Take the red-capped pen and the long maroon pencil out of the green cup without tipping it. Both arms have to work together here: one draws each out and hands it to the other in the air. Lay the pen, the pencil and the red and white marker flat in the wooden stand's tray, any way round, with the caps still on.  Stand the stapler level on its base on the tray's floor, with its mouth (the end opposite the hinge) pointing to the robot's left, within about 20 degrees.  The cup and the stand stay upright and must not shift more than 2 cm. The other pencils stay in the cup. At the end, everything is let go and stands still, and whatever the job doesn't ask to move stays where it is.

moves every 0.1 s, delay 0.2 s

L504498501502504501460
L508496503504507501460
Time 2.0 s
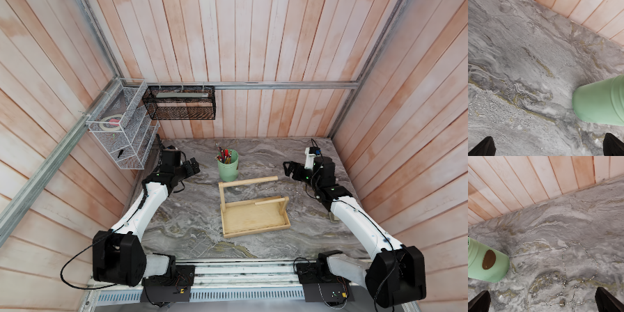C551 R565672378473548583590543504094 L446677375508568573590463524094

L514493505508513502462
L520490507511519503483
L527485509515525504491
L533479511519530504500
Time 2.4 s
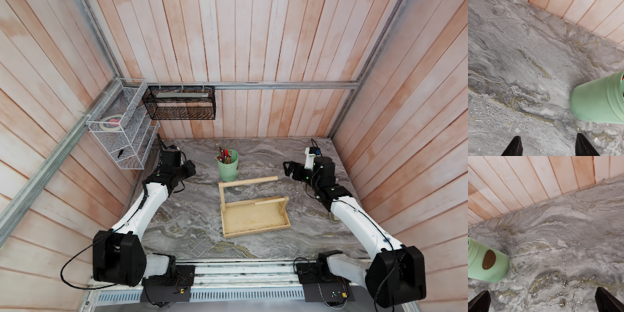C551 R565672378473548583590543504094 L447677376512566574591463518044

L536475512521533505500
L538474512522535505500
L539475513523536505500
L540477513522537505500
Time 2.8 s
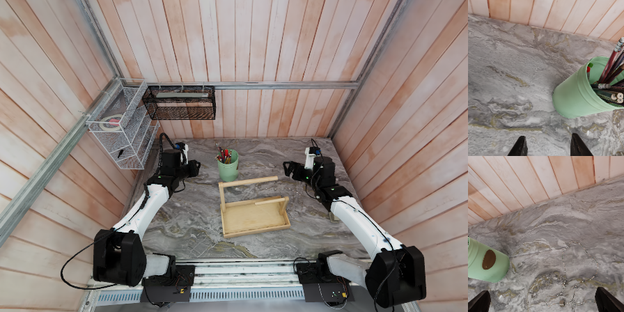C551 R565672378473548583590543504094 L455674379531555577593466488039

L541476512523537505500
L540470512524537505500
L538464512526536504500
L536463511526534504500
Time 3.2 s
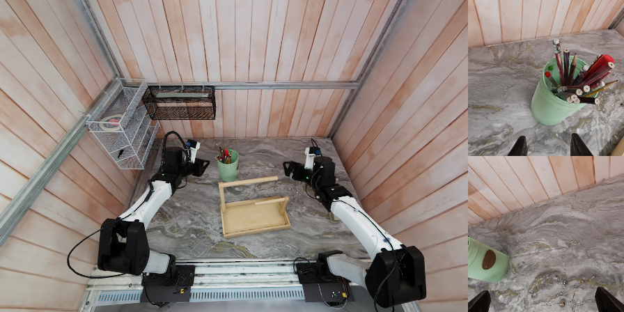C551 R565672378473548583590543504094 L465673382554546570584474452039

L531469508522530503500
L526475505518525502500
L521480502515521502500
L517483501512517501500
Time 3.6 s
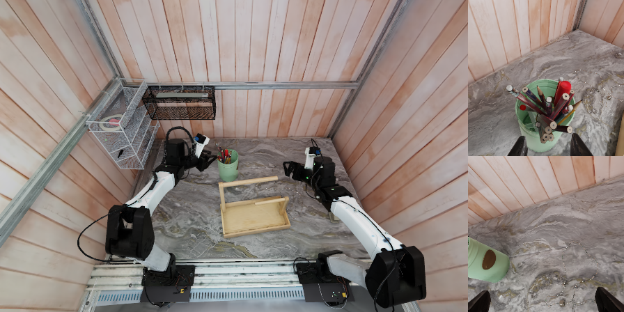C551 R565672378473548583590543504094 L474666386573535559566488426039

L512485500509512501500
L508489500506508500500
L505491499504505500500
L504493499502504499500
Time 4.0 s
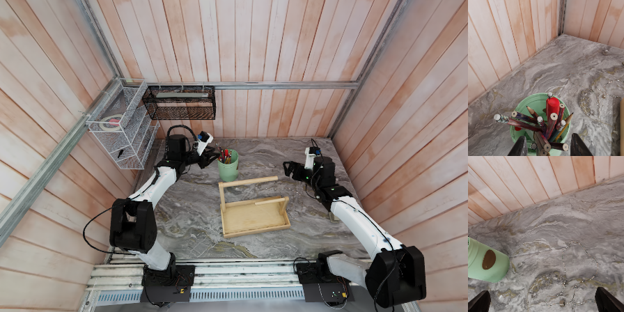C551 R565672378473548583590543504094 L477663388580531552556497417039

L504493500502503499500
L504493500501503499500
L503494501
L502496500
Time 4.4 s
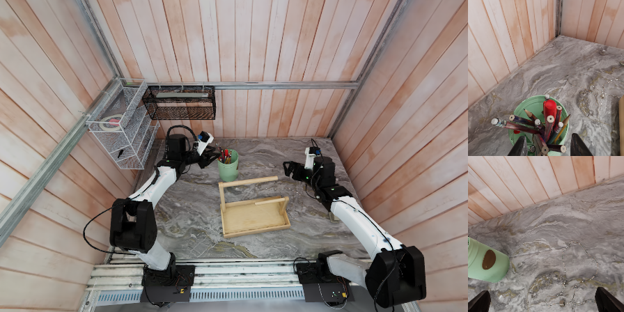C551 R565672378473548583590543504094 L478663388581530551554499416039

hold
L500502499
L500502500
hold
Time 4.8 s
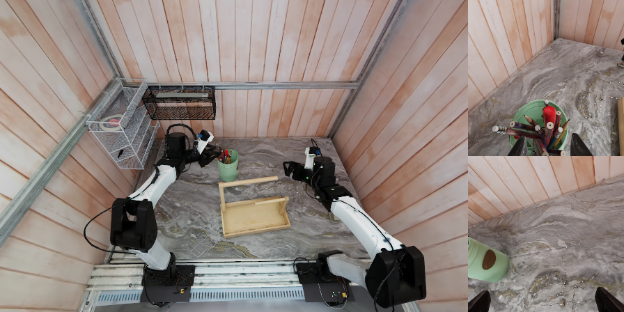C551 R565672378473548583590543504094 L478661388582529550552499415039

hold
hold
hold
hold
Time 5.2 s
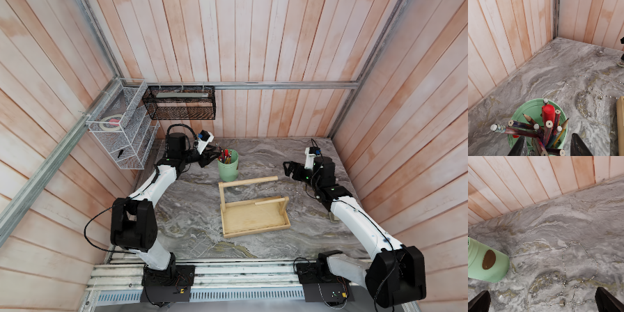C551 R565672378473548583590543504094 L478662388582529549552498415039

L506499503
L512499506501500499500
L517499509
L519500513
L517500516
L515501517502497500500
L509504514502497500500
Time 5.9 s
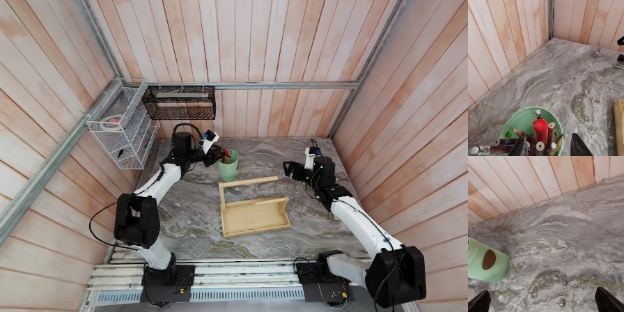C551 R565672378473548583590543504094 L484663389584529547549498413039

L505506511502496500500
L501507508502496499500
L500508506502497499500
L499509504
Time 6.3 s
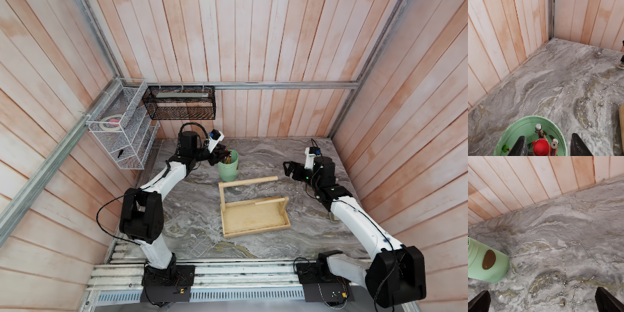C551 R565672378473548583590543504094 L488664392583529547549499413039

L499512503
L498512502498497500495
L498511501498497500495
L498511500498497500495
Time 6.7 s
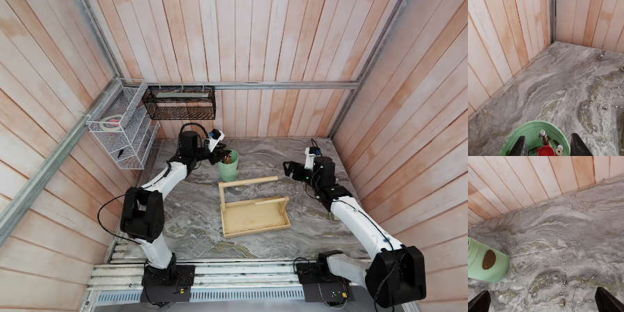C551 R565672378473548583590543504094 L489664393584527548550501413038

L498510500498498500495
L498508500498498501495
L499503501499499500495
L499501501500499500495
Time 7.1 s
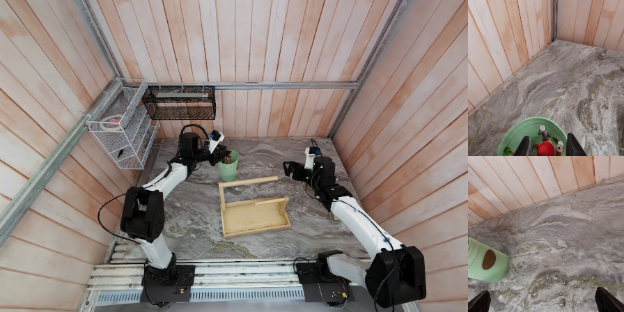C551 R565672378473548583590543504094 L489666393583527549551499414031

L500501500500500500495
L500501500500500500495
L500501500500500500495
L500501500500500500495
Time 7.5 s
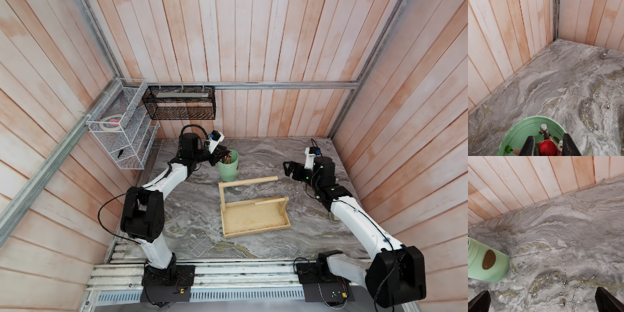C551 R565672378473548583590543504094 L488666393582528550552499414024

L500501499500500500495
L500500500500500500495
L500500500500500500495
L500499500500500500495
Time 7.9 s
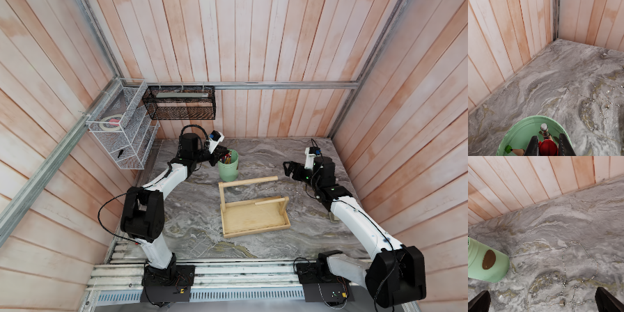C551 R565672378473548583590543504094 L488667393582528550552499414018

L500499500500500500495
L500499500500500500495
L500499500500500500495
L500499500500500500508
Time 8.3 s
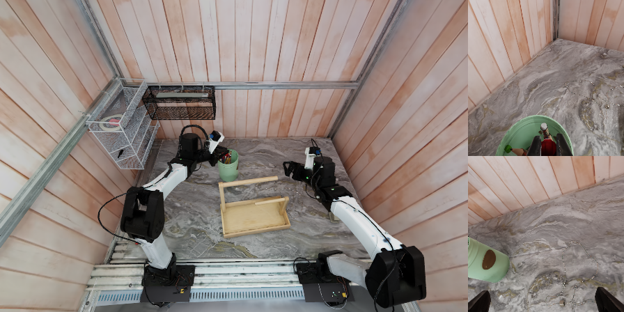C551 R565672378473548583590543504094 L488667393582528550552499414014

hold
hold
hold
L501491500
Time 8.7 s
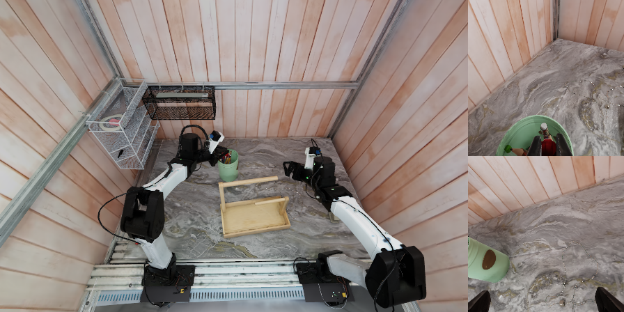C551 R565672378473548583590543504094 L488667393582528550552499414014

L501483501
L502470501
L503459501
R496495500502497500495 L503452501
R491490501503494500495 L502450500
R480478502507486500495 L501450499
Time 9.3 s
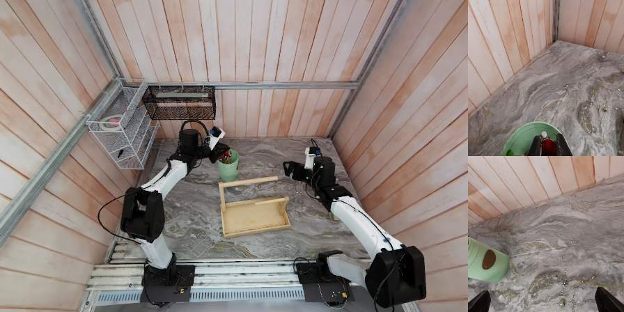C551 R565672378473548583590543504093 L489661394582529549552498414014

R471465503511479500495 L501451499
R460451505516472500495 L501453499
R452444505520467500495 L501457499
R447445504522464500495 L501462500499499501500
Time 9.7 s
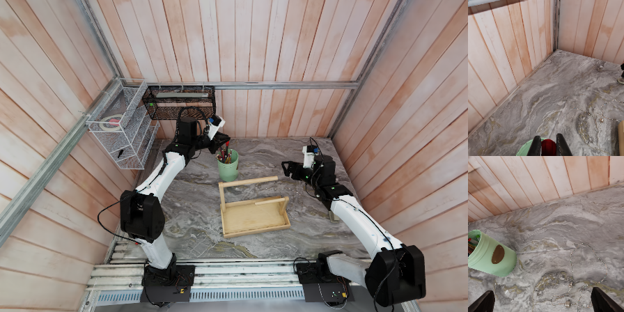C551 R560668378464545582589543515086 L490646395583527550552499414014

R443448501523463500495 L501465501498498501500
R441452499523462500495 L501461501498491502500
R441453497524462500495 L501455501498484502500
R442453496525462500495 L502452499498479501500
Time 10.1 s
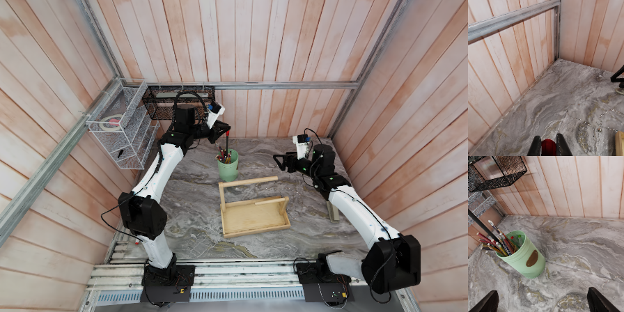C551 R546655382439532573579538549079 L491631396582526551553501415014

R443453495525462500495 L500451499497476499500
R446453493524463501495 L500473488494477491500
R450455492523464501495 L501495478492480484500
R457462490520468501495 L502512471491484480500
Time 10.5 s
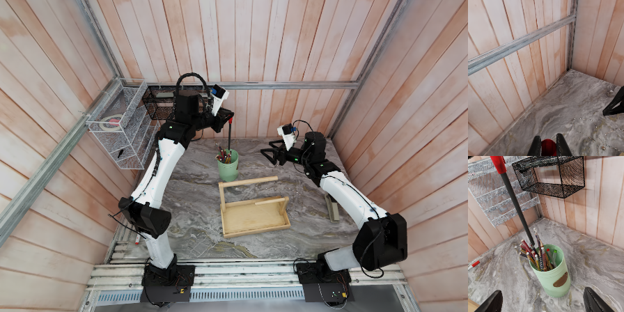C551 R528644384417520552556525579072 L495613394573523564566503425014

R464470489517472500495 L502495470498487477500
R474481489511479499495 L499473478506489477500
R480488490507483499495 L497465484508491480500
R488495491503489499495 L495465492509494485500
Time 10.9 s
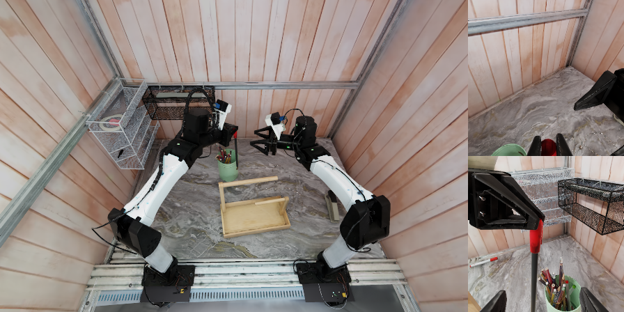C551 R514631385405511529530508595065 L499625384567526570574483435014

R492498493501493500495 L494471496507496490500
R495500494500495500495 L494478498506497494500
R496500495500496500495 L495482497505498496500
R496500496500497500495 L495484496505498497500
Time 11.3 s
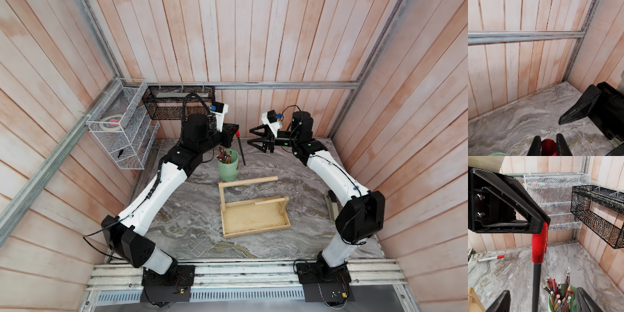C551 R511629384403510521522503598059 L499620382566516574575476438014

R496500497499497500495 L495485495504499497500
R497500498499497500495 L496487495504499498500
R498500499499498500495 L497488496503500498500
R499499499500499500495 L498494498
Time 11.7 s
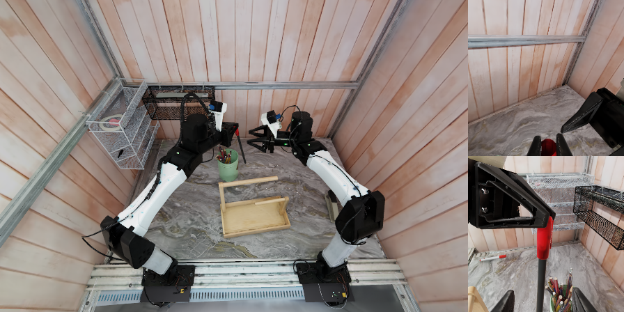C551 R510629383402510519520503598052 L499618382565513575575475439014

R500499499500500500495
R500498500500500500495 L500504501
R500498500500500500495 L500504501
L500503501
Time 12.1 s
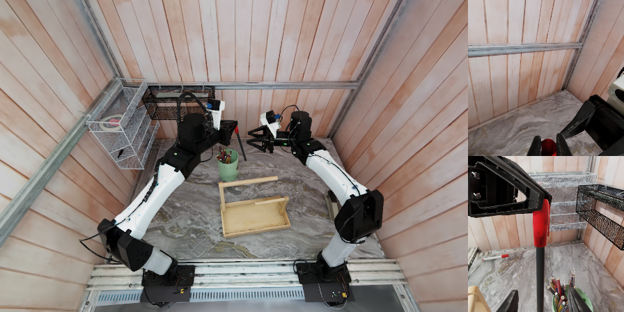C551 R510630383402510518518504598045 L498615381565510575575476438014

L500502501
L501502501
L501502501
L501502501
L500502501
L501502501
L501502501
L501502500
hold
L500502501
L500502501
hold
R493500500500501501495
R486500500499501501495
R479500501500502501492
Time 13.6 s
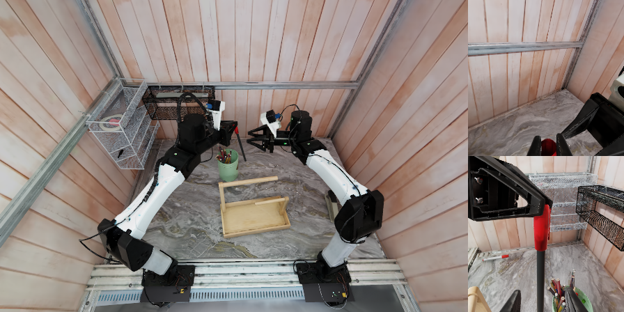C551 R510629383402510518518504598040 L498615381565510575575476439014

R476501505499502501492
R480499508500503501492
R483496510501504502495
R491494508501504502500
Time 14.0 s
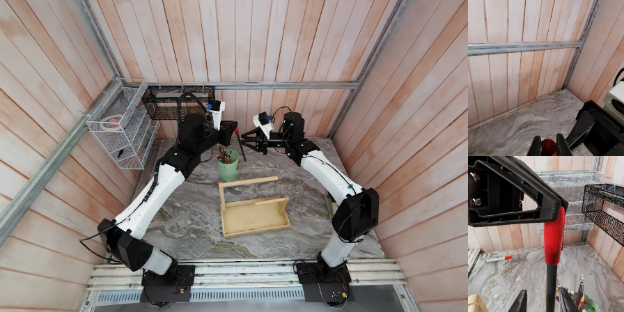C551 R503631381402511515516505599029 L498616381565510575575476439014

R497492507502504502500
R500492506502503502495
R501492505502503501495
R501493504501503501492
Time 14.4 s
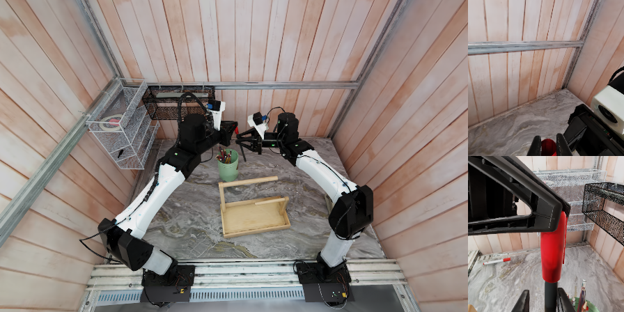C551 R499631382402511516517505598025 L498616381565511575575476439014

R501494504501503501492
R501496503500502501492
R501497502501501501493
R501497501501500501494
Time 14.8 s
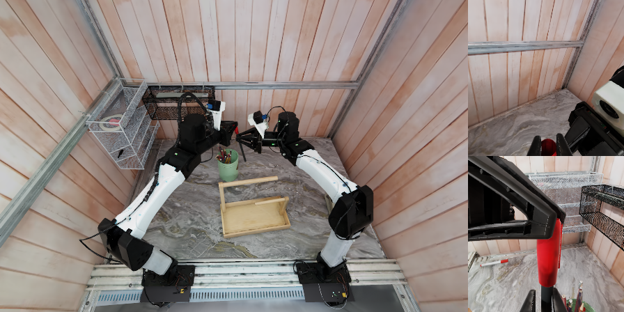C551 R499630383402510518519505598015 L498616381565511575575476439014

R500497499501500501495
R500498499501499501495
R500498499502499501495
R500498499502499500495
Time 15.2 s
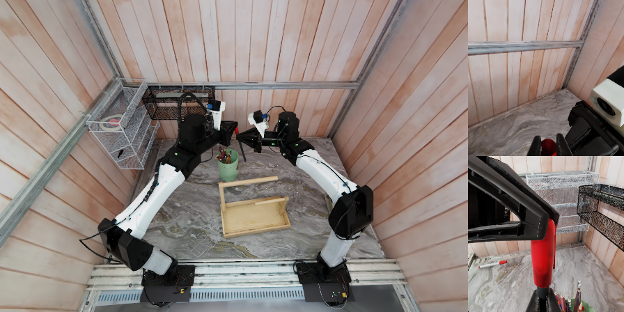C551 R500630384402510519520506598008 L498616381565511575575476439014

R500498499502499500506
R500498499
R500498499
R500499499
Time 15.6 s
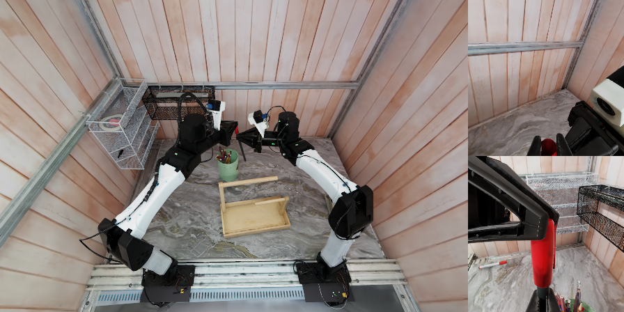C551 R500630384402510519520505598008 L498616381565510575575476438014

R500498499
R500499499
R500499499
R500499499
R500498498
R500499498
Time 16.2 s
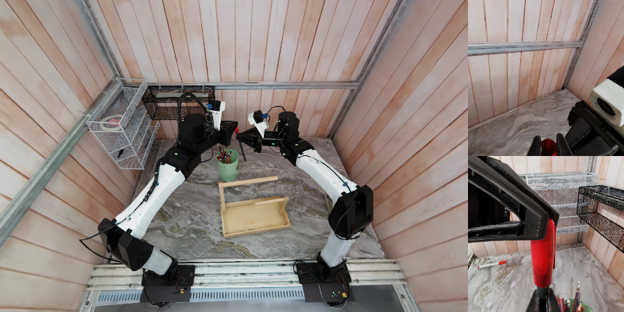C551 R500630384402510520520505598008 L498616381565510575575476438014

R500499498
R500499498
R500499498
R500499498
R500499498
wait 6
L500500500500499500518
L500500500500499500518
L499499500500499500511
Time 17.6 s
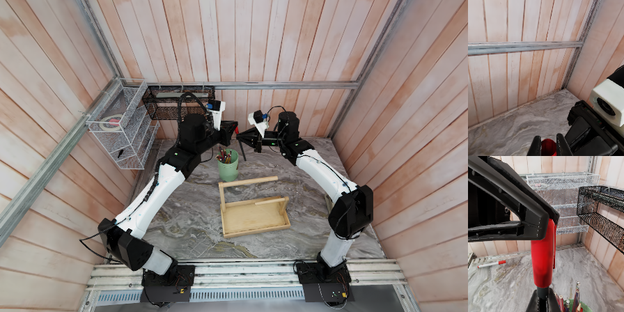C551 R500630384402509519519504598008 L498616381565510575575476438018

R501500504498503500500 L499498501
R501501504498503500500 L499497501
R501501504498503500500 L500497500
R501501504498503500500 L494496494
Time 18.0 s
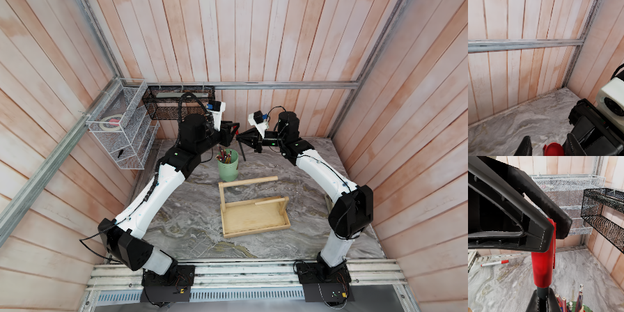C551 R499629383402509516516503599008 L498617381565512575575475439031

R501501503498503500500 L489495488
R501501502 L476502479500498499500
L465510471498497499500
R500498494500501496500 L459531487495492497500
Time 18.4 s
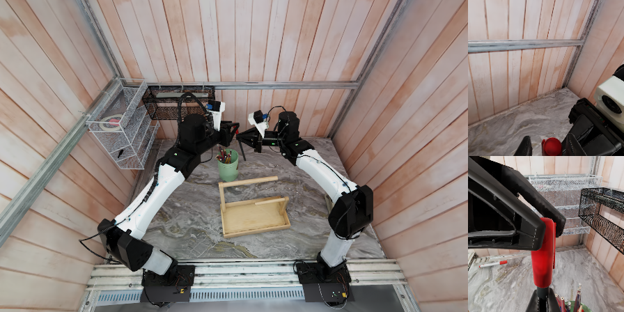C551 R499629384402509518519504598008 L497617380565512575575475439031

R500495487501501492500 L462548507492488495500
R499487471503503484500 L469566524490486494500
R500479458505504477500 L472575532488484494500
R501478445506506469500 L472568533490484494500
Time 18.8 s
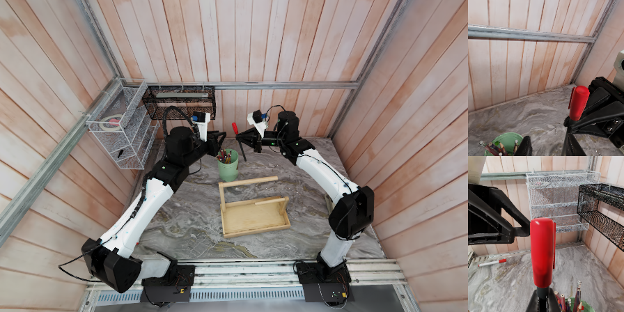C551 R499629383403513520521504598008 L485626376558515580580470448031

R505484439505508463500 L472559532492483493500
R507515435502511458500 L474546528495485493500
R509545435499513454500 L477539523497487494500
R509582444496514455500 L483527517499490495500
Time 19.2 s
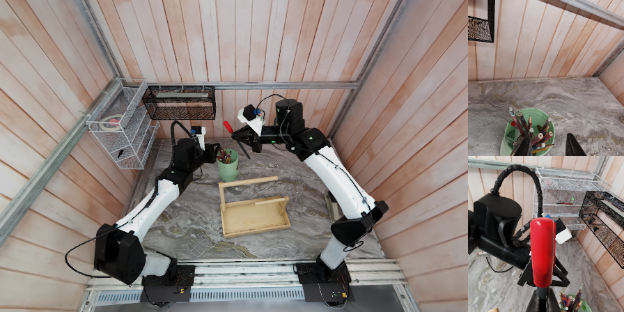C551 R496610364408528527524485596008 L477651386544527586586461468031

R511594453498514460500 L487519513499493496500
R513596465500514469500 L492510507501496498500
R510587473503513478500 L494505504501497499500
R503577481506511487500 L496504501
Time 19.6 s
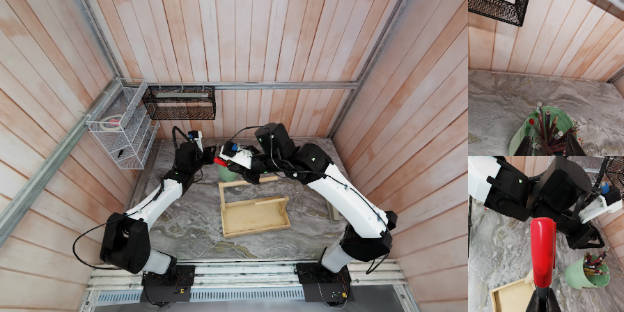C551 R495629340428562531522477595008 L473660391537529588587456478031

R496572485507510491500 L497505500
R492570488508508492500 L498506500
R489570490508506492500 L498506500
R489572498510503488500 L498506500
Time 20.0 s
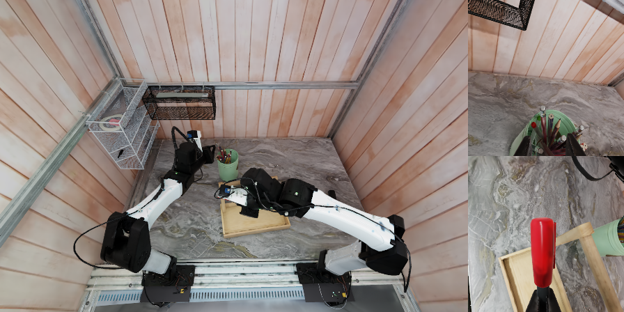C551 R497657328445575537521470593008 L472659392536527589587456479031

R489575504512500484500 L498504500
R488570518514496478500 L499503500
R490566527515491473500
R493551530514490474500
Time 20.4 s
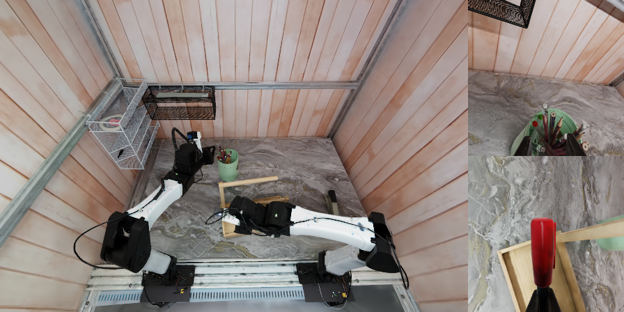C551 R495680325456578543517460590008 L472661392535528589587456479031

R496540528513489476500
R497525524510491482500
R498517521508493486500
R501511514506496490500
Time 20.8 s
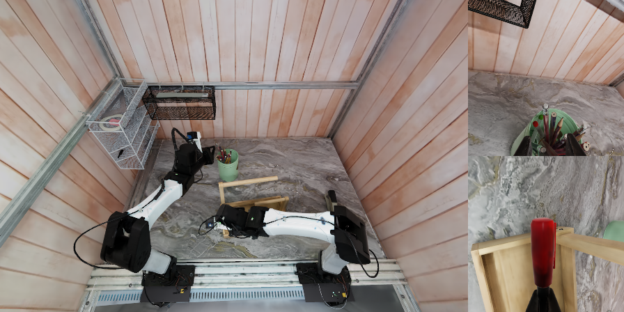C551 R492696331471582549497448585008 L472661392535527589587456479031

R502509510503497492500
R503508507502499494500
R503509506501499495500
R504510506500500495500
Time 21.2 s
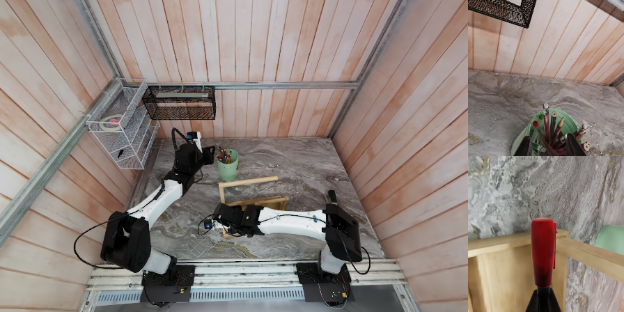C551 R491697333473581552490444582008 L472661392535528589587456479031

R504511505500500495500
R504509504500500495500
R503506502500500496500
R502502501
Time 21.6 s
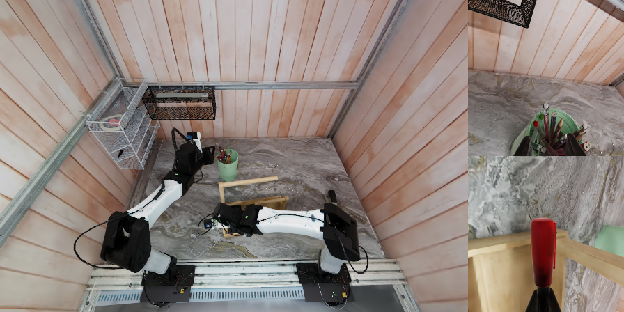C551 R491698334475581553488443582008 L472661392535528589587456479031

R502500500
R502501500
R502501500
hold
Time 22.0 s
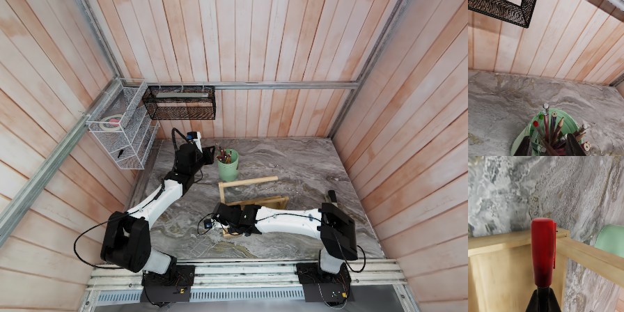C551 R491699335476581553487443581008 L472661392535528589587456479031

hold
hold
hold
R505505505500500501508 L503500507
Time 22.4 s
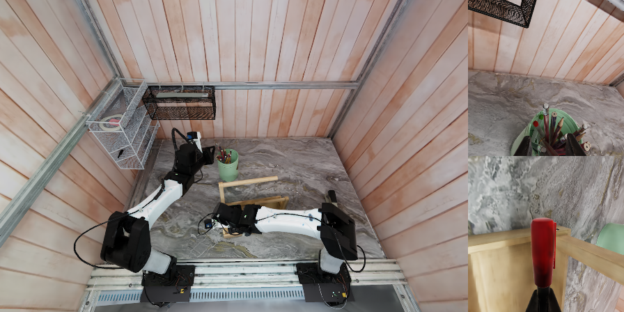C551 R491699335477582553487444582008 L472661392535528589587456479031

R511510510 L506501513
R520519517501500502500 L509500521
R526525520 L511491525503500501500
R521521517501498504500 L513483526505500500500
R511512515501497507500 L513482525506500499500
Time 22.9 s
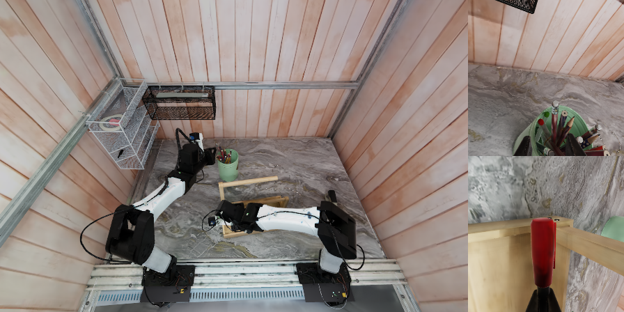C551 R497705339480582553487444582008 L473667395534532588588456482031

R503508513502496509500 L511487520505500499500
R502510511502496508500 L512492514505501499500
R503510509501496507500 L513493508504501499500
R502510508501497506500 L513492505505501499500
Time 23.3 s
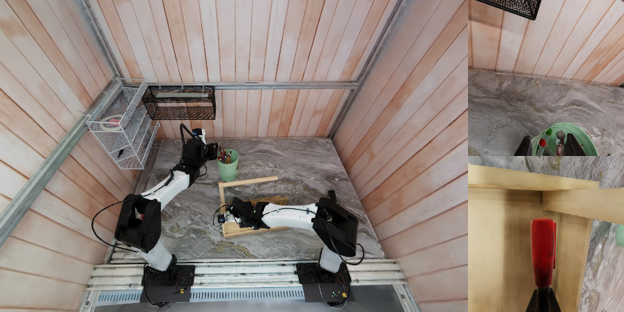C551 R504713345481583553487444582008 L474668402533532589589457483031

R499506504501497505500 L511490503505501499500
R497503500500497504500 L509490502504501499500
R496503496500497503514 L507490502503501499495
R498504495499498503513 L506492502503501499495
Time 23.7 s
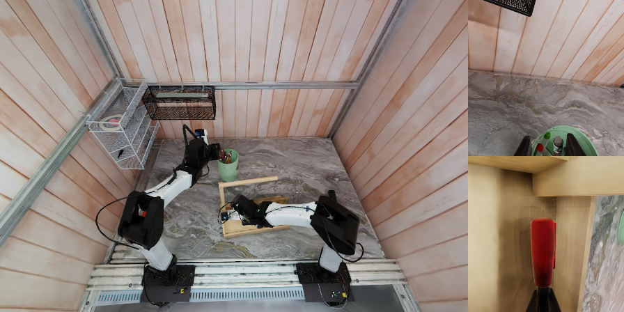C551 R506715349478581555489442581008 L476669403533531589589457482031

R499504495499498502507 L506492501502501499495
R500505495 L506492501502501499495
R500503495 L505493501502501499495
R499501497 L504493502502501499495
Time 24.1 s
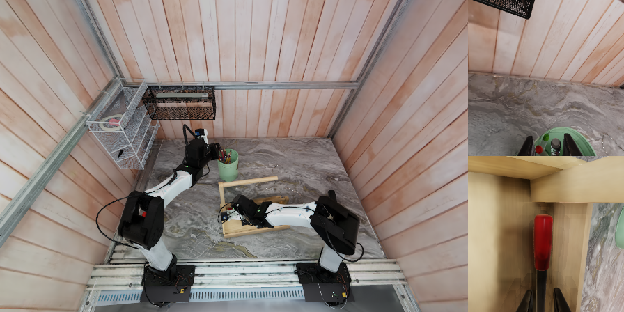C551 R505715349476580555489442581020 L476668403533530590589457482025

R499499498 L502493502502500499495
R499498499 L501494502501500500495
R499498500 L501494501501500500495
L501496501501500500495
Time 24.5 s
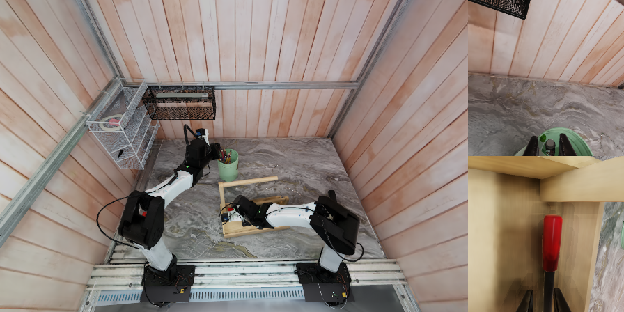C551 R505717348475581553488443581020 L477668404534529590588457481019

L500501499500500500495
L500502499500500500495
L499502499499500500495
L499502499499500500495
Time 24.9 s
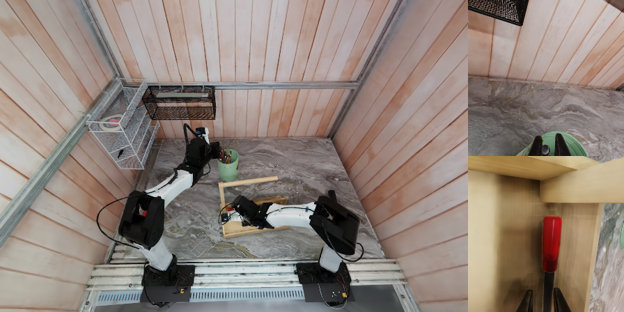C551 R505717348475581553488443581020 L478666404534528590588457480012

L499502499499500500495
L499502499499500500495
L500502499499500500495
L500502499499500500495
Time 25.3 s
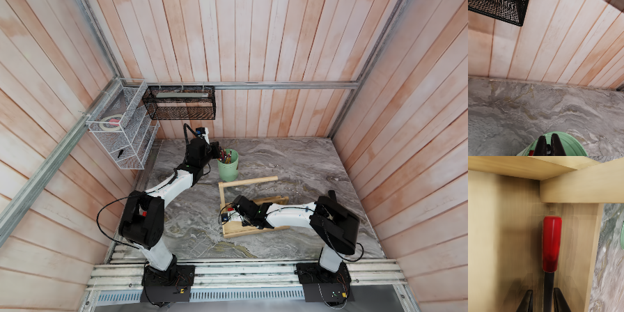C551 R505716348475581553488443581020 L478666404534528590588457480006

L500502499499500500508
L499502499
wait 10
R496494496 L498494500
R492488492 L496486502
R486477488 L494476503
R478468484 L493466504
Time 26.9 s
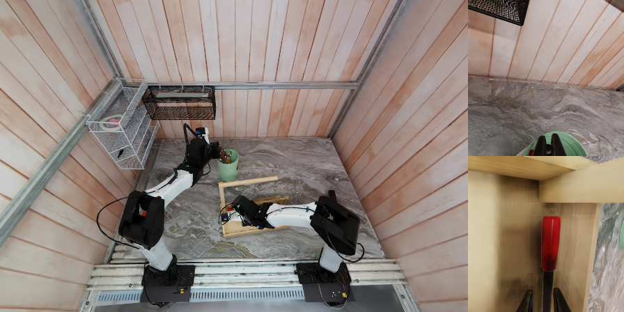C551 R505716348475581553488443581020 L477666404534528590588457481007

R472463481 L491457505
R472465478500503500500 L490453506504501500500
R479456475497504503519 L489452505505501500500
R485448472495505505519 L489451505505502500500
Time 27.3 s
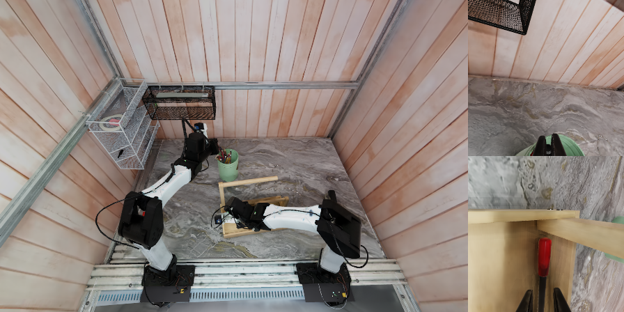C551 R497707342472580553487442580020 L476661405533532589588457483007

R501437475491506510510 L489452505505502500500
R512426478489506515500 L488451505505502500500
R519421482486505519500 L489454505504502500500
R518421483485504520500 L490457506503502500500
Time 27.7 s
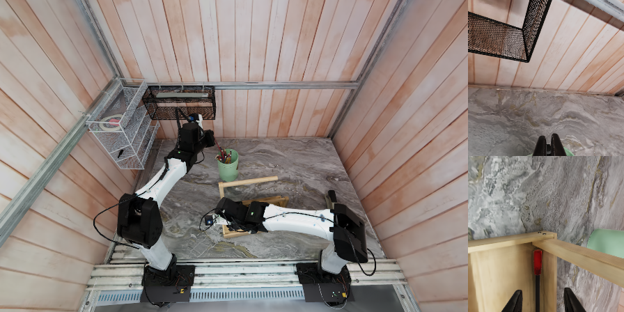C551 R491689334466579551493444583039 L472651408532531589589457483007

R516427498482503522500 L490461507502502500500
R515432510480502523500 L490466509
R512444530478501525500 L487465511
R506451542477499527500 L485461513
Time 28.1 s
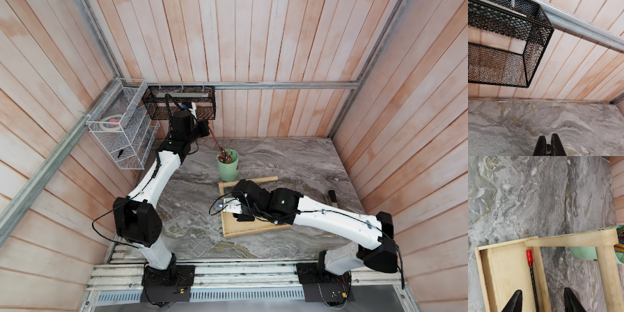C551 R497661333449574544509454588039 L467637409532528590588457482007

R500459551478497528500 L485453513500503500500
R492465556478494528500 L486450510500504500500
R488471558478492529500 L513464491497511499500
R487470560479492530500 L539481474495517498500
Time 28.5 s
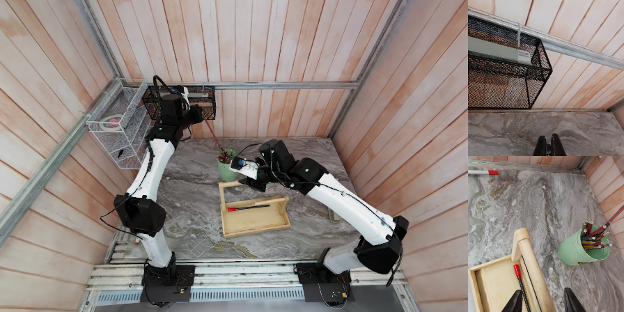C551 R504644351433564537527474593039 L462621414532526591588456481007

R489468559481492530500 L558505459495521498500
R489464557483493530500 L569512451499523498500
R490468549485493527500 L561505449504520498500
R492474541486494524500 L549483456512516496500
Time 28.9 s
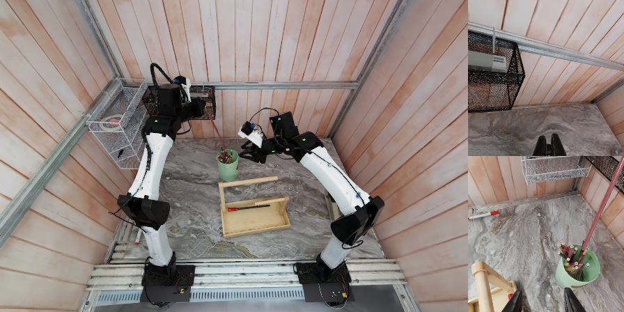C551 R504637375417550527531500595039 L471618408544531584584453473007

R492482529489494518500 L534475470514511496500
R494486521491495514500 L524478481512508496500
R494491512494496509500 L513481491510505497500
R496496507496497506500 L506483496508503497500
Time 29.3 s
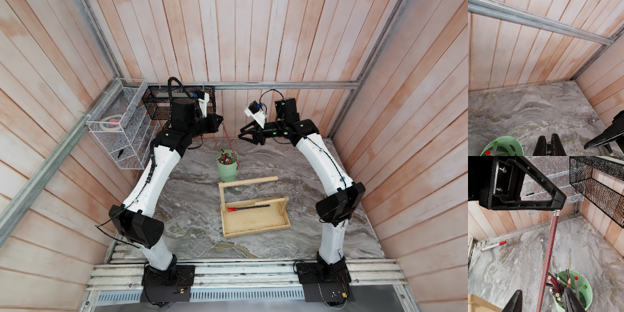C551 R503630388408534521527517595039 L486621394558530576578452459007

R496500505497498504500 L503482497508502498500
R497502506498498503500 L503481497508502498500
R497504506498498502500 L503482496507502498500
R497504506 L502483496507502498500
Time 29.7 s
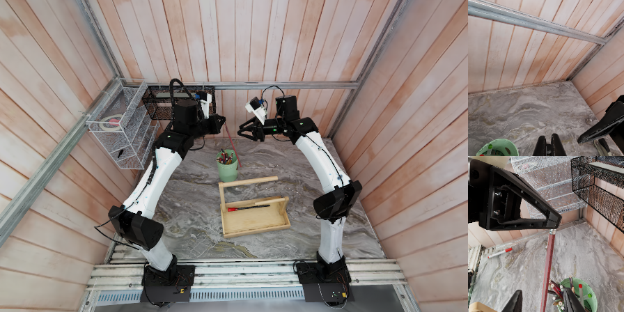C551 R502627389406529518525521595039 L488621393560528575577452457007

R498505506 L502485496506502498500
R499504505 L502489497505501499500
R500501502 L502494499
hold
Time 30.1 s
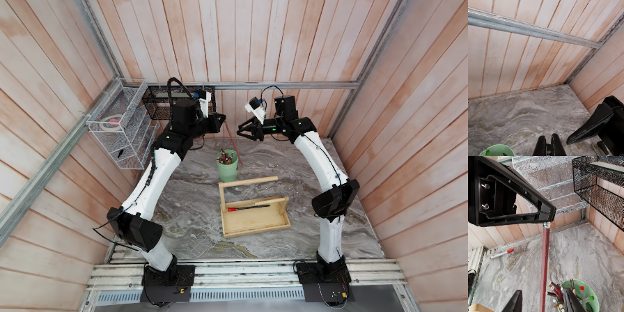C551 R501628390406529516523523595039 L488617392561523576575453454007

L500504502
L499504502
L499504501
L499503501
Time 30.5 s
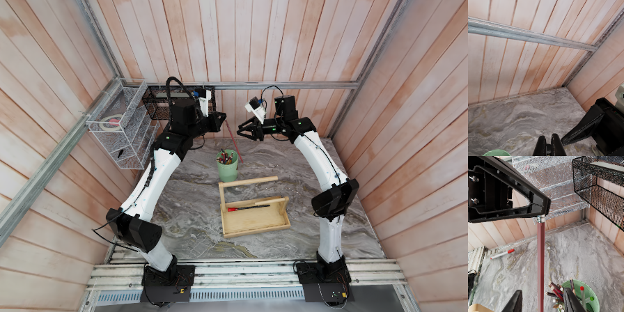C551 R501628391405528516523523595039 L489616392562521576575454452007

L499503501
L499502501
L499502501
L499502501
L499502501
L499502501
L499502501
L499502501
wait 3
R493501498500502502495
R486503496499503503495
R480505497499503503492
R476495495501503504492
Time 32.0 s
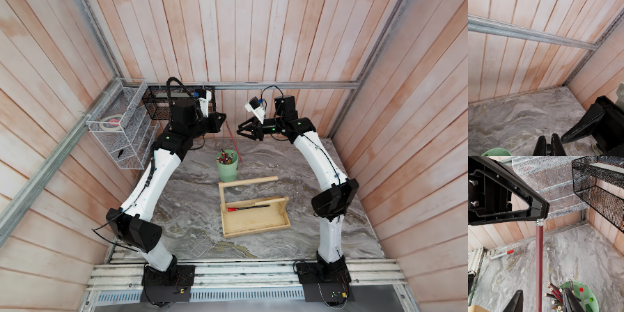C551 R501630392405528516523524594036 L489616392561522576575454452007

R477486494504502504494
R480489497503502503500
R489492499502502502500
R494494500
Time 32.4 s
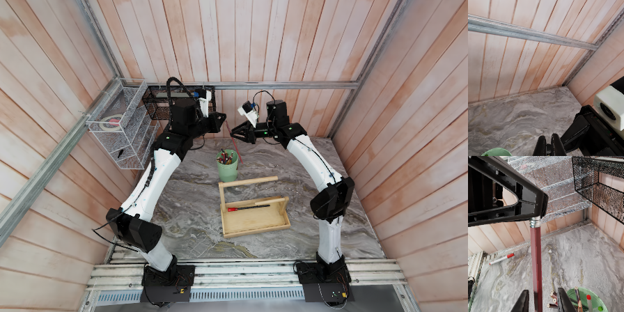C551 R494632391405526517524526594027 L489616392561522576575454452007

R497496501501502501495
R497497500501502500495
R497498499501501500492
R498498499501501500492
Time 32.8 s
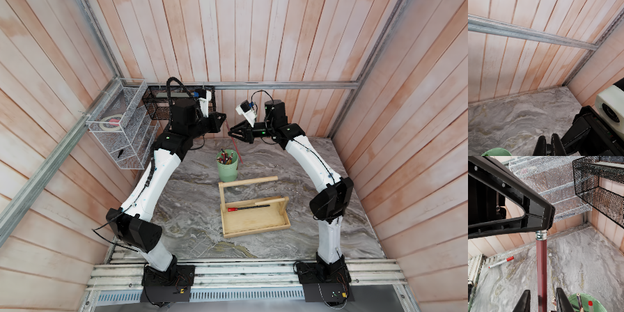C551 R492631391405525518524525594024 L489616392561522576575454452007

R498498498501501500492
R498498498501501500493
R499498498500500500494
R500499498500500500495
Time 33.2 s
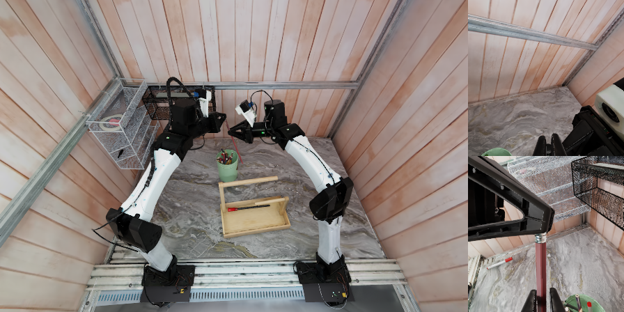C551 R492631392405525519525525594012 L489616392561522576575454452007

R502499499500500500495
R502499499500500500495
R501499499500500500495
R501499499500500500495
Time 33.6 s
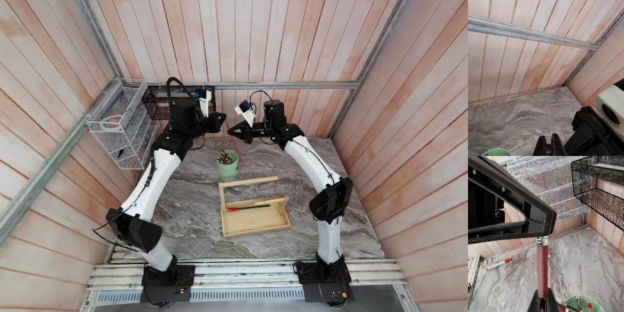C551 R491631391405525519525524594006 L489616392561522576575454452007

R501499499500500500506
R501499499
R501499499
R501499499
R501499499
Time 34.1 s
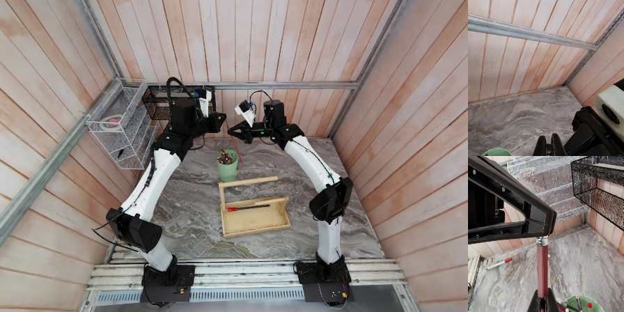C551 R491631391405525519526525594006 L489617392561522576575454453007

R501499499
R501499499
R501498499
R501498499
R501498499
R501498499
R501498499
R501498499
R500498499
R500499499
R500499499
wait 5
L500499500500500500518
L500499500500500500518
L500499500500500500511
hold
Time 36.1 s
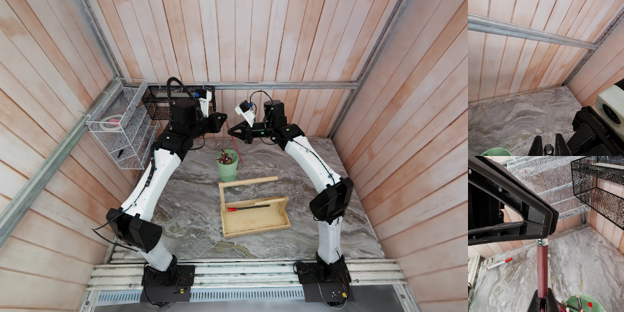C551 R492631391405525519526525593006 L489617392562522576575454452018

R499503501
R499503501
R499503502 L494497493
R500503502 L489495486
R500503502 L474498470498500501513
R499503501 L460501455495499503513
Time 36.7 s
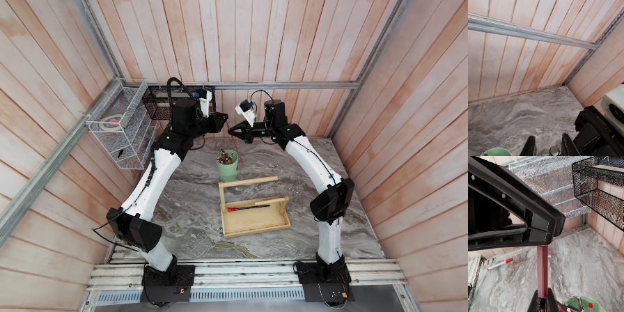C551 R492630391405525519525524594006 L489617392562522576575454452024

R501499494502501497500 L448518446490499506507
R503495488504501495500 L446533445485499509500
R509485473510503489500 L448555448479500512500
R512474458516505484500 L450570452475500513500
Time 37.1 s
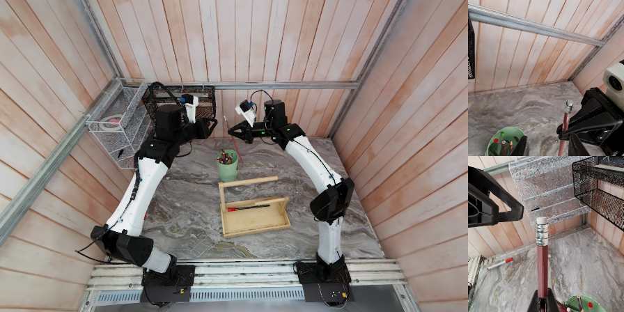C551 R492630390405525519525524594006 L475617382557527577578454458036

R517463442523506479500 L451577451473501513500
R521456434527508475500 L451576448472501513500
R525470431527509471500 L452570445474502513500
R527490432524511468500 L453567443475502512500
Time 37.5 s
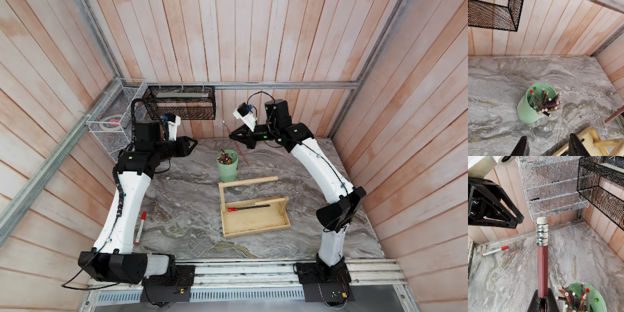C551 R494623377410535525529507595006 L456634370548549573586458472036

R525527438516511465500 L455567442475502512500
R522553447510512465500 L456566442475502511500
R517575460503512467500 L456564443475502511500
R513580469501512471500 L454564443475502512500
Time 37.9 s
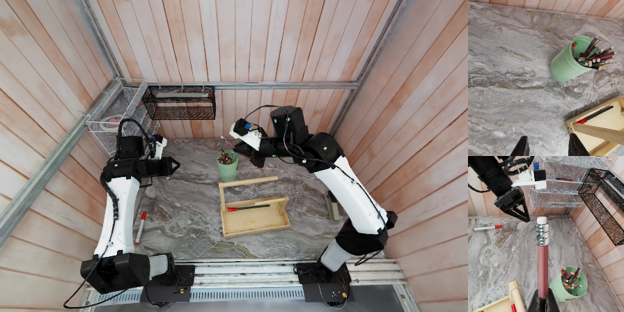C551 R498614349421548538529475592006 L437653358536571560592465486036

R510577477500511476500 L454563443475502512500
R507572479499511480500 L454564444474502512500
R503568483500509483500 L453564445474502512500
R499566486501507485500 L453564446474501511500
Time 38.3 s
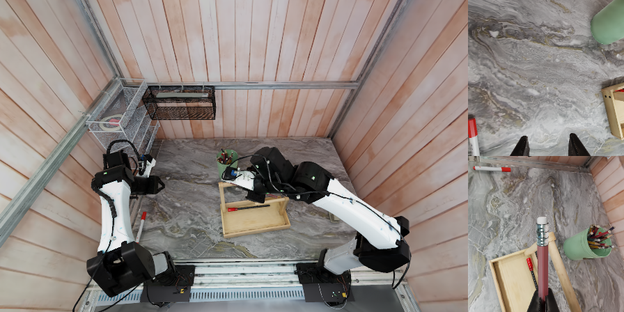C551 R501641334442572539522468592006 L420671344524586544597475496036

R496568494503503483500 L454561448475501511500
R493570501504499482500 L455557451476501511500
R489570512506494481500 L463548459480501510500
R487573520508490478500 L470539465483501508500
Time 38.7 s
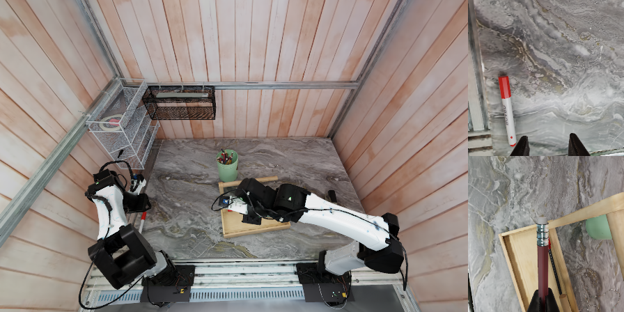C551 R502665326459583537515466593006 L403690331512597523599487504036

R487562522508488480500 L477530471486501506500
R488551522508488483500 L481526474488501505500
R492535518507491487500 L491518479491501502500
R496527516507493490500 L501512483493501499500
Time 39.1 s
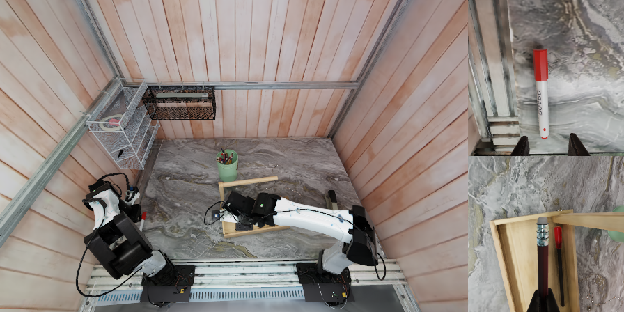C551 R499687328474590536498462593006 L391701323501600509600498506036

R500517512505496493500 L507506487495500497500
R502512510504498495500 L510505487495500496500
R503509508503500495500 L511505487495500496500
R504509507502501495500 L511505487495499495500
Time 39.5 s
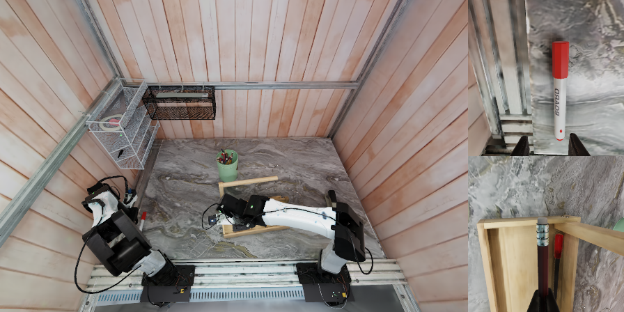C551 R496693331477590538487459590006 L387704322497600506600503505036

R505510506502501495500 L511505488496499495500
R504509506501502496500 L509503491497499496500
R504508505501502496500 L506501494498500497500
R503505503 L504500497
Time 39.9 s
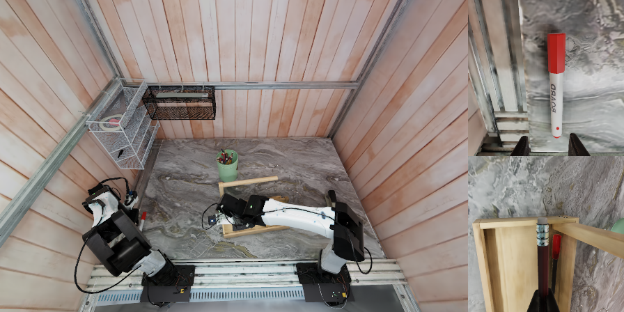C551 R496694332478589539486458590006 L388705320499600504600501505036

R502502501
hold
hold
hold
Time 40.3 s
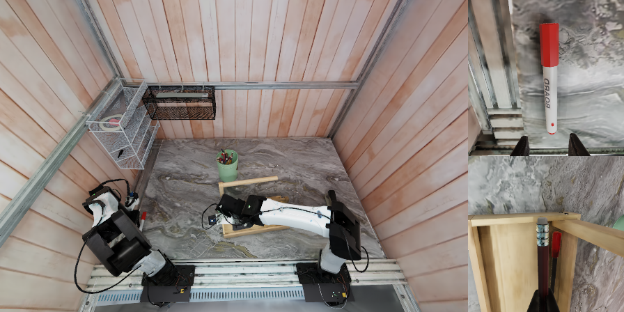C551 R497696333480590540486457589006 L390705318501600502600499505036

R503506504 L502507502501499501500
R505514508500500501500 L504514502501498501500
R510527515 L503521503502498501495
R511535520501500502500 L500522506503497502495
R506532519501499504500 L497522508504498503500
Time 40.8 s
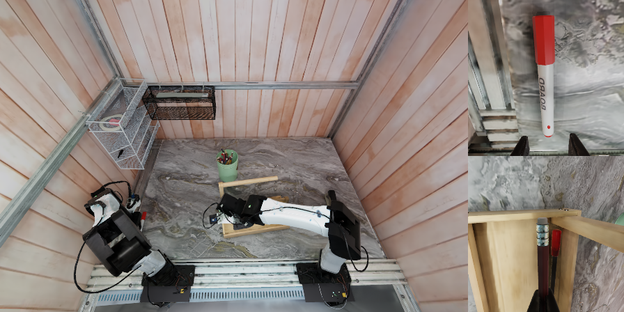C551 R499698335482590540487457590006 L391708317502600500600498506035

R499527517501498506500 L495522509504498503500
R495524513501496506500 L495521510503499502500
R495524511501496505500 L495520510503499502500
R496522508501496505500 L495513510503499502500
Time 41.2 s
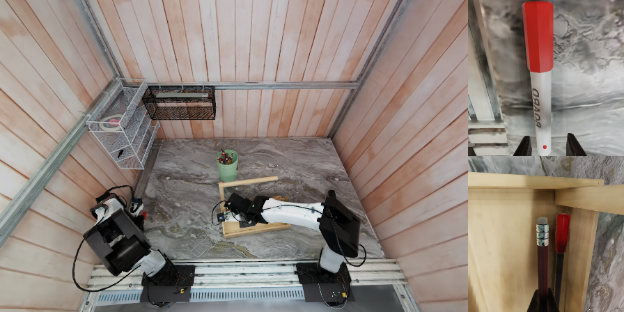C551 R505709340485590541489457590006 L392715316502600501600498507032

R496519507501497504500 L496507509503499502500
R494511505500497504500 L496503508503499502495
R492504503500497504500 L498502507502500501495
R492501501500497504500 L499502506501500501492
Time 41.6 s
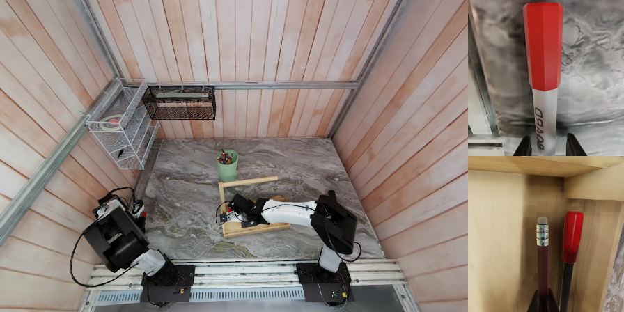C551 R506717343483589541488456589006 L391719317501600502600499507031

R494501499500498503500 L500502505501500500492
R496501498499498502500 L500502505501500500492
R497502498 L499501503501499500492
R497502498 L499500502500500500492
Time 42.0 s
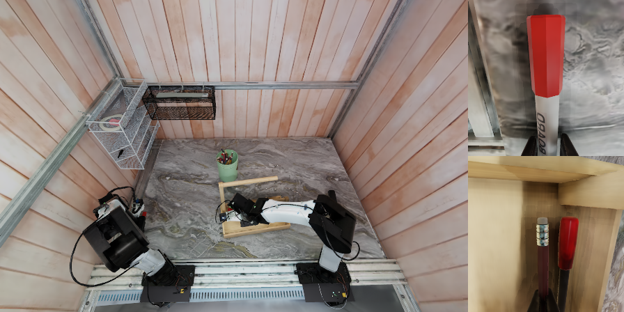C551 R505717344481589542488455589006 L391719318500600503600500507020

R498502498 L500500501500500500493
R499501499 L500500501500500500494
L500500501500500500495
L500500501500500500495
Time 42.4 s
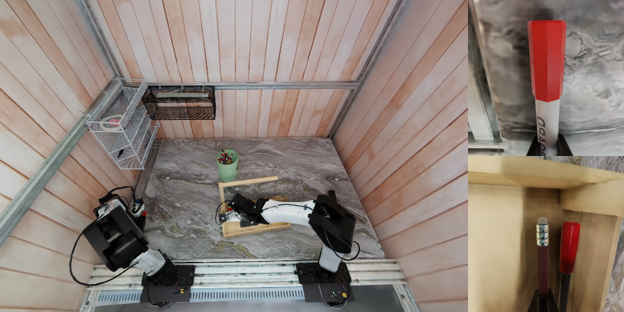C551 R504717344479589541488456589006 L391719318500600503600500508015

R500500500500500500514 L500500501500500500506
R500500500500500500511 L499500500
R500500500500500500506 L499500500
hold
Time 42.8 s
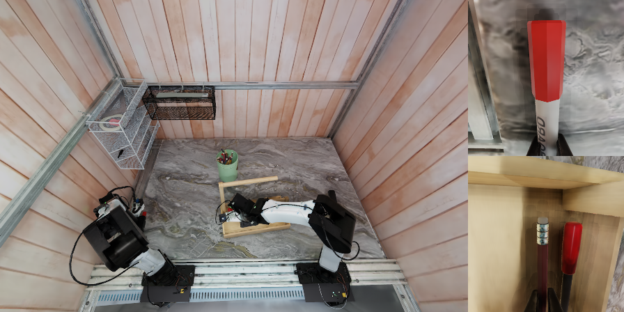C551 R504717343479589541487456589014 L391719318500600503600500508015

hold
hold
hold
hold
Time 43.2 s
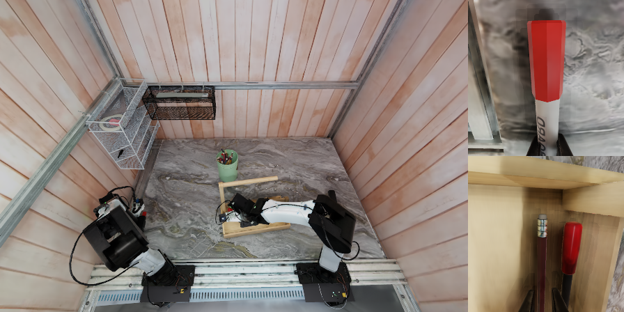C551 R504717343479589541487456589017 L391719318500600503600500508015

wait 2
R497492497 L500491500
R494484494 L500482501
R489472490 L504462501501502501500
R483459488 L508444501502504501500
R479446480502502502500 L535444501505514504500
R481439473501504502500 L561454499506524505500
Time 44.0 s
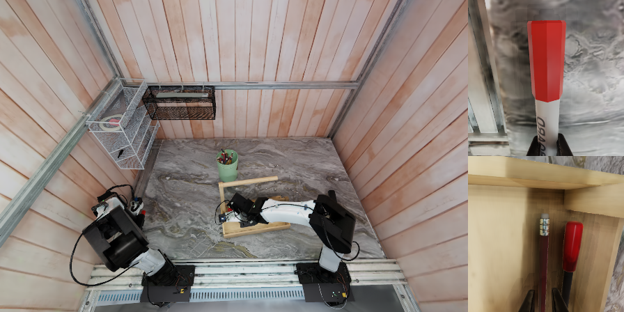C551 R503715342480590539486458590017 L391714319500600503600500507015

R507442462501516503529 L583473495506531504500
R532448455500527505529 L587489489505533504500
R558461454500537505515 L582496485505531505500
R571472459500543505500 L577497485506529507500
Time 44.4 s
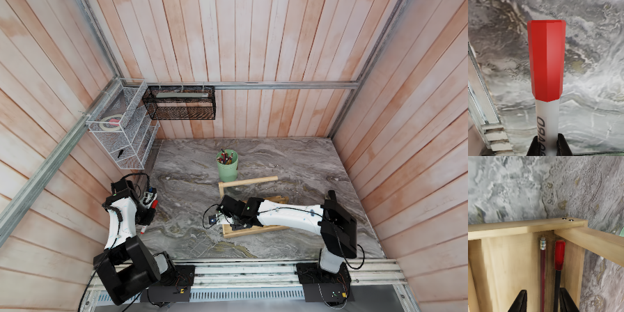C551 R496701333478589540491457590038 L408700323495599515597508479015

R583483473499546505500 L571495483508527508500
R589486484499547506500 L567495481509525509500
R594487499499546507500 L564495479509522509500
R595486509500543508500 L562495481510520510500
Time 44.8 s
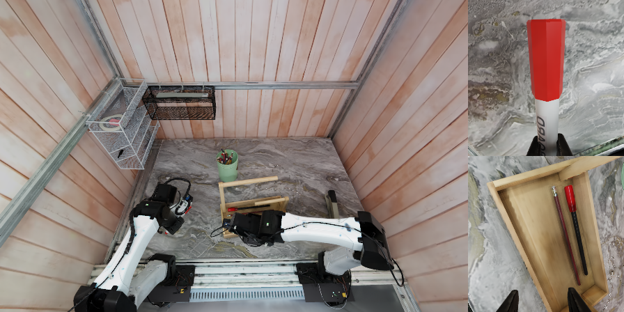C551 R516693320488589544525459588045 L438698319501597524577515438015

R595490520500540507500 L562494490511516509500
R593493524500536506500 L566491500512514508500
R588497525498532505500 L572487513512512506500
R582500525496528504500 L577485520512512504500
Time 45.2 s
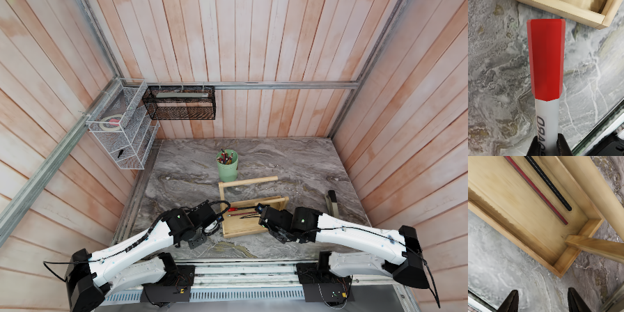C551 R546690323500589546565465568045 L461699310500596526546524414015

R577504526494524503500 L577485525510511502500
R571507528493521504500 L574487525508512503500
R566509533493519505500 L563489522507512504500
R561510539493518505500 L552489518506512504500
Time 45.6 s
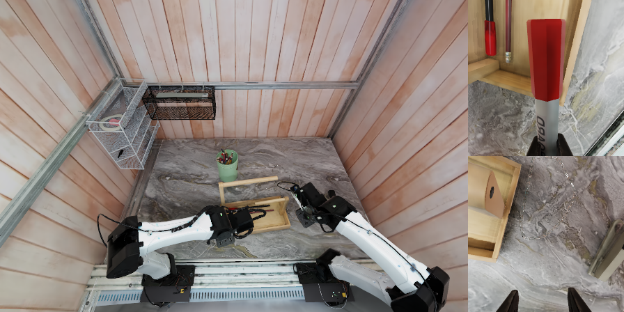C551 R573690331512591540587471539045 L484699313497595530531530410015

R557508544494518505500 L534489514505509504500
R555503550497519504500 L522489511505507504500
R549499546500518503500 L508490507504504504500
R543496540501516501500 L500491505504503503500
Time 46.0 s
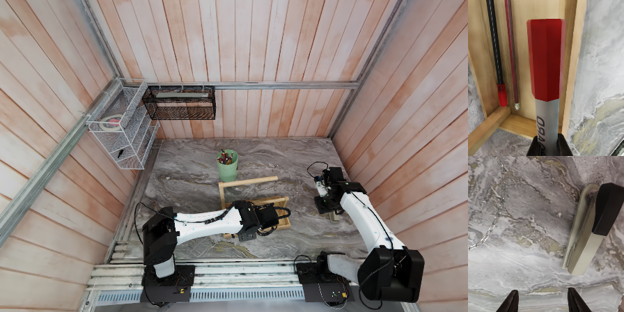C551 R600698341519596519597479510045 L505698319498594533519532407015

R531496529501512501500 L496492504504501502500
R523495520501509500500 L495492504504501502500
R512493511502506500500 L496492505504501501500
R505492507502504500500 L496492505504501501500
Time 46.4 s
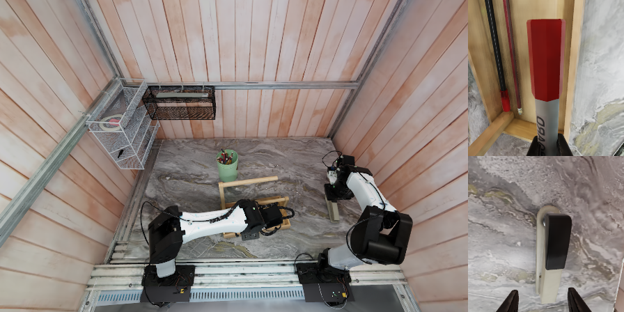C551 R614700352519597512598481494045 L507698319497594533517533407015

R502491504502503500500 L497492504504500500500
R501492504502502500500 L498493503503500500500
R501492503 L499493502
R501492502 L500494501
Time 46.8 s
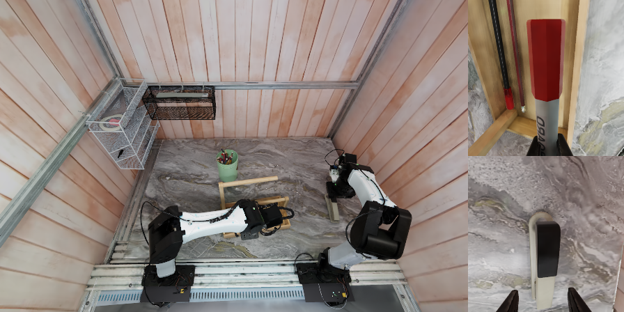C551 R616700354520597512598481491045 L506698320495594535515535408015

R501493502 L501494500
R500496500 L502495500
R500498498 L502497500
hold
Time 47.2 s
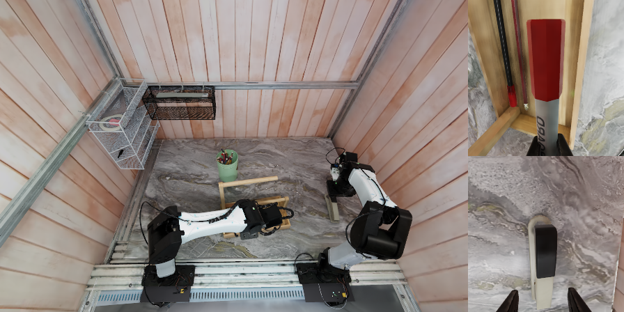C551 R616699355520597513598481490045 L506696320495593536515536408015

hold
hold
hold
hold
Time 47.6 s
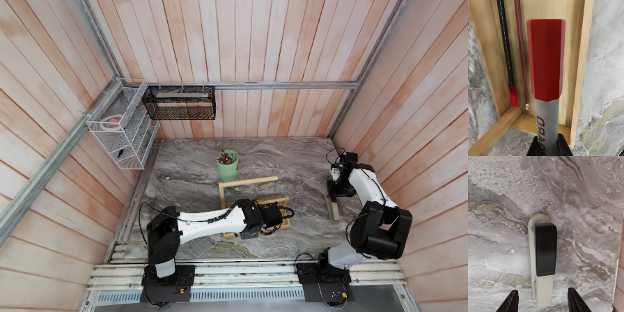C551 R616699354520597512598482490045 L506696320496593536515537408015

R502507499501501500500 L499508505500500500490
R504516499502502500500 L497515511
R506524499 L494528521501500499490
R506530499 L489539528
R506528503 L489541529
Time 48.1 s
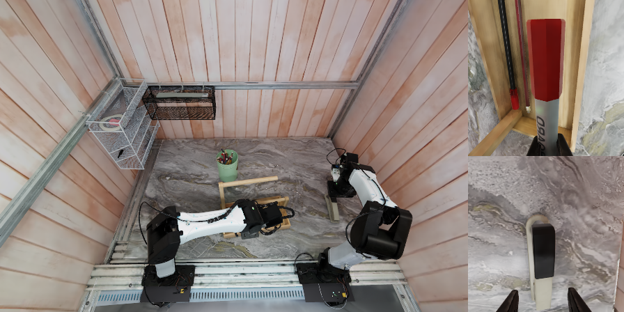C551 R617701354520597513598482488045 L507697321498593537515537408014

R505529506 L495537526501501499490
R504528506 L500536521
R504527505 L500539518
R503520504 L498538516
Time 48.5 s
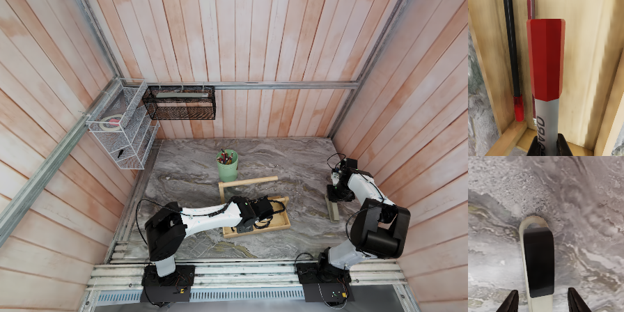C551 R619707353520597514597482486045 L503705330498592538517538409014

R501514502 L496535514
R500510501500499500492 L497527508
R499509499499499500492 L497521503
R498510498499498500484 L497517500
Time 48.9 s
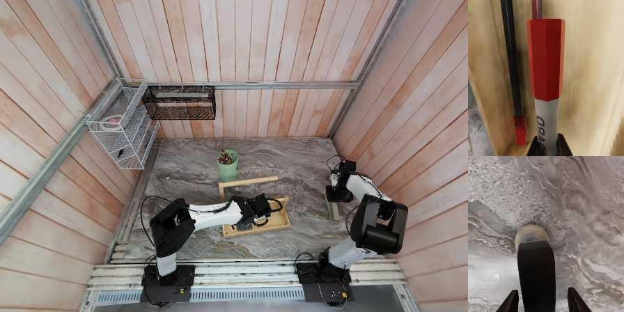C551 R620711355520597515597482485044 L503712335498592539516539409014

R498510497498498500484 L495517498497500502490
R498508497498499500484 L494517498497500503490
R500505498499499500484 L493517497497500503490
R500504499499499500485 L494515497497500503490
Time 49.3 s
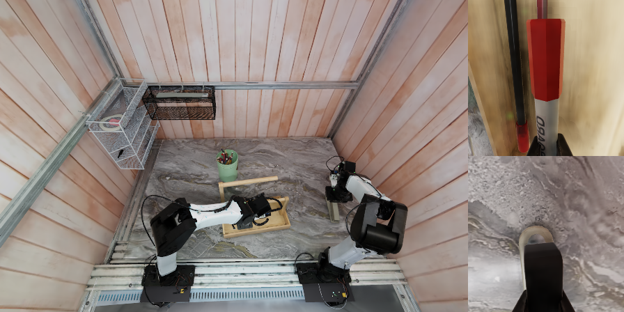C551 R619712355520597515597482486025 L504713336500592540516540410014

R500504499499499500492 L496510498
R500504499499499500492 L499504500
R500504499499499500492 L500500500500500499514
R500504499 L500500500500500499512
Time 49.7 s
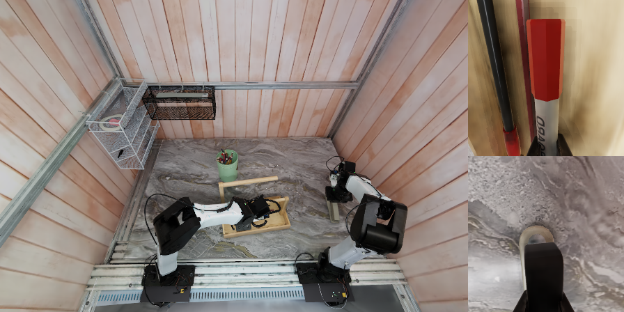C551 R619712355520597515597482486024 L502717335497593538515538409014

R500504498 L500499500500500500510
R500504498 L500498500
R500504499
R500504498
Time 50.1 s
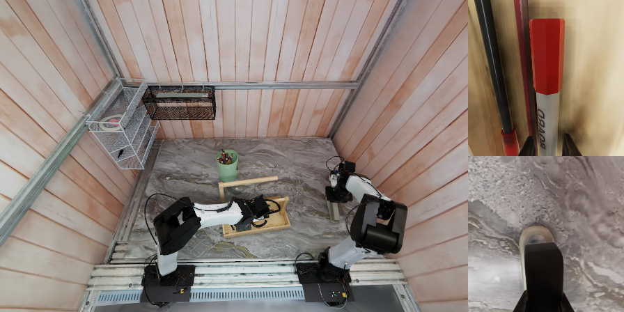C551 R619712355520597515597482486024 L502717335497593538515538409026

R500504498
R500504499 L501498501
R500504499 L501498501
R500504498 L501498501
R500504498 L501498501
R500504498 L501498501
R500504498 L501498501
R500504498 L501498501
R500504498 L501498501
R500504498 L501498501
R500504498 L501498501
R500504498 L501498501
R500503498 L501498501
R500503498 L501498501
R500503498 L501498501
R500504498
R500503498
R500503498
R500503498
R500503498
R500504498
R500495498 L501492494
R500487498 L502486489
R497466496499498500490 L504475481
R494446494500496499490 L504469474
R479433481501487499490 L503461466
R465426470505478498490 L499457462
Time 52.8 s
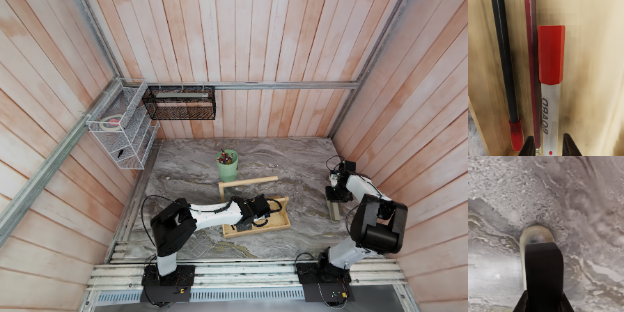C551 R619710354519597513598482488024 L504712333499592538515538409026

R450429458505469498490 L479461466496497495500
R443437452503465499490 L459467472494496488500
R440449449501463500490 L441481480491495482500
R439456447499463500490 L437493486489496479500
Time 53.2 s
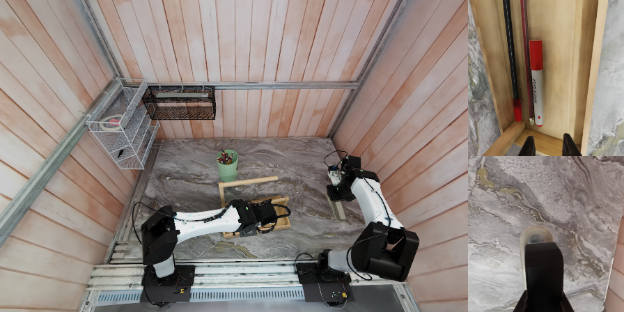C551 R609691348518596523598480508024 L505697323507592539516537409026

R436460449500462499490 L442503488489498477500
R434461451502463499490 L450506487489502475500
R432468454503464499490 L456504487490504473500
R434474457503468499490 L460501488490507471500
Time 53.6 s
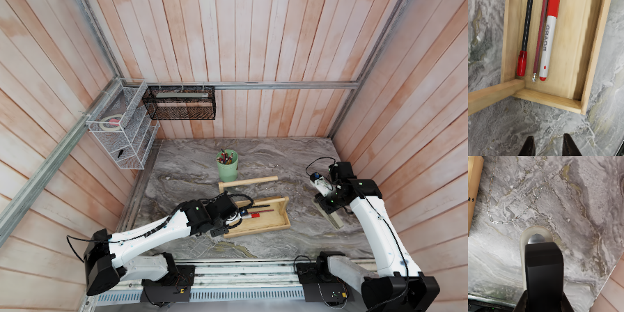C551 R591680336509596528588479542024 L484691321522591535531528409026

R435485463502472498490 L469501497488508471500
R436492470503476499490 L476502502485511471500
R436501479504478499490 L490502508482514473500
R433506486505479501490 L499498513483515473500
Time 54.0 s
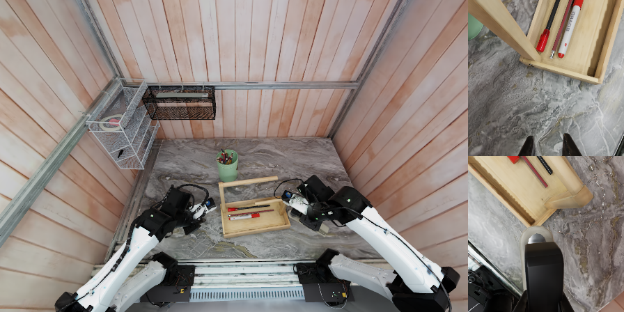C551 R561675321495596528552478583024 L462689324545582535548511413026

R430513493505479503490 L509490513490514475500
R427518497505478505490 L510487510495511479500
R428522499504478505490 L511489500498508484500
R429525499503477505490 L512492496498506489500
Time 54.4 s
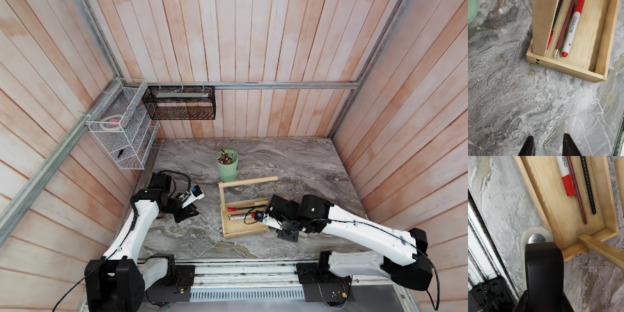C551 R539682315493597524524478595024 L456691331561577519544486411026

R436520498502478505490 L511496494497504491500
R442515498502480506490 L510498494497503493500
R455504498502484507490 L509498495497503493500
R463496499502488508490 L508499495496502494500
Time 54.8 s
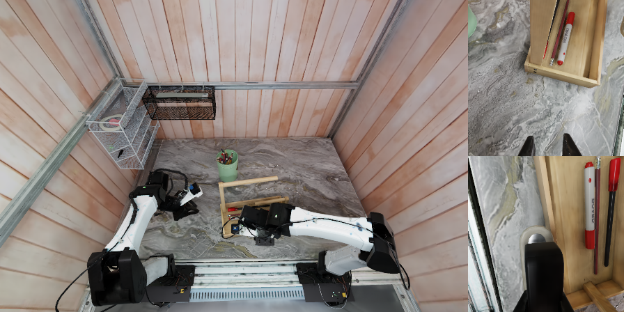C551 R520695314491597522501478598024 L457689332567573517539485409026

R473487500502493508490 L507500496496502495500
R480483501502496508490 L505500497497501497500
R486482500502497507490 L503499498
R489483500501498506490
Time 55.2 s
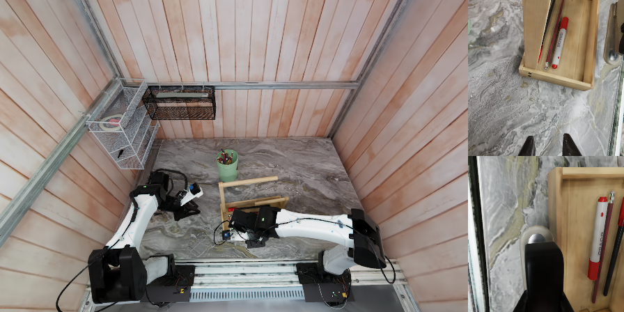C551 R512699313488597521491478597024 L458689331570570514537481409026

R490483500501499505490
R490483500501499505490
R492486500501499504490
R497491499
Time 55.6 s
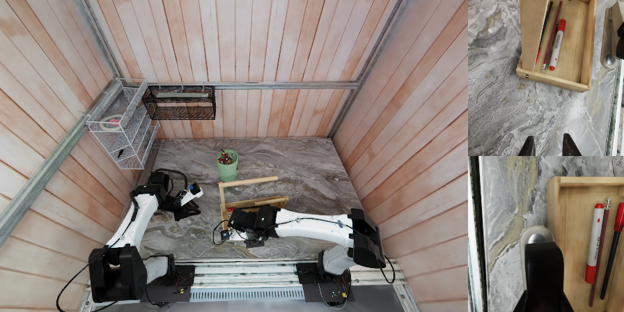C551 R510698314485597521490478597024 L459689331571569513537479409026

R501495498
R502496499
R501496499
R500496500
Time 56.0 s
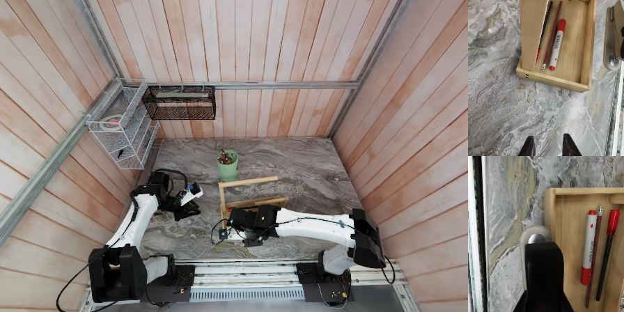C551 R508696313483596521490477597024 L459689330571569513537479409026

R499497500
R499498500
hold
hold
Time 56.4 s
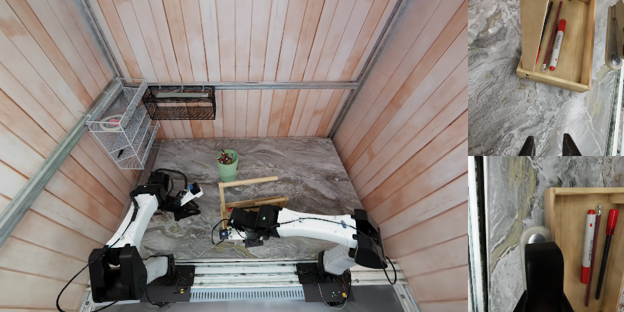C551 R509695313483596521490477597024 L459689331571569513537479409026

hold
R497501508
R494503515500500501490
R489505528499500502490
R486510538
R484515541498500501490
R483518538
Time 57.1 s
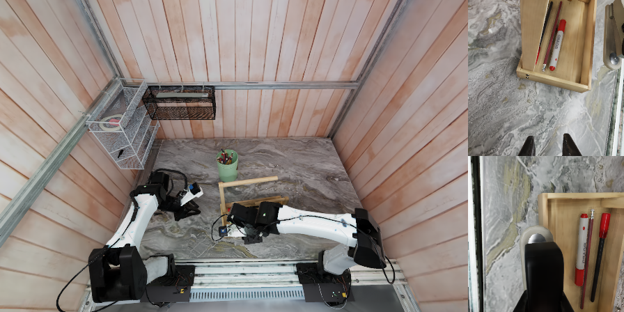C551 R507694317480596521490477597024 L459689331571569513537479409026

R486521526498498501490
R489524517498498501490
R492527508
R495531504
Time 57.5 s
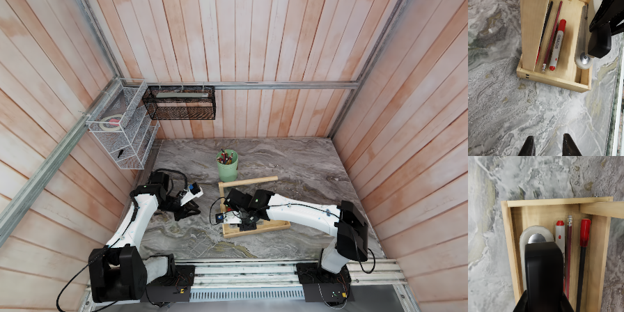C551 R503697328480596520491478597024 L459689331571569513537479409026

R499536502
R502540500498500498490
R502537500
R501534501
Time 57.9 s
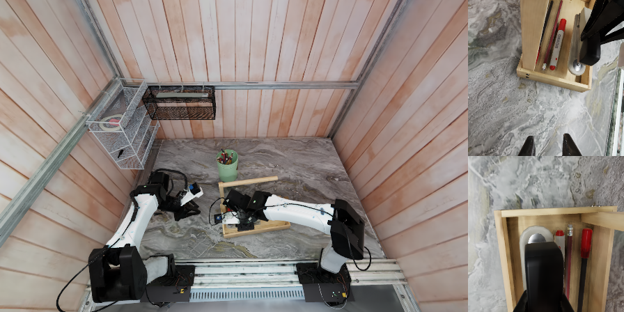C551 R501702329477595520490478597024 L458689331571569513537479409026

R500526501
R501521501
R502518501
R503517500498501498490
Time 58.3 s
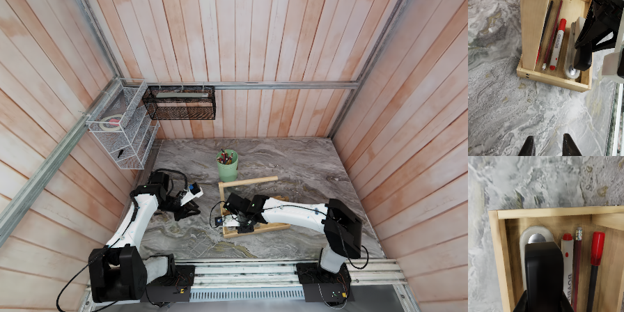C551 R501707328477595520490478597024 L458689331571569513537479409026

R504517499498500497490
R505518499498500497490
R505516499498500497490
R504510500
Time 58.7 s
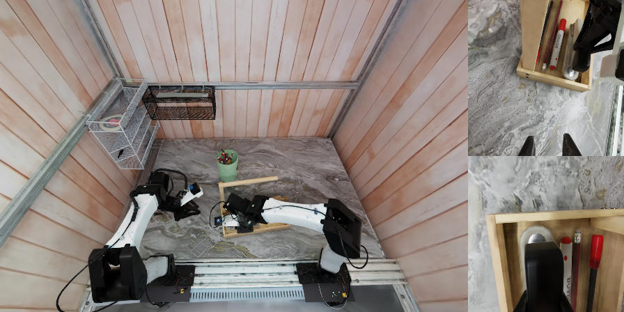C551 R500708329477595520490477597024 L458689331571569513537480409026

R501503502
R501501502
R501501502
R501501502500501500514
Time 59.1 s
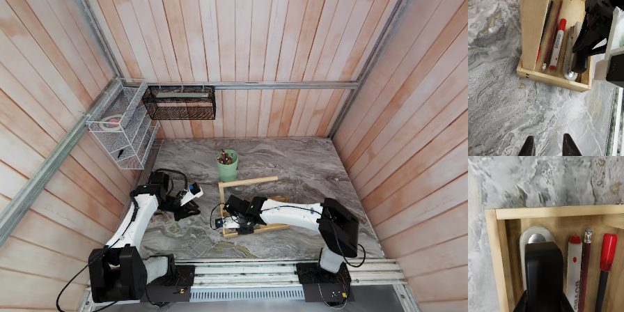C551 R501711328479596519490479597024 L458689331571569513537480409026

R501501502500501500511
R501501501500501500507
R502502499
R503502498
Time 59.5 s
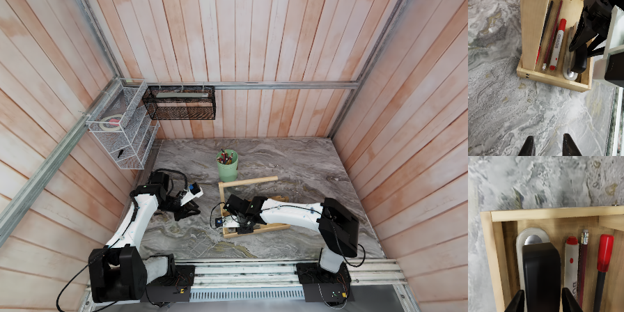C551 R501711329478596519490478597035 L458689331571569513537480409026

R503502498
R504495497
R506487497
R507476495
R507464494
R505454483
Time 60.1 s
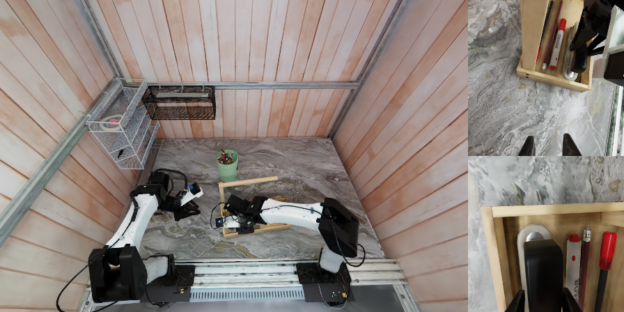C551 R502712328480596518490480597034 L458689331571569513537480409026

R504450471501500503500
R506455462
R507461459
R507470470
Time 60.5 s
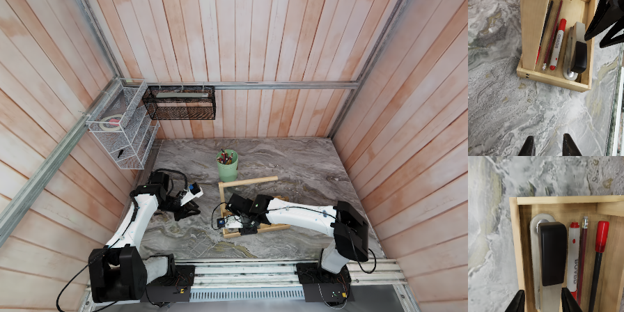C551 R504702323479596518489480597034 L458689331571569513537480409026

R507475479501504500500
R504480490502504501500
R502483496502503502500
R500484499502502503500
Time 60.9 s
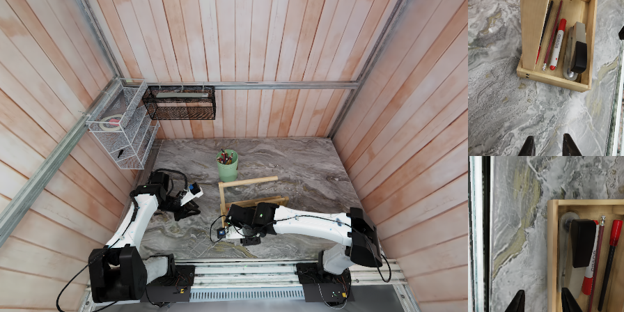C551 R506696313480597516488481597034 L458689331571569513537480409026

R499484500502502503500
R498484500503501504500
R497484501503501504500
R497486500502501504500
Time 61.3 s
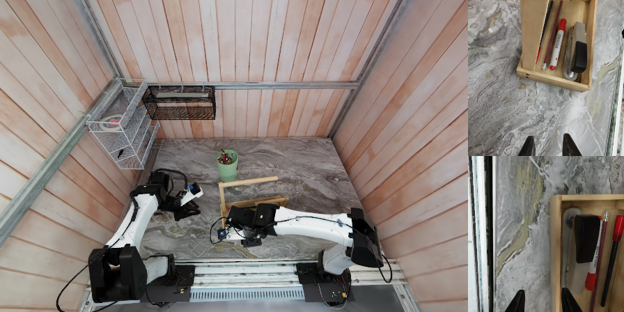C551 R507696312482597516489482598034 L458689331571569513537480409026

R498492500
hold
hold
hold
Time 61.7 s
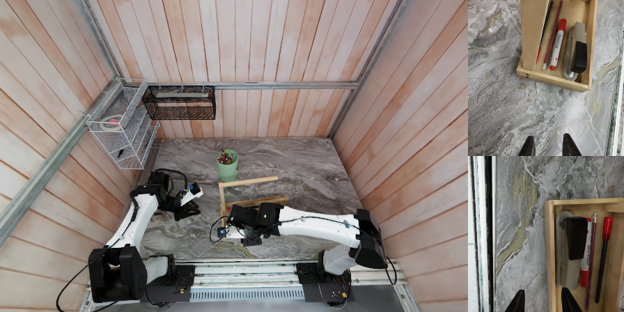C551 R506692312478596519491479597034 L458689331571569513537480409026

hold
hold
hold
hold
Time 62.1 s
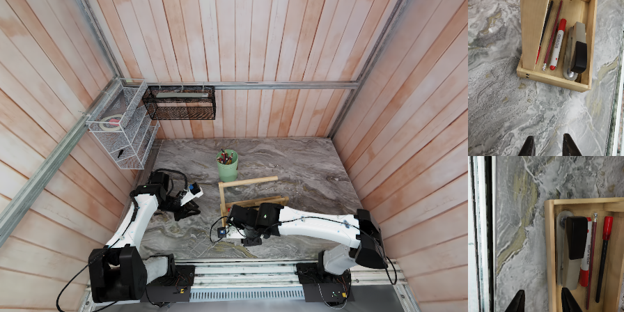C551 R506692312478596519491479597034 L458689331571569513537480409026

hold
hold
hold
hold
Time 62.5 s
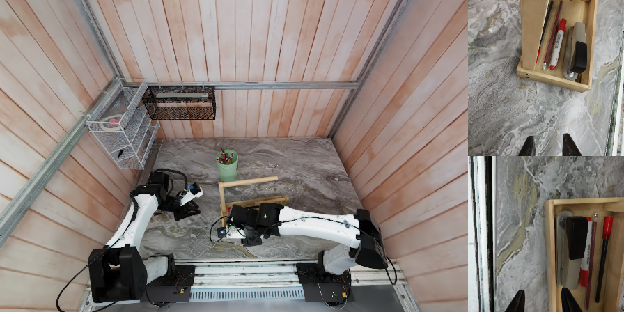C551 R506692312478596519491479597034 L458689331571569513537480409026

hold
hold
hold
hold
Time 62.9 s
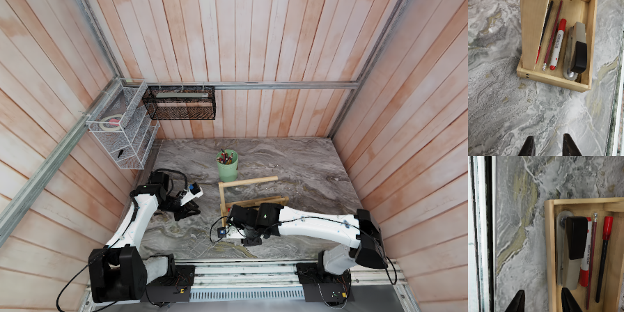C551 R506692312478596519491479597034 L458689331571569513537480409026

done
